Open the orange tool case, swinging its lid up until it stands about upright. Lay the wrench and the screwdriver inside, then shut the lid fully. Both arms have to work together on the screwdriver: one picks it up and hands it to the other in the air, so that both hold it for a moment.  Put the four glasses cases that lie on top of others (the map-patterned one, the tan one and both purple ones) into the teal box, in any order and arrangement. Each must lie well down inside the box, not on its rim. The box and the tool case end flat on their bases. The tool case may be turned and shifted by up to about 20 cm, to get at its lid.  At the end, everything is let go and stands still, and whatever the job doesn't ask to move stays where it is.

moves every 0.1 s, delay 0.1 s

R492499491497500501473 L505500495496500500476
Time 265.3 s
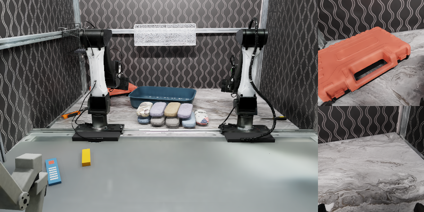C518 R601589597522525594597505475094 L440583606497526597599513500095

R484498482493500501473 L511500489493500499476
R477496475491500501486 L515498484489500499487
R477498472489501502500 L517497481488500499500
R481508469485502502500 L516502480484499499500
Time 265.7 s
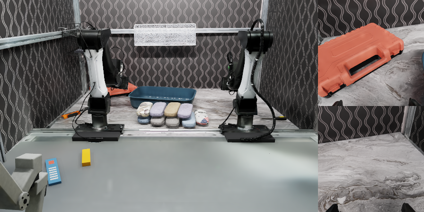C518 R593583592518527595598506479068 L444581602500532595599513496071

R483516467482503501500 L516505479482498499500
R480517463480503501500 L517506477480497499500
R476514460479504501500 L516507474480497499500
R475507458479504501500 L516507472479497500500
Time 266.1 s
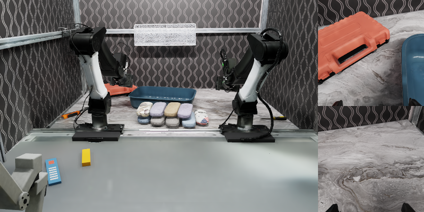C518 R585586583515539591598506481068 L451581597502545589599511493071

R477503457480506500500 L515507470478496500500
R479504454479507499500 L517505468477496500500
R479506450478508499500 L518504466477496500500
R480505448479508498500 L519503463476496500500
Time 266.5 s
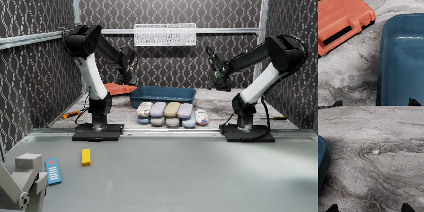C518 R570585571509555583599506485068 L460581589504561579599508489071

R481503448480509498500 L519504461475496500500
R480502445480510498500 L521504458473495501500
R477501443479510498500 L522507455471495501500
R472499439479509499500 L522507453470496502500
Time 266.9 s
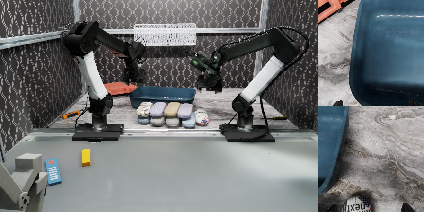C518 R555586555506573569599504487068 L470580580506577563599504486071

R470499437478509500500 L521506453470496501500
R468500436477509501500 L518505457472496501500
R467502437476508500500 L515504461475496501500
R473502445478508499500 L510503466479497501500
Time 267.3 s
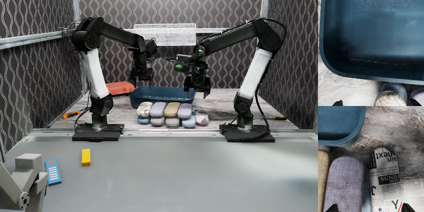C518 R537587534504588548599503486068 L480580568505592540599501486071

R477501452481506499500 L509502470483498501500
R480501457483505498500 L504501478488498501500
R480501458484503498500 L500501485492498501500
R489500471489502497500 L497500491495498501500
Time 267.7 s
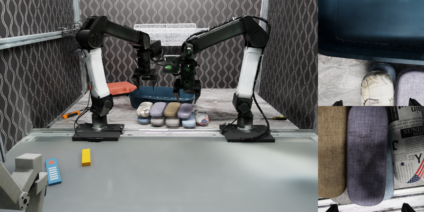C518 R525588520502595531598503482068 L483581562505596528599499487071

R499499484493502497500 L497499494496498501500
R507497494497502496500 L498499496497499501500
R508496497499501496500 L498498496
R507496499500501496500 L499499497
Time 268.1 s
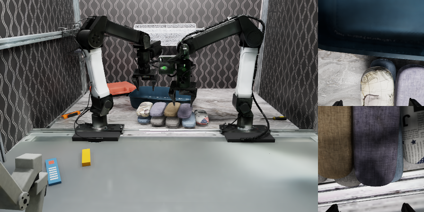C518 R523589516502597525598503481068 L482581561504596526599499488071

R507495500500501496500 L499499498
R506496500501500496500
R505498500501500497500
R504500500
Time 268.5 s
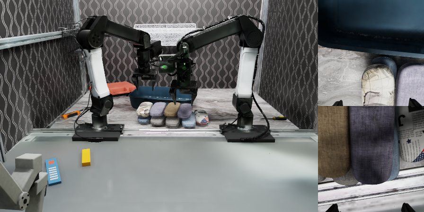C518 R524588515505597525598500480068 L482581561503597525599500488071

hold
hold
hold
hold
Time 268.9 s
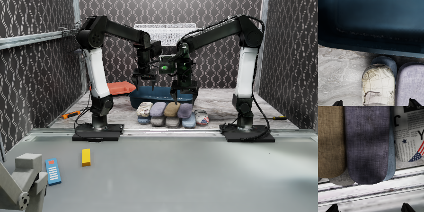C518 R525588515506597525598499480068 L482581561503597525599500488071

hold
R499509497496500501500 L502509504498500501500
R499517493492500502500 L503518507495501501500
R499526492491500502500 L504526510494501501500
R501531493492499501500 L505528512494502499500
R499532496494499502500 L504527510496502499500
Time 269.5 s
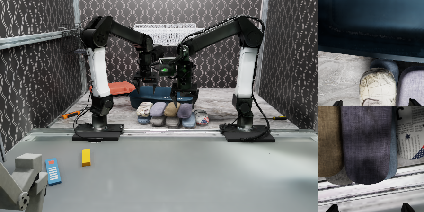C518 R525592514505598521598499480068 L483587562501598520599501488071

R497532497496499502500 L502529506498502499500
R497529500497499502500 L500531501
R497525503497499502500 L498533499
R498517507497499502500 L498530498
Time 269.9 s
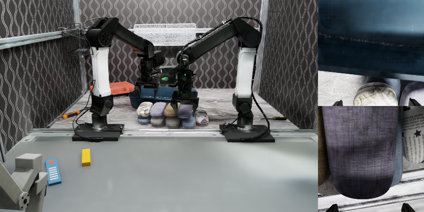C518 R526601514505598519598498480068 L484596564501599517599501488071

R500511510497499502500 L499526498
R501507512 L499517493
R503506512 L499511490
R504505512 L497507486
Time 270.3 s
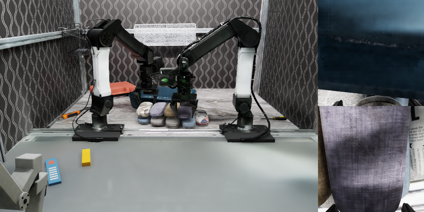C518 R525603518504598519598500479068 L483601563502599517599500488071

R505505512498498500500 L497504483
R505504511498498500500 L497500488
R505504511498498500500 L497499493
R503504508498498501500 L497501495
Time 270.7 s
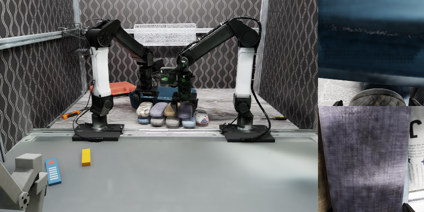C518 R526603522505598518598499479067 L483602560502599517599500487071

R502504504 L497502496
R501503501 L496502496
R501503500 L497501496
R501503500 L497501496
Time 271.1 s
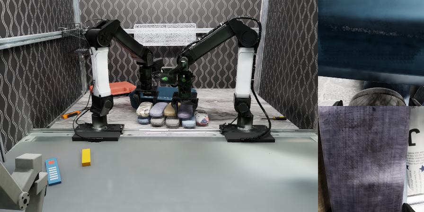C518 R527603523506598518598498480067 L483602559502599517599500487071

R501503500 L499500498
hold
hold
hold
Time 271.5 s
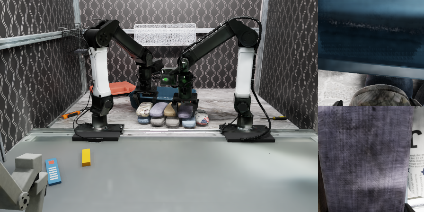C518 R527604523505598517598499481067 L483602559502598517599500487071

hold
hold
hold
hold
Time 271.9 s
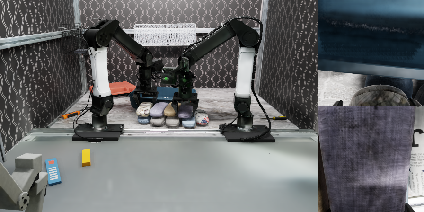C518 R527604523504599517598500481067 L483602559502598517599500487071

R500500500500500500475 L500500500500500500472
R500500500500500500475 L500500500500500500472
R501500500500500499483 L499500500500500500483
R501500500500500499483 L499500500500500500484
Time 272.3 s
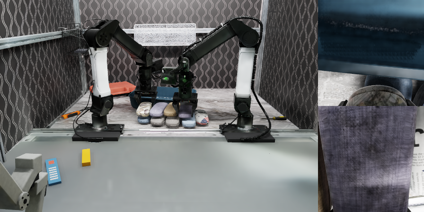C518 R527604523503599517598500481060 L483602559502598517599500487060

R501500500500500500483 L499500500500500500484
R500486498 L499486500
R500471496 L500473500
R498457496 L501457502
R495447497 L502446505
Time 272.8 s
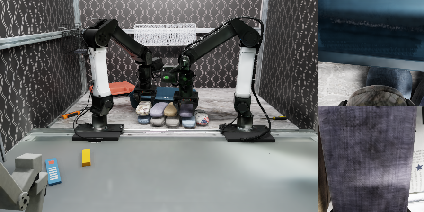C518 R527601522504599516598499481060 L482599558502599517599500487060

R492456508 L504452517499501500490
R492468519500501497490 L504463525498502502490
R490483540499502496490 L504479542496504503490
R487494557499501496490 L505492555495506504490
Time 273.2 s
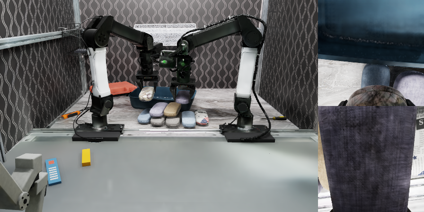C518 R523586528501599516598503479060 L486582567505598520599497488060

R488502570499499496490 L502500566496507503490
R489503576500497498490 L500502571497509502490
R494503580501496499490 L495505571498510501490
R498504581501495500490 L491508571499510501490
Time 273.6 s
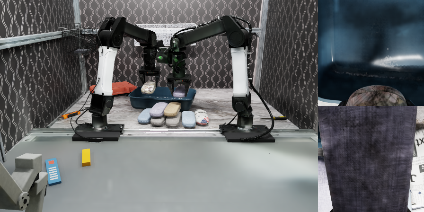C518 R522587552506599515596499473060 L487583591504598518599499485060

R502506574501494501490 L487513562499510501490
R505507568502494501490 L484515555498510501490
R505514554502494501490 L486525540498509501490
R504521545502495501490 L489534530498507501490
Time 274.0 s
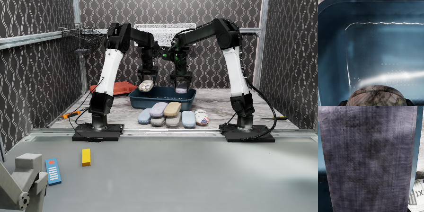C518 R528590575507599514596498472060 L482587611504598518598500480060

R498533529502495501490 L495542516498506500490
R493542519502496501490 L500546510499505499490
R491545510502496501490 L502545506500504499490
R492544507501498501490 L502541507
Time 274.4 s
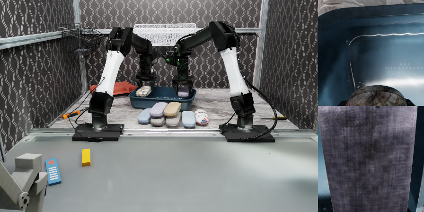C518 R530599580507599514597497475060 L481597612503599515597500477060

R491537508502498502490 L502535510
R490531509503499503490 L503530510
R491521508503499502490 L502522509
R492514507 L501516507
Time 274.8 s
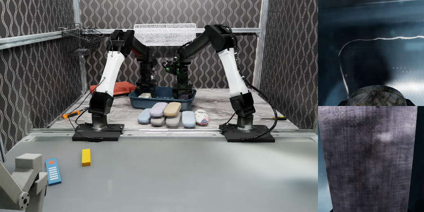C518 R530610580506599514597497476060 L481607613504599516597500476060

R493509506 L501511506
R495507505 L500510504
R496508504 L500510503
R497507502 L499510502
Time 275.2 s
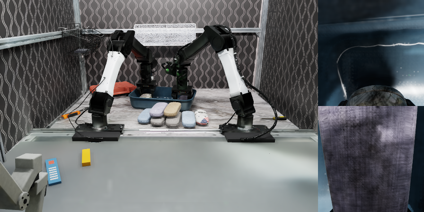C518 R529611581505599515597499476060 L482607614505598517597500476060

R498504502 L499509501
R498500501 L499504502
R499499501 L499500502
L500499502
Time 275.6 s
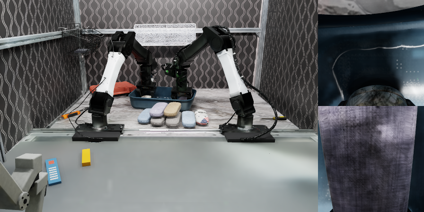C518 R528612582505599515597499476060 L481610614505599516597499475060

L500499501
L501499501
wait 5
R500499501500500500514 L500499501500500500514
R500499500500500500509 L500499501500500500509
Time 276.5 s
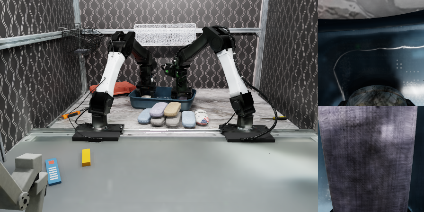C518 R528612582505599516597499476062 L481610614505599516597499475062

R500499500500500500507 L500499501500500500507
hold
R500486499 L499486498
R500473499 L499471498
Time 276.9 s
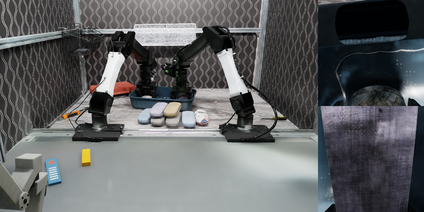C518 R528612582505599516597499476069 L481609615505598517597499475069

R499461500 L499458498
R500455498 L499452497
R502453494 L497452494
R502452490 L495453492499499501500
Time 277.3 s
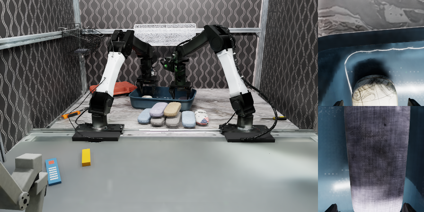C518 R527602584505599516597499477069 L482598617505598517597499475069

R499458480 L490457490500497501500
R495464470 L485459490502496501500
R491474456 L470467492507491502500
R488480448501503500500 L459471496512486502500
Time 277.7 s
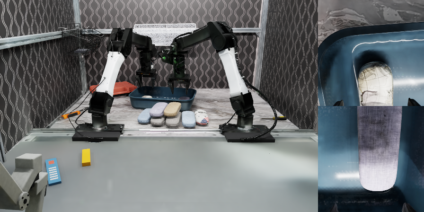C518 R523593577505599516598498480069 L480589615505598517597499476069

R488486437501504500500 L446479498517481503525
R490490429501506499500 L441483504521478503525
R491493425502507499500 L434486510526475504514
R492493424503508499500 L429486515530472505500
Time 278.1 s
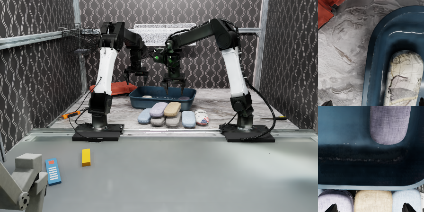C518 R516590558505598518598498483069 L464587612499597526600503492093

R495496427504508500500 L423488517534470505500
R498497431504509500500 L419489519536468506500
R502499442504510500500 L426491519534471506500
R504500452504510500500 L435491521533474506500
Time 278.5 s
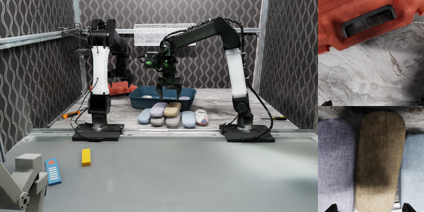C518 R509590530505598521599498484069 L437591611481587546596507526094

R506501464504510500500 L450489520529479505500
R508502472504509500500 L458488517526483504500
R510502485503508499500 L473482515521488503500
R511502495502507498500 L484480512516492503500
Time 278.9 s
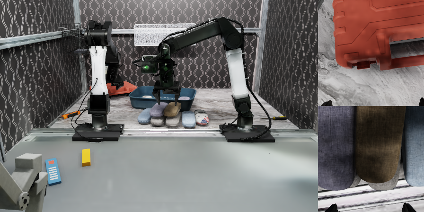C518 R507590519504597524598501481069 L423594614470577556590504543094

R512501501501506498500 L493479509512495503500
R512501502501504498500 L495483506509496502500
R512501502501503497500 L496485503508497502500
R512501502501503497500 L496486502507497502500
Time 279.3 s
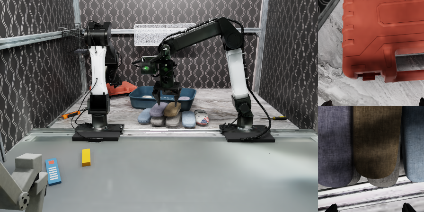C518 R507590519505597525598501478069 L422592616468573560589502545094

R509499502500502498500 L497488501505498502500
R506498501 L498492501503498501500
R504497501 L499497500
R502497500
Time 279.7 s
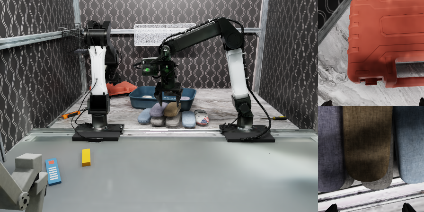C518 R510591519507597525597499477069 L421589617466570563588501547094

R501498500
hold
hold
hold
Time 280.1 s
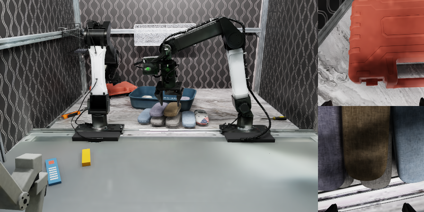C518 R510590519507597525597499477069 L421589617465570563588501548094

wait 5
R498510498500501500500 L497505506
R497519497 L494508513500499500500
R496526498 L492512518
R494530499 L491514523
R493532499 L490512522
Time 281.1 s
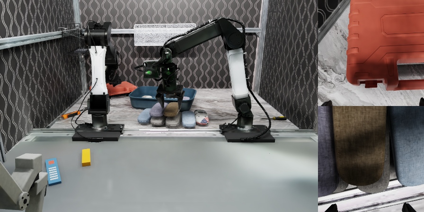C518 R511595519508597525597498476069 L420592619465571561588502548094

R492534499 L491510521
R493527503 L493510521
R493520508 L494511521
R494512512 L494513520
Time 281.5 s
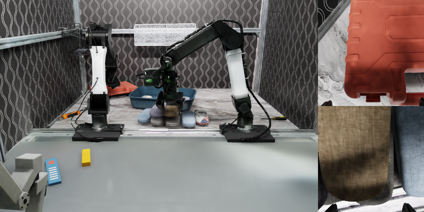C518 R511602519508597525597499475069 L418596622464571561587502550094

R497509514 L494513520
R499508515 L494512519
R500507514 L495511519
R500505514 L497507516
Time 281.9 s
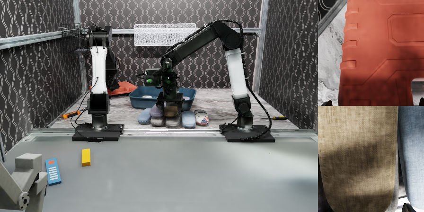C518 R511603524507597525596500474069 L416600625464571561587502550094

R501504514 L498503514
R501503514 L499501512
R502503515 L499501511
R500502510 L498502510
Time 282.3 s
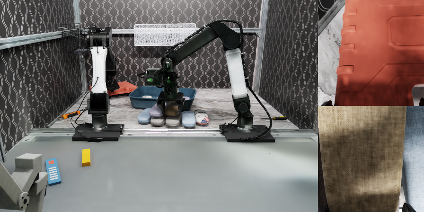C518 R512604527508597524596499473069 L416600626464570561587501549094

R498502505 L499503509
R497501502 L499503507
R497501502 L500501505
R497501502 L500500503
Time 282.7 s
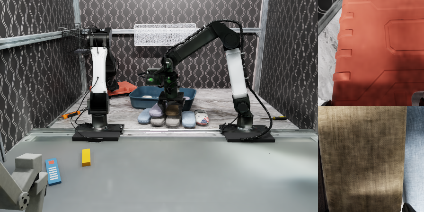C518 R513604529508597524596498474069 L416601628465570562588501548094

R497501502
R497501501
R497501501
R498501501
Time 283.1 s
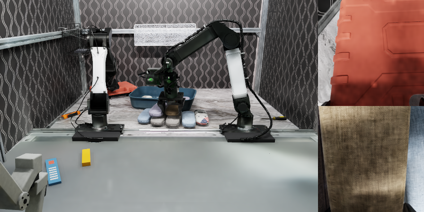C518 R513604529507597524597499475069 L415601628465570563588501548094

hold
hold
hold
hold
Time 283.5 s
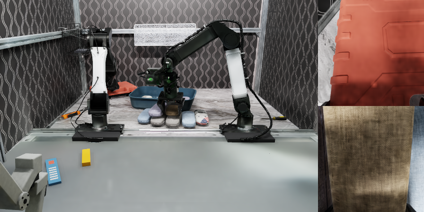C518 R512604529507597525597500475069 L415601628465570563588501548094

R500501500500501500473 L500500499500499500461
R500501500500501500473 L500500499500499500461
R501501500500501499483 L502500500500500499476
R502501500500501499484 L502500500500500499476
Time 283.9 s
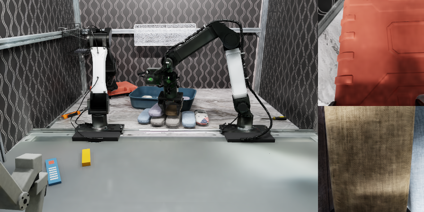C518 R512604530506597525597500475059 L415601628465570562588501548080

R502501500500501499484 L502500500500500499476
R501489497 L504499490500497499490
R500477495 L507498479499493499490
R499461493 L508498466499488498490
R495449492 L509497454498484498490
R496446502 L510496450498483498490
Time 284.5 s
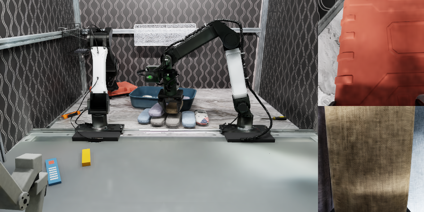C518 R511598528508597524597498475059 L417601623461570560585501553080

R500447514501499501490 L508495449498482498490
R504461530 L506494450499481499490
R506473542 L505493450499480499490
R505484555501497499490 L505493451500480500490
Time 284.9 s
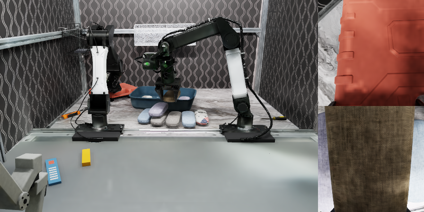C518 R510588534507597524596500473059 L421601612457573554578501562080

R501489562501495500490 L505493452500480500490
R496494567501493500490 L504493453500480501490
R493497569501492500490 L504493454500480501490
R490498567501491501490 L501488459499482499490
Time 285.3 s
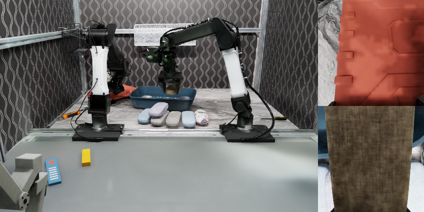C518 R513586557510597523596498471059 L427600600451575545568500573079

R489497564501491502490 L498484463497484498490
R489504556501492502490 L492476473494487493490
R489511550501492502490 L489469483491490490490
R490525534500493502490 L486466490490493488490
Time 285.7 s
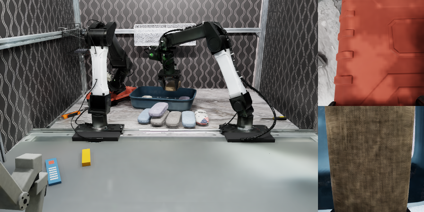C518 R513589577510597524596496473059 L428597594454581536561500579079

R489533522500494503490 L485466492490495487490
R488533511501495504490 L486468494490497488490
R488533505501496504490 L487469496491498488490
R489527504501497505490 L488471500492499489490
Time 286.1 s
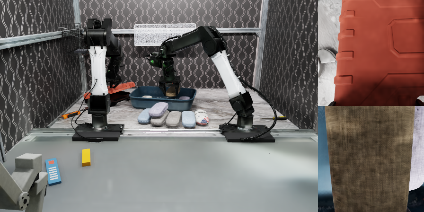C518 R514600581511597523597494477059 L425590593467591524558500582079

R488523505501498505490 L488473501492500490490
R488519505501498505490 L488474502493500490490
R489518505501498505490 L488475502493500491490
R491518503501498504490 L488477502494500492490
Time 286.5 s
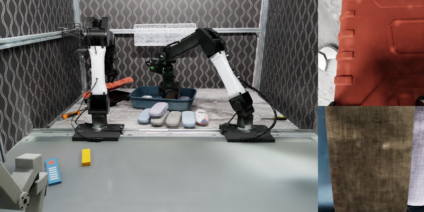C518 R513606582510597524597495478059 L422584595480597514557500582079

R492517502500499504490 L489479501494500492490
R491512502500499504490 L492483499497500496490
R491507503500499504490 L494487497
R492503502500499504490 L496490496
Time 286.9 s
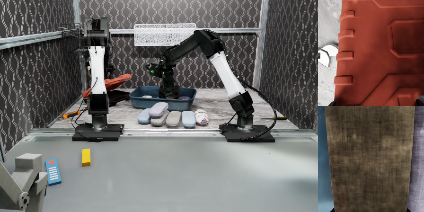C518 R513610582510597524597496478059 L420581597487599509557500582079

R493502502500499503490 L496490496
R494502501499499503490 L496490496
R494502500499499503490 L496490496
R495502500 L497491497
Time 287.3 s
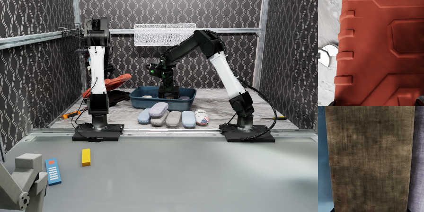C518 R512610582508597524597497478059 L420581596487599509557500582079

R496501500 L497491497
R498501500 L497492498
L497493499
L497494499
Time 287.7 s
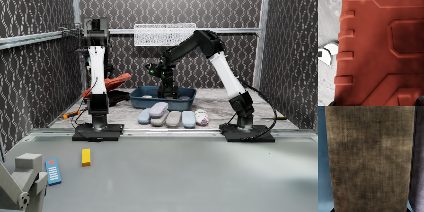C518 R511611582506597524598499479059 L420580596488599508557500582079

L497494500
L497495500
L497497501
L498498502
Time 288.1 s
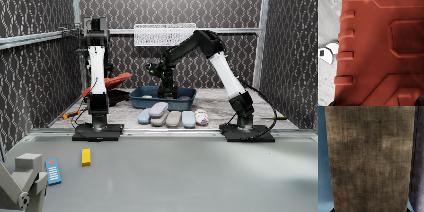C518 R511611582506597524598499479059 L420579595487599509557500582079

L498500502
L498500502
L498500502
L498500502
L498500502
L498500502
L498500502
L499500502
L499500502
hold
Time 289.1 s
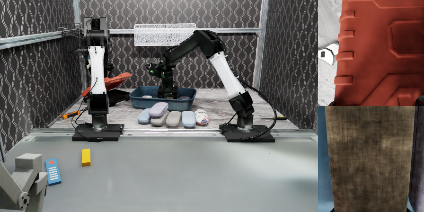C518 R511611582506597524598499479059 L419579595486599509557500582079

hold
hold
hold
R500500500500500500514
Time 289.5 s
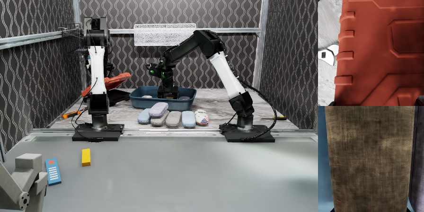C518 R511611582506597524598499479059 L419579595486599509557500582079

R500500500500500500509
R500500500500500500506
hold
R500486500
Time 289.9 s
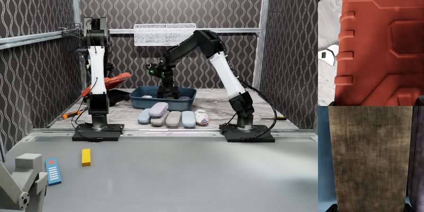C518 R511611582506597524598499479068 L419579595486599509557501582080

R500472500
R494454506505496502500
R487439513509492504500
R474440526519482509500
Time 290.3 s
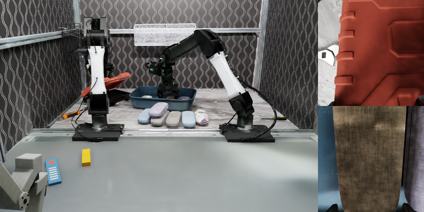C518 R510605583506597525598499481068 L419579595486599509557501582080

R463444536527473513500
R454455542533467515460
R447465545536464516460
R442469549538462517460
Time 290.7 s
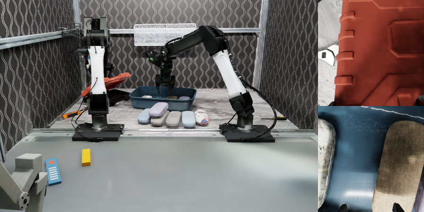C518 R501597593488589545599509509029 L419579595486599509557500582080

R438465552540461520471
R432457555543459523481
R429455558545457525500
R426462556544457523500
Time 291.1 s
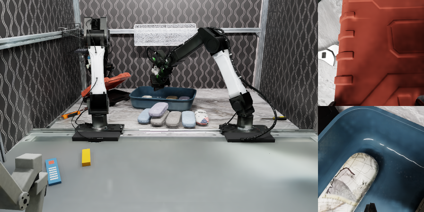C518 R489594605461570560589513543000 L419579595486599509557500582080

R425469551542457521500
R428467542535464519500
R434458533530471518500
R445456523523480515500
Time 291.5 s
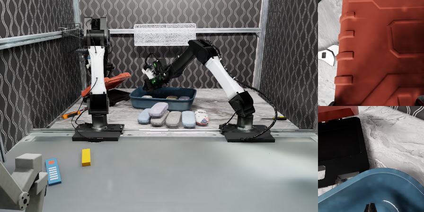C518 R470597624431544558566506575000 L419579595486598509557500582080

R452462515517486512500
R462474510511490508500
R468486506507493505500
R472493502504494503500
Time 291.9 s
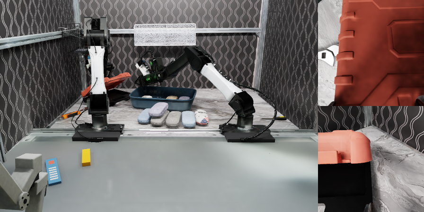C518 R461590631424531557560501580000 L419579596485598510557500582080

R474496500502495503500
R476496500502495503500
R478495500502495503500
R483493498502496503500
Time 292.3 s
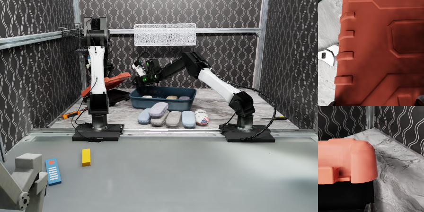C518 R455592634423530556559500581000 L419579596485598510557500582080

R487491495502496502500
R489490493502496503500
R489487494502496503500
R488486494503496504500
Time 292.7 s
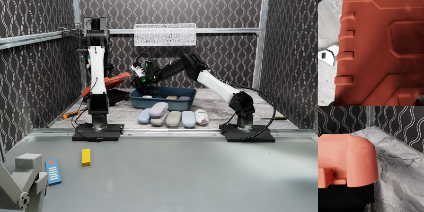C518 R455593635423532556559500581000 L419579596485598510557500582080

R488486494503496504500
R490488495503496504500
R493492496502497503500
R496496499502498502500
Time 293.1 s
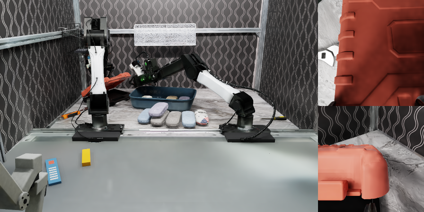C518 R452590633421529554556500583000 L419579596485598510557500582080

R499497501
R500498502
R501498502
R501498502
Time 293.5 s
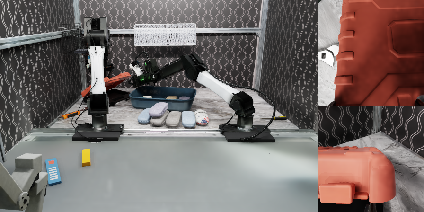C518 R451590633420528553556500583000 L419579596485598510557500582080

R501499502
R501500501
R502500501
R502501501
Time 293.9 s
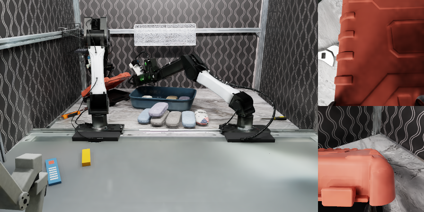C518 R451589633420527553555500583000 L419579596485598510557500582080

R502502501
R502501501
R499500502
R496499504
R495497505 L500500499499500499516
R494500504 L500500499499500499516
R497505502497501498500 L501501499499501499514
R499507500497501498500 L502508490495501499500
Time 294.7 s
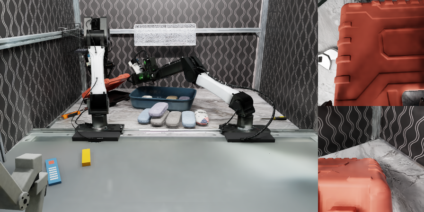C518 R449587635420525554556499583000 L418576599485598515557496582094

R500506498497501498500 L502510488494501499500
R500505498497500498500 L502510488494501499500
R500504498 L507499485494501499500
R499502498 L512488484495501499500
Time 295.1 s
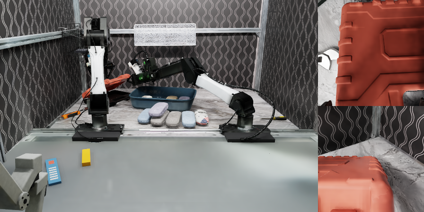C518 R449589635420527553556500583000 L419577598485598513557498582094

L516478484497507503500
R499497500 L520469487501512506500
R499497500 L518472491505526514500
R499497500 L513479495507537521500
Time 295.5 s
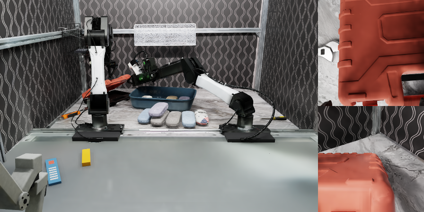C518 R450589635420529553556500583000 L425572595483598515565500576094

R499497500 L509491498507547527460
R499497500 L507497505508553531460
R499497500 L507497512511557533473
R499497500 L507493518514559534493
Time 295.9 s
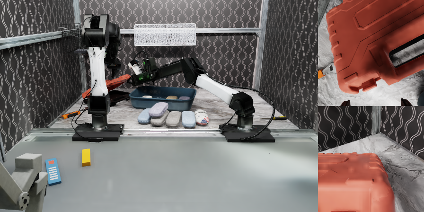C518 R450589635420529553556500583000 L431573591473591531592515535052

R499497500 L509489521516560534500
R499497500 L511487525517560534500
R499497499 L512486525516557532500
R499498499 L514484525516554530500
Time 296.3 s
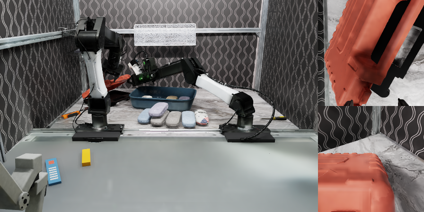C518 R449589635420529553556501583000 L434575591475579556590541483049

R499498499 L515483524514545524500
R499498499 L515484521512537519500
R499497499 L511484518510524512500
R499498499 L507487513508515507500
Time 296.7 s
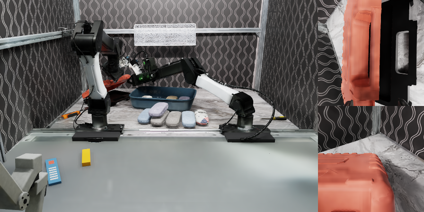C518 R449589635420529553556501583000 L437575594483570569569558458049

R499498499 L506488509506508503500
R499498499 L504490507505505501500
R499498500 L503492505505503500500
R500498500 L503492505505503499500
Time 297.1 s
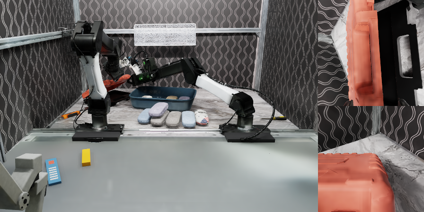C518 R449589635420529553556501583000 L438573596486568572563563454049

R499498500 L502493504504502499500
R500498500 L502496503
R500498500 L501499501
hold
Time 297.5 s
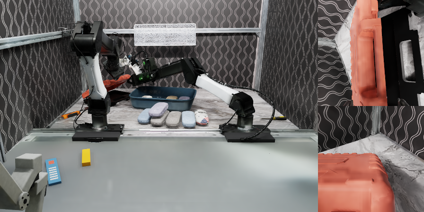C518 R449589635420529553556501583000 L439571597488565575562564455049

hold
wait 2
L500507508497499495493
L501514517494499490493
L502520524493498487500
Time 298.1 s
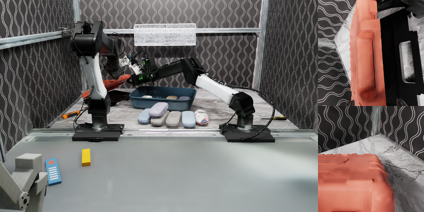C518 R449589635420528553556500583000 L438574598489567573564561453043

L504518528495499487500
L505513526498499490500
L504511526501500493500
L503509525502500495500
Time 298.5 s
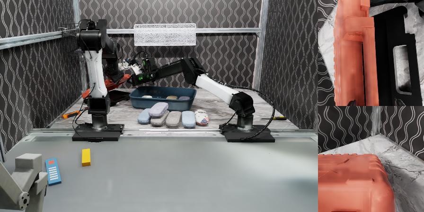C518 R449589635420528553556500583000 L438581603494573568569552450043

L501508524503499497500
L498504518502498498500
L497501512
L497500507
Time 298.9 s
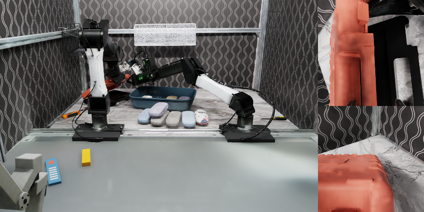C518 R449589635420528554556500583000 L440584609497572570570551450043

L497500506
R507499498 L492491509501497502500
R513497495 L487481512501497505500
R521491493 L480471516502497510500
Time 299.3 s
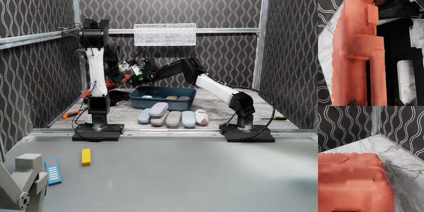C518 R451593633421531553556501583000 L438582611496571570571551451043

R526474496503500502500 L474465520502496514500
R537467499503501503500 L465460527503493520486
R545465502504501503500 L459460530503491524486
R553465505503501502500 L455466531500487527492
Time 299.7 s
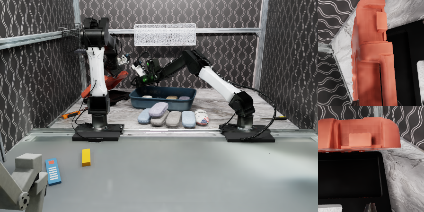C518 R459589629421531552555502583000 L432571619485568572565561456029

R556465506504500502500 L453472529498485529500
R547470504503499502500 L455479526496483528500
R537476501503498501500 L457483522496482527500
R520485500 L461487518496481525500
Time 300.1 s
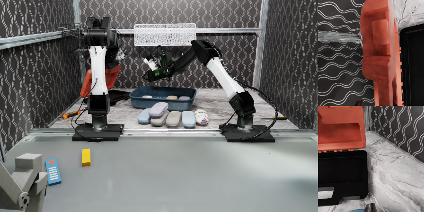C518 R476580631421528555558501582000 L421565631460561568554576464029

R508494497 L465489516496481523500
R502498497 L470491512496482520500
R503500498 L475491510496484518500
R503500499 L484493503496489513500
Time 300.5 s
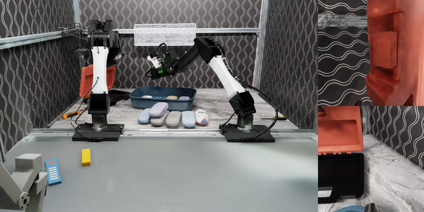C518 R477579631420527554556500583000 L412563638439553559545584471029

R503500499 L491495498497493509500
R503500500 L496496495497496506500
R504500500 L497496495498497505500
R503501501 L497496496498497505500
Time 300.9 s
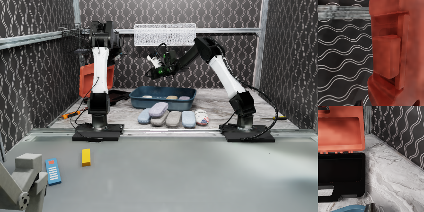C518 R477578630420527553555500583000 L410562639435551556543586472029

R502502501 L498496496498497505500
R500503500 L498497497498498504500
R500502500 L498497498499498503500
L499497499
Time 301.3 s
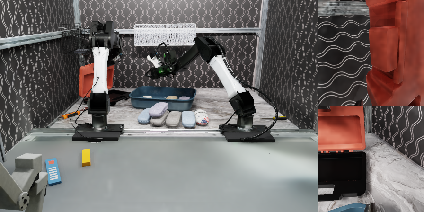C518 R477578630420528553555500583000 L409562638432550554541587471029

L500498500
L500498500
L500498501
L500498501
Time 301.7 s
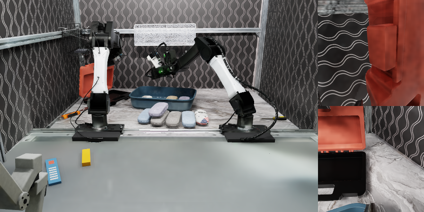C518 R477578630420528553555500583000 L409562637431549553540587471029

L500498501
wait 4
R512502494498506501540 L497498503
R524504488496511501540 L493498505
R533502484495515502529 L492497507
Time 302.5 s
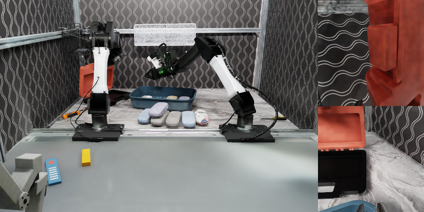C518 R481583627422532554558502582038 L409562638431549553540587470029

R535490487497518504505 L491497508
R543484486498522506500 L494498506
R550486482497526507500 L497498505
R559491476495530507500 L499499504501502498519
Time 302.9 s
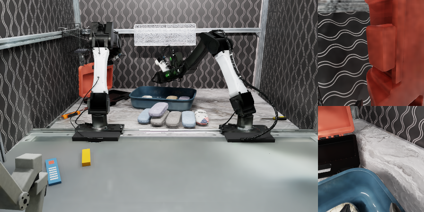C518 R495584619434537565572507569042 L407562639430549552539587470029

R563494474494533507500 L499499504501502498519
R567496471493535507500 L506496498501502498511
R570497470492537507500 L514497490
R574499468491539507500 L521494484
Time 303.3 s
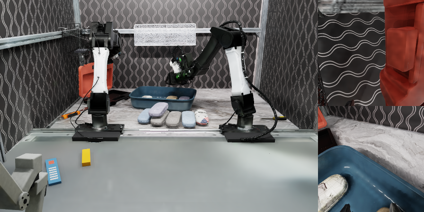C518 R516585607455541579589515543042 L406560640430548553539588472047

R577504466489540506500 L525489478
R579511463487540505500 L526489473498501497500
R582517461486540503500 L522492469498500496500
R584521458484540502500 L513502458495501491500
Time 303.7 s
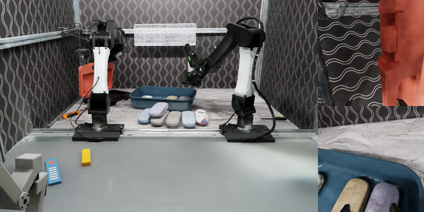C518 R539583595483546587597524506042 L414554635432548555539588472047

R585523456484540501500 L506514448492501487500
R588524454483541501500 L503524440490503482500
R590526452482541500500 L502529438489504479500
R591527449481541499500 L500536433488505476500
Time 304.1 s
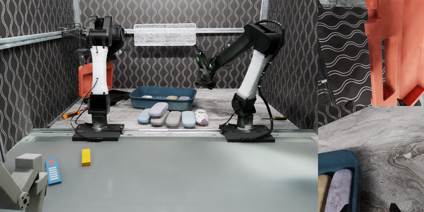C518 R563585583511557582590529468042 L414555619437557553547582467047

R590527446480540499500 L501540431488506474500
R587526444480538499500 L501546430487507472500
R584525443480537499500 L502549431486508471500
R577523445481533499500 L501552435486509470500
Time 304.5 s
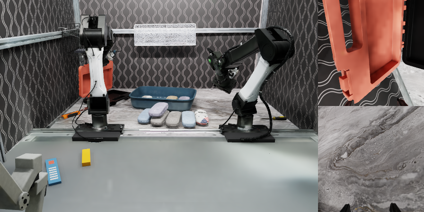C518 R590589569537568563568526431042 L407563598451573547563567461047

R569522447481530499500 L502554437486511470500
R561520450481527501500 L502555440487512471500
R555518453482524502500 L503555443488513471500
R549517458483521502500 L507551451490513473500
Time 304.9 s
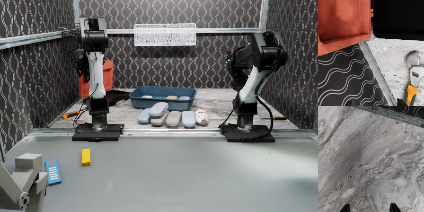C518 R614594555554576536538517409042 L399577579470587538576546454047

R545515462484518503500 L508546458491513474500
R536513468485514503500 L512540466493513477500
R531512474487511503500 L512537471494512478500
R527508480489509503500 L513538472495512479500
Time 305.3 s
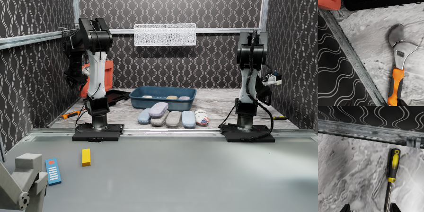C518 R628598542557581513514506401042 L393586568485594532580531448047

R528504484491509502500 L513537471495510479500
R521500491494505501500 L518528479497509482500
R512497500497501500500 L523519488498508485500
R505495504 L526512494500507487500
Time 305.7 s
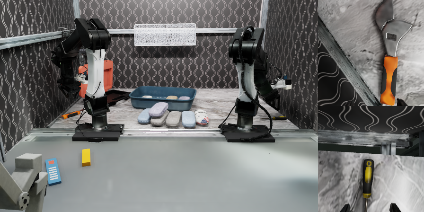C518 R634600537556583503505500400042 L389593562494596528580522444047

R503495505 L526510495500505488500
R503496504 L525510495500504488500
R503496504 L525511495499503488500
R502497502 L521509495499502490500
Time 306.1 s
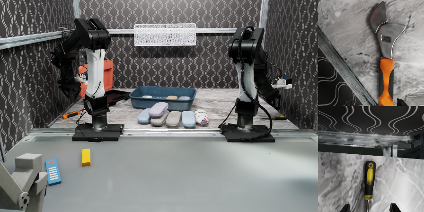C518 R635599538556583504506501400042 L392594561499596528578518441047

L515506497500501493500
L508503499500501496500
L504500501
R499501498 L500499501
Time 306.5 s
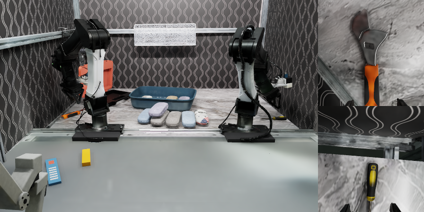C518 R636599538556583504506500400042 L396596560506596528579513440047

hold
hold
L498499501
L498499501
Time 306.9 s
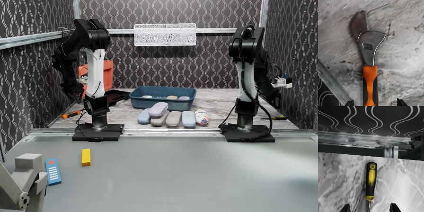C518 R635599538556583503507500400042 L396596560506596528579512440047

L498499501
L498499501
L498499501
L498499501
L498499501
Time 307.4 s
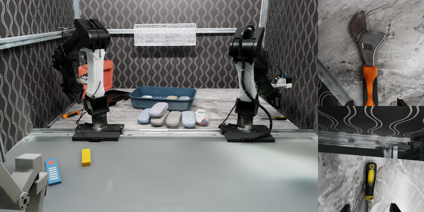C518 R635599538556583503507499400042 L396596560506596528579512440047

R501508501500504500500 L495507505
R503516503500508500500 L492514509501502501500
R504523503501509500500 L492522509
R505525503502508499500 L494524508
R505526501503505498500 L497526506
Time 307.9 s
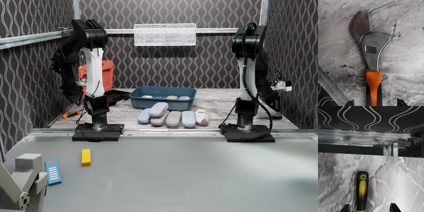C518 R636604539555583498501497400042 L394601562507596527578512438047

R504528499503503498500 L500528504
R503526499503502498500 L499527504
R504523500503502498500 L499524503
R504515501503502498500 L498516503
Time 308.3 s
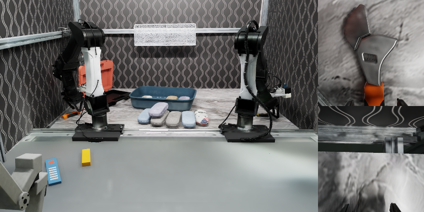C518 R636612539555583497500497400042 L395609563507596527577512438047

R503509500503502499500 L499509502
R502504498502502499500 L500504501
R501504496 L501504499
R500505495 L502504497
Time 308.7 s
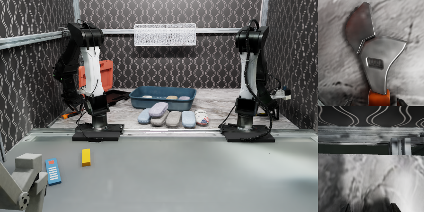C518 R637613540557582499500499400042 L394610564506596529577514437047

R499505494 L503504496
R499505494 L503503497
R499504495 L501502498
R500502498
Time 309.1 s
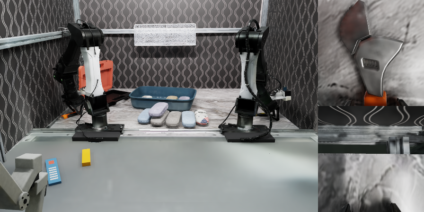C518 R637614539556583498498499400042 L394611564506596528577513438047

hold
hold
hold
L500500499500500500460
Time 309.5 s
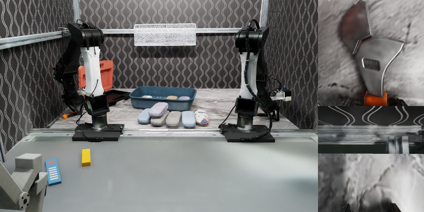C518 R637614539557582498498499400042 L394611564506596528577513438047

L500500499500500500460
L500500500500500500474
L500500500500500500479
L501500500500500500479
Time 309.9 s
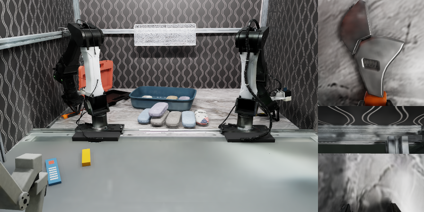C518 R637614539556582498498499400042 L394611564506596528577513438022

L500500500500500500479
R497488500 L500488500
R494475501 L500477500
R485468510 L501466501
R478464522502500500500 L498457504
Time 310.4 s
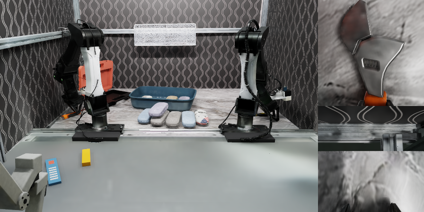C518 R636610539556583497498499400042 L396609562509596526578510438022

R469475526 L498454509503500503490
R465486522499502502500 L502456511502500503490
R467495515497504501500 L517466520502499504490
R471497512498505500500 L529473529503498505490
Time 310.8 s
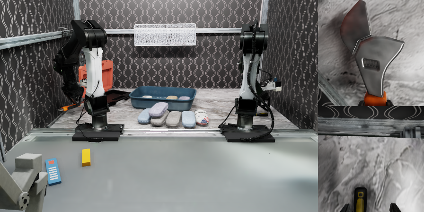C518 R627605548556583501502500400042 L396600564507596527577512438022

R481502508500505498500 L539477543505496507490
R489508506501504498500 L540478552507493508490
R497513502500504498500 L536477564508490509490
R500517501 L529474575511487511490
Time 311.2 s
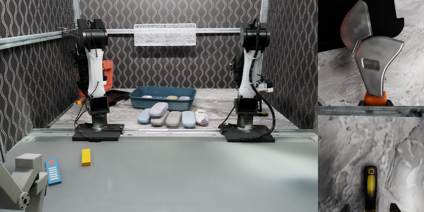C518 R621608551556583498499498400042 L416597576504596526574515434022

R501518501 L520471587513486512490
R501517501 L515471591514486512490
R502509503 L507473583513486511490
R501503503 L502474575513488510490
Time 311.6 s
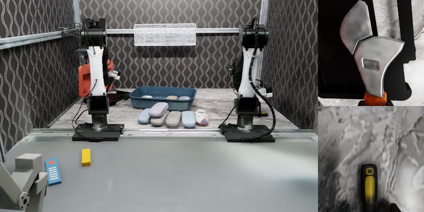C518 R621614551556583497497498400042 L426593597496595530575523439022

R501499503 L497480561511490509490
L495486551510492508490
L493498537508494507490
R500499498 L493506528508495505490
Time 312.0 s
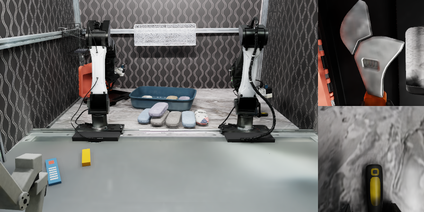C518 R621614552557582499497500400042 L428593613488593534578530445022

R500500498 L493511524508497505490
R500500498 L493513523509497504490
R500500498 L492517522508498504490
R500500498 L492518522508498504490
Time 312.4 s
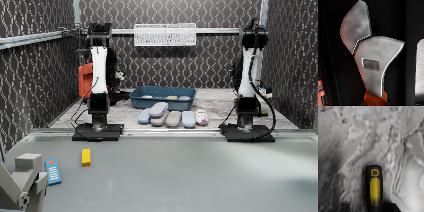C518 R621614552557582498497500400042 L427602616486593534579531447022

L491515524508499504490
L491512524509499504490
L492503522508499504490
L493499517507499503490
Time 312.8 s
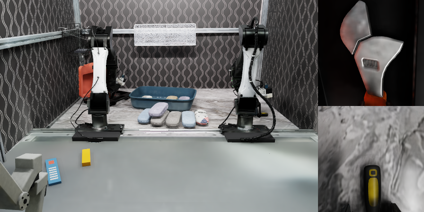C518 R621614552557582498497499400042 L427608619486592536579532447022

L493498512504499503490
L494498510504499503490
L494498509503499503490
L494498509503499503490
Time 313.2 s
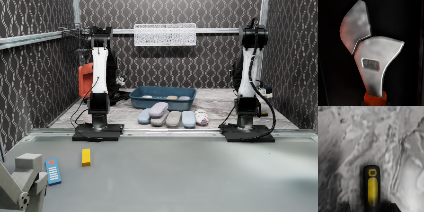C518 R621614552557582498497499400042 L427608620486592538579533448022

L494498508503499503490
L494497506502499503490
L495497504501499503490
L496497503
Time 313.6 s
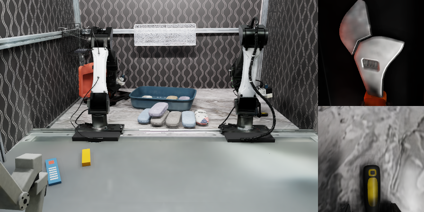C518 R621614552557582498497499400042 L427608622485591539578536449022

L497497502
L498497501
L499497500
L500498500
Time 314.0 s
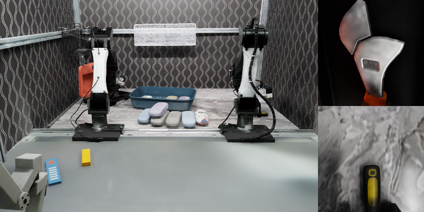C518 R621614552557582498497499400042 L426608622483590540578537450022

L501498500
L501498500
L501498500
L501498500
hold
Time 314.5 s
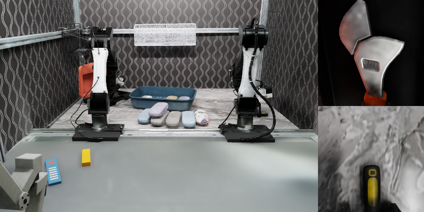C518 R621614552557582498497499400042 L425608622482590539578537450022

hold
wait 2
R500500500501500500460
R500500500501500500460
R500500500501500500479
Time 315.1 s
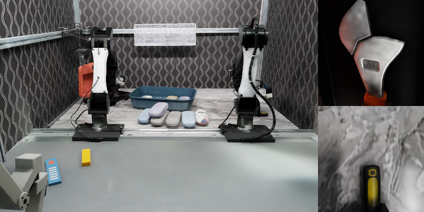C518 R621614552557582498498499400014 L425608622482590539578537450022

R500500500501499500486
R500500500501499500486
R499500500501500500486
R497486501501499501490 L501499501501501499518
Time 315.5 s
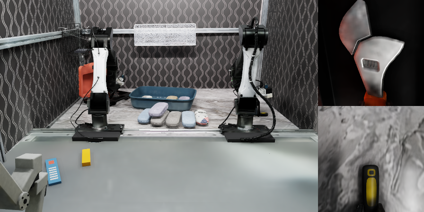C518 R621614552557582498498499400014 L425608622482590539578537450022

R495471501 L501498501501501499518
R477465505504492505490 L501499501501500499516
R459466512507486508490
R437473513509478513490 L505488497
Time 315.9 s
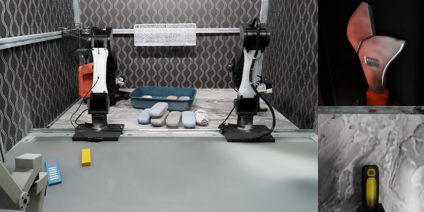C518 R616606554556582507506504400014 L425608622482590539578537450039

R425478513510475516490 L508477494
R417478515511473518490 L518464487499498496500
R413476518513473519490 L525459481497496493500
R411474520513473520490 L542461472492491483500
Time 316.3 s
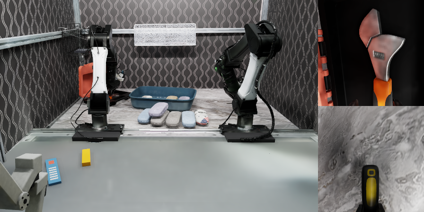C518 R591599559538587532538517409014 L427597621483589542579538452039

R409472521514472521490 L554468462487487474500
R407471523515472522490 L562475454483483467505
R405469525517471523490 L565479448480481464505
R402466527517470524490 L568479446479480462500
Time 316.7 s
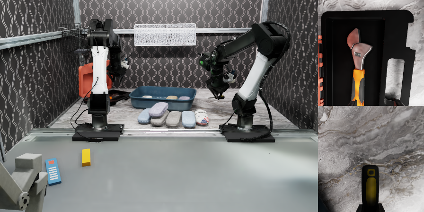C518 R564593564510586551559536428014 L443583614502593536591513460043

R399464529518468524490 L569475447479479461500
R396462530518466524490 L569472449479479461500
R393459529519465524490 L569470451479479461500
R392456528520464525490 L568469454480479461500
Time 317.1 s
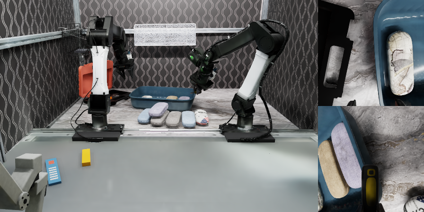C518 R541589569483579559569552450014 L459574603527592527595480475043

R390452527521463526490 L566470457480480462500
R398452524520465525490 L557477461480482467500
R406451520519467524490 L549484467481485471500
R419452515518471521490 L539491476484487477500
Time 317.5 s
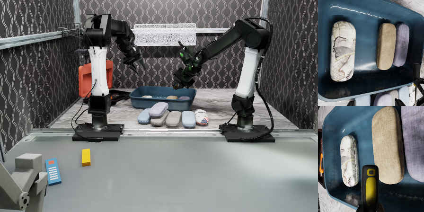C518 R512583577449565557570570483014 L478562591555580523583444497043

R429454511516475520490 L532494481487490481500
R449461506513482516490 L522498488490493487500
R465467503510487512490 L514502493493496492500
R477472501508491510490 L508506496494498496500
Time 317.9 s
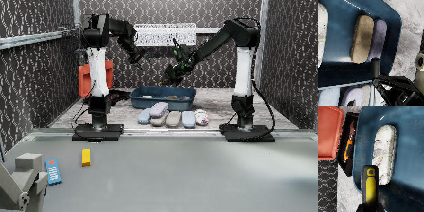C518 R499578580435555552564577499014 L484558587564574523574433507043

R480475501506493508490 L506509496494499497500
R482477502506494508490 L505510495495500498500
R483478502505495507490 L505510495495501498500
R485481502505496507490 L504509495496501499500
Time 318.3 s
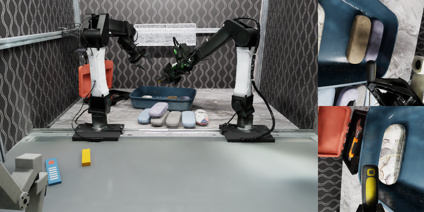C518 R496575580431551551561579504014 L485559587565572522572432511043

R490487501503497505490 L503506497
R495494500502499502490 L502505499
L500504500
L500503501
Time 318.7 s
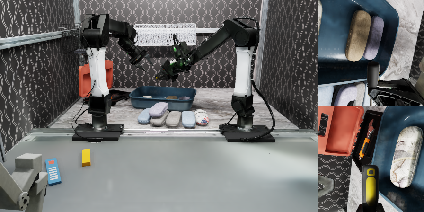C518 R494571580427546551557581508014 L486559586566572520572431511043

L500503501
R502502501 L500503501
R501501501 L500502500
R502501501
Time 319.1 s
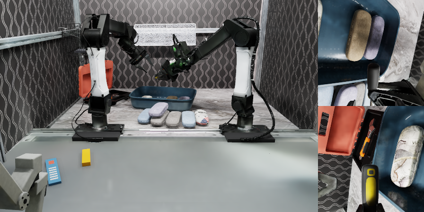C518 R493571580427546551557581509014 L486560586566572520572431512043

R501501501
hold
hold
hold
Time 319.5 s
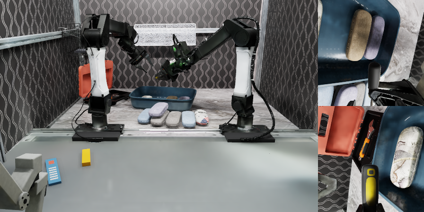C518 R494571581428546551558581508014 L486560586566572520572431512043

hold
L505506503
L511512506
L516517508
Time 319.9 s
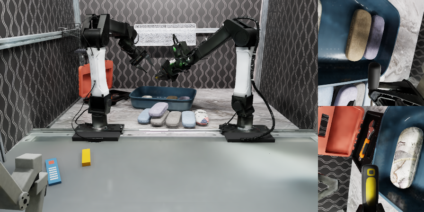C518 R494571581428546552558581508014 L487561586566572519572431511043

L516519510
L515518511
L514517512502497501500
L512515512502497501500
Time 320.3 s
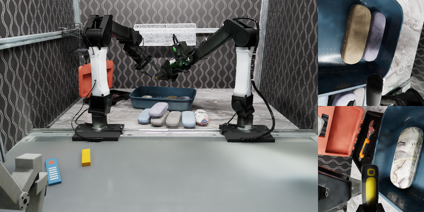C518 R494571581428546552558581508014 L494568587567572517572431511043

L511514512502497501500
L506509511502497501500
L502504509502497501500
L499501507502498501500
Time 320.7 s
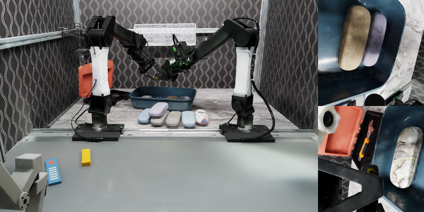C518 R494571581428546551558581508014 L497571588567572517572431511043

L498501506502498502500
L497501505
L497501504
L498501503
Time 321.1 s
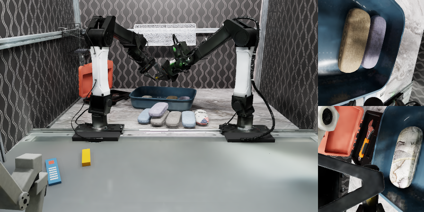C518 R494571580428546551558581508014 L497571589566572519572431511043

L499501502
L499500502
hold
hold
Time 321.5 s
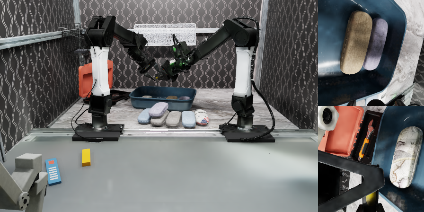C518 R494571580428546551558581508014 L496572590565573520573432512043

hold
hold
L500499500500500499460
L501499500500500499460
L501499500500500499479
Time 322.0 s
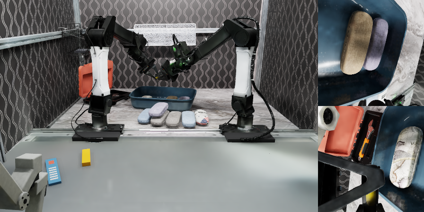C518 R494571581428546552558581508014 L496572590565574520573433511017

L502498500499500498484
L502498500499500498484
L502498500499500498484
L502498500
L502498500
L502498499
L502497499
L502497499
L502497499
R500500500500499500528 L502497499
R501500500500500500528 L502497499
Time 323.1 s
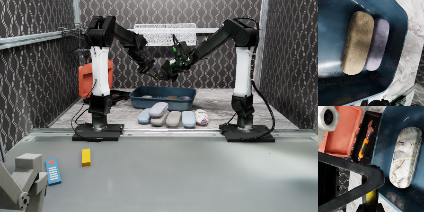C518 R494571581428547552558581508019 L496572590565573520573432513017

R500500500500500500522 L501498500
L498500501502501502490
R509495495 L485504509503501504490
R517491490 L474506517503501505490
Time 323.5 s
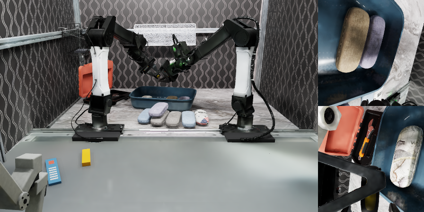C518 R494571580428547551558581508041 L497571589568571518570430513017

R524489480499501496500 L454514527505506516490
R530490472497502493500 L440520531505511526490
R525503467494504485500 L429527531506517537490
R518521464491507477500 L421532526506521544490
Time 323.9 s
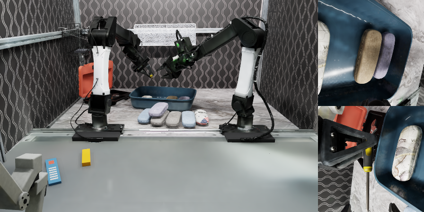C518 R498564574428547551559580509041 L484573603558579521580440506017

R512537463488510468540 L415536522504523549490
R511539465487513464540 L412536521503523552490
R513541469487515462526 L409535522503523554490
R518546469487516459506 L408532523503523554490
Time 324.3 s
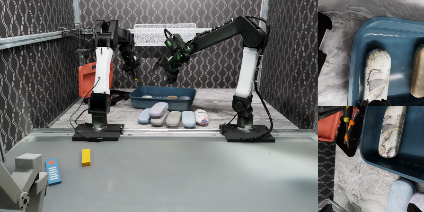C518 R494570562442567547576565500081 L465580614529593522595473488017

R523547469488517458500 L406529526503523554490
R525543468489516458500 L406526530504523554490
R527537469490516460500 L410522534505522552490
R529532471492515462500 L415519535505520550490
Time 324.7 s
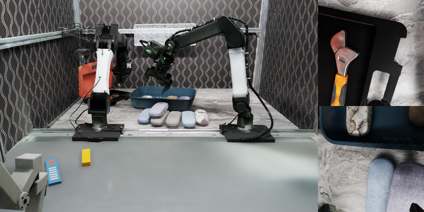C518 R490584550477589540594531484085 L439590625487595528591523466017

R531525477494513467500 L430525527503515541490
R532520482495511470500 L443530521501511532490
R532511490498508478500 L459531514500507522490
R529504497500506484500 L470528511499504515490
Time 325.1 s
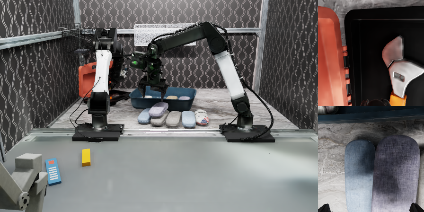C518 R491591543500594533596509475085 L424600633465587536576548456017

R527501499501504488500 L477525507499502511490
R522499501502503490500 L480524505499501509490
R519499502502502491500 L483518500498500508490
R518499502502502492500 L485512496497499508490
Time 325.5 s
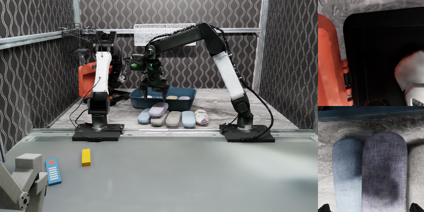C518 R494591542504595532596505473085 L422605637463585538573552455017

R515500502502501493500 L487508493496499507490
R511500501501501495500 L488506492496498507490
R507501501501501496500 L488506491496498507490
R504501500 L488507491496498507490
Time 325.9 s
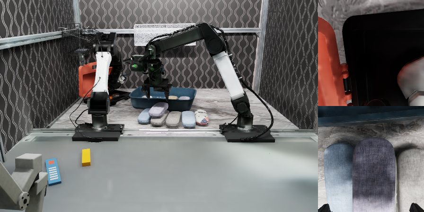C518 R497591543510594534596500472085 L421606637462584539572553456017

L489507492496499506490
L492506493497499504490
L495504496498499502490
L498500498
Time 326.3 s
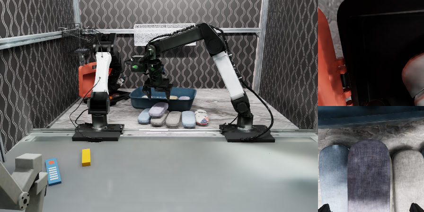C518 R498591543512593534596499471085 L418608635458583536570555455017

hold
hold
hold
R498508499 L501499500500500500516
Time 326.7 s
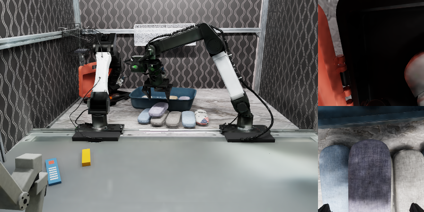C518 R498591543512593534596499471085 L418608635457583536570555455017

R498516499 L501499500500500500516
R498523499 L501499500500500500514
R500528499
R501529499 L507486496
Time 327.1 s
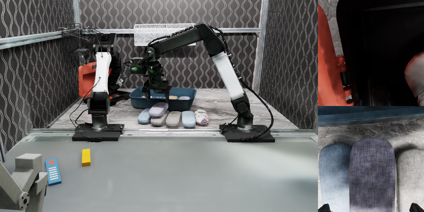C518 R497595543511593534596499471085 L418608635457583536570555455031

R500528499 L512473492
R500525499 L520455485502500502500
R500524500 L527437482505500504500
R500518500 L532419480511500510500
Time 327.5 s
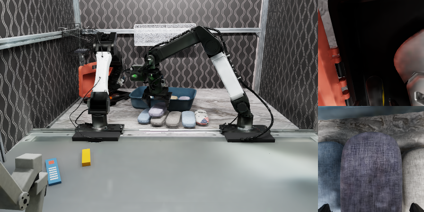C518 R497602543512593534596499471085 L421602632456583534568556453031

R500512500 L531413477513499516500
R501507499 L513413481514498521519
R503506499 L495412487514497524519
R504505499 L477423496512496522510
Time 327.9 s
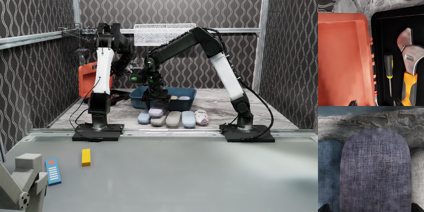C518 R496604543511593534596500471085 L431579628447571546558570459045

R504505499 L466430502511496520500
R504504499 L468439508510497516500
R502502499 L470443511510498513500
L481453509509499509500
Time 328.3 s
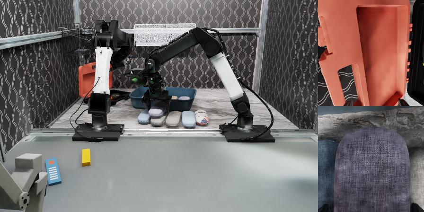C518 R497605543512593534596499471085 L422564629433556549544583465050

L490463506508500505500
L497472502507501503500
L499475501507501502500
L499476501507500501500
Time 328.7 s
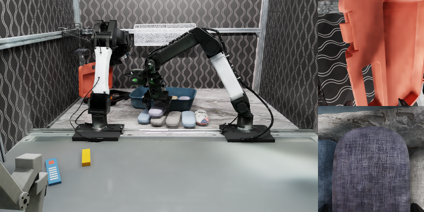C518 R497605543511593534596499471085 L420560631431552550540585466050

L499477500507500500500
L499482499506499500500
L499487500504500500500
L499494501
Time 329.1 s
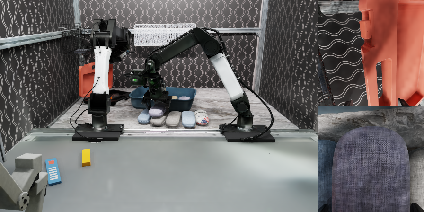C518 R497605543512593534596499471085 L420555630431549552540587471050

hold
hold
hold
R500499500500500500460
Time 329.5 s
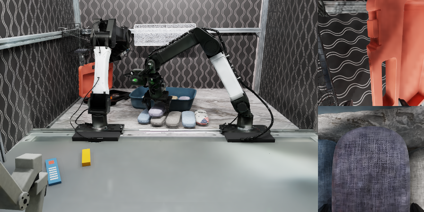C518 R498605543512593534596499471085 L420554631431549553540587472050

R500499500500500500460
R500499500500500500476
R500499500500500501481
R500499500500500501481
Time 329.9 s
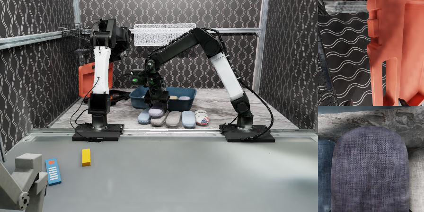C518 R498605543512593534596499471062 L419554631431549553540587472050

R499499500500500501481 L501502501
R499484499 L501502501
R499468498 L501502500
R497449502 L501503500
R493432506 L501503500
R489437523500499503490 L501503500
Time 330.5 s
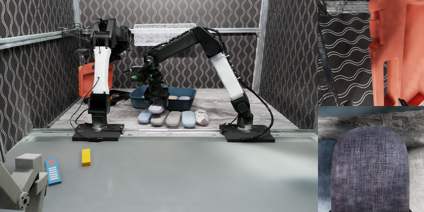C518 R495596543511593534596499471062 L419554631431549553540587472050

R490450538499498501490 L501503500
R494474559499497498490 L501503500
R495495573499496496490 L501503500
R499512579498493494490 L501503500
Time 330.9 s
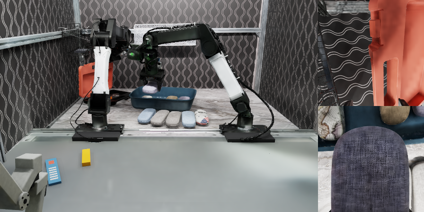C518 R491581559505593536595507470062 L419554631431549553540587472050

R499514581499491495490 L501502500
R503510578500490497490 L497508508500499500500
R506507576502490499490 L494514517
R509519564501491498490 L488518522
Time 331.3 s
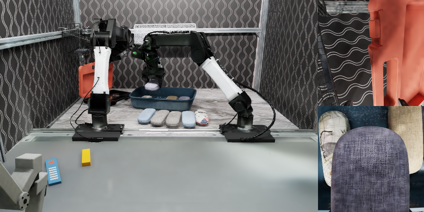C518 R493585586506593536596504472062 L419555632430549553540587472050

R509531555501491497490 L482518522
R504545536499493497490 L480513518
R496552522499493498490 L482507517
R492549511499495499490 L490502514
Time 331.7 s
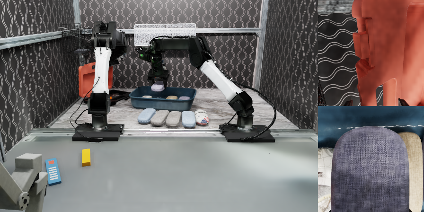C518 R499595598510593535597499476062 L413562637429550550540587471050

R491543509500496501490 L497500511
R491534509501497502490 L509502499502505494479
R491529509501498502490 L518505489501508489479
R492525510 L530512475501513482488
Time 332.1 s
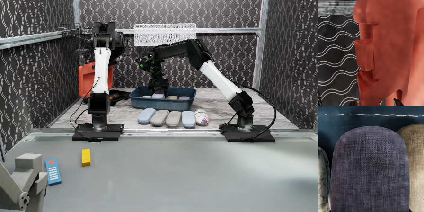C518 R499605598510594533598497478062 L413562638432550553542586472030

R493526509 L540519462499516477500
R496523506 L545528459499517475500
R496518506 L549533463500516475500
R496513506 L545536468503515477527
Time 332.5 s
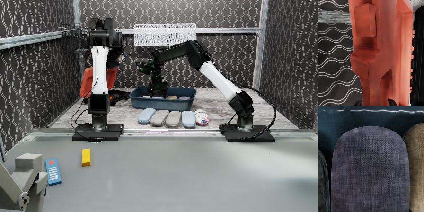C518 R498609598509594534598498478062 L421567626449562559553577464029

R497510506 L541534472506513479527
R497510506 L529528477511513482532
R498510505 L520520482515513484518
R498509504499499500514 L514515488518513486509
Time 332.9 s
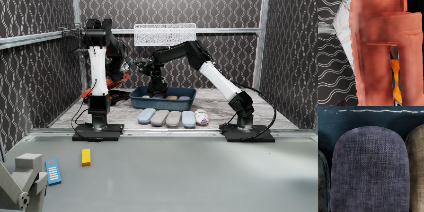C518 R497610599509593534598499479062 L432585611472572564562564455072

R499505503499499500507 L510512492519512488500
R498500503500500501505 L508511497518511490500
R498497503 L508512499516510492500
R499484502 L508507502515508495500
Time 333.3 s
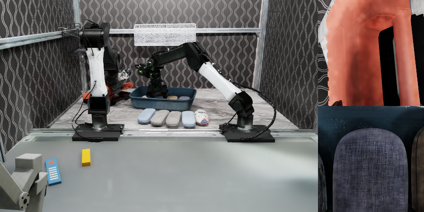C518 R497612599509594534598498480069 L434594605486569571565561454072

R500472501 L508504503514506496500
R502458498 L511498501511504498500
R506451495500500498500 L513494498508503498500
R516455487501500496500 L515490495507502499500
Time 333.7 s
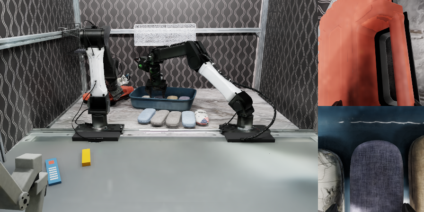C518 R494601601505593537598503480069 L435599603491564576565562456072

R527461480502500495500 L517490491506501499500
R536464474505500494500 L513479487505500499500
R535456475510500496500 L507468484505499499500
R526453481513500500500 L501457479503498499500
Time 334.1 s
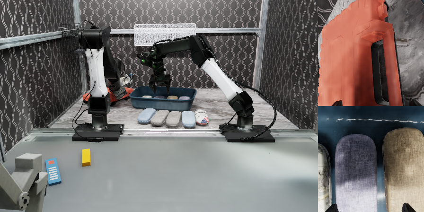C518 R505595594512593535598495480069 L440593601494560580564564457072

R519457485514500501500 L499455473
R512471492511500501500 L499462473497499500500
R507482496508501500500 L499468477496499500500
R503488499506501500500 L499487483494499500500
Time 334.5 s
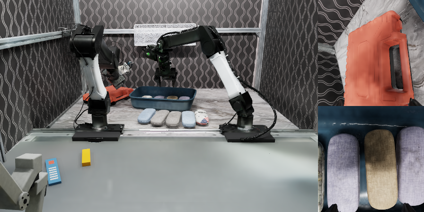C518 R508587591511590542598497480069 L440578595493556583565565461072

R503490498504501500500 L500500487494499500500
R503491497504501500500 L500506491495499500500
R504491497503501500500 L501503495
R503490497503501500500 L501499497
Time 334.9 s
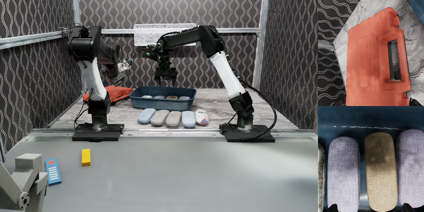C518 R509587591512589544598497480069 L440577592493560580565564458072

R502488499503501501500 L501498499
R502491499 L501497499
R502497499 L500496500
R501502499 L500497500
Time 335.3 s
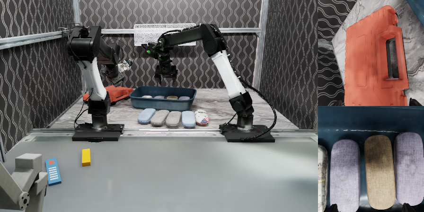C518 R509583591511587547598499480069 L440577592493560580565563458072

R500504499
R500504499
R500504499
R500504499
R500504500
R500504500
R500503500
R500503500
R500503500
R500503500
R499503500
R499503500
R499503500
R499503500
hold
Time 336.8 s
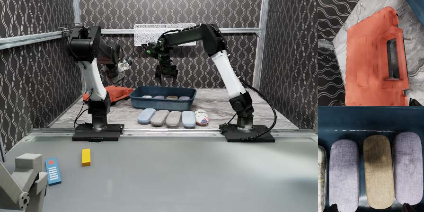C518 R509584591512588547598498479069 L440576591492560580565563459072

hold
hold
hold
hold
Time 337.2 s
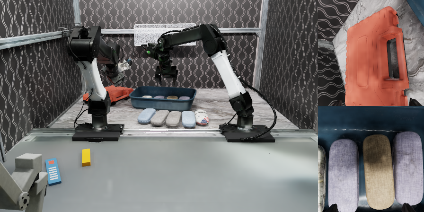C518 R509584590512588547598498479069 L440576591492560580565563459072

done
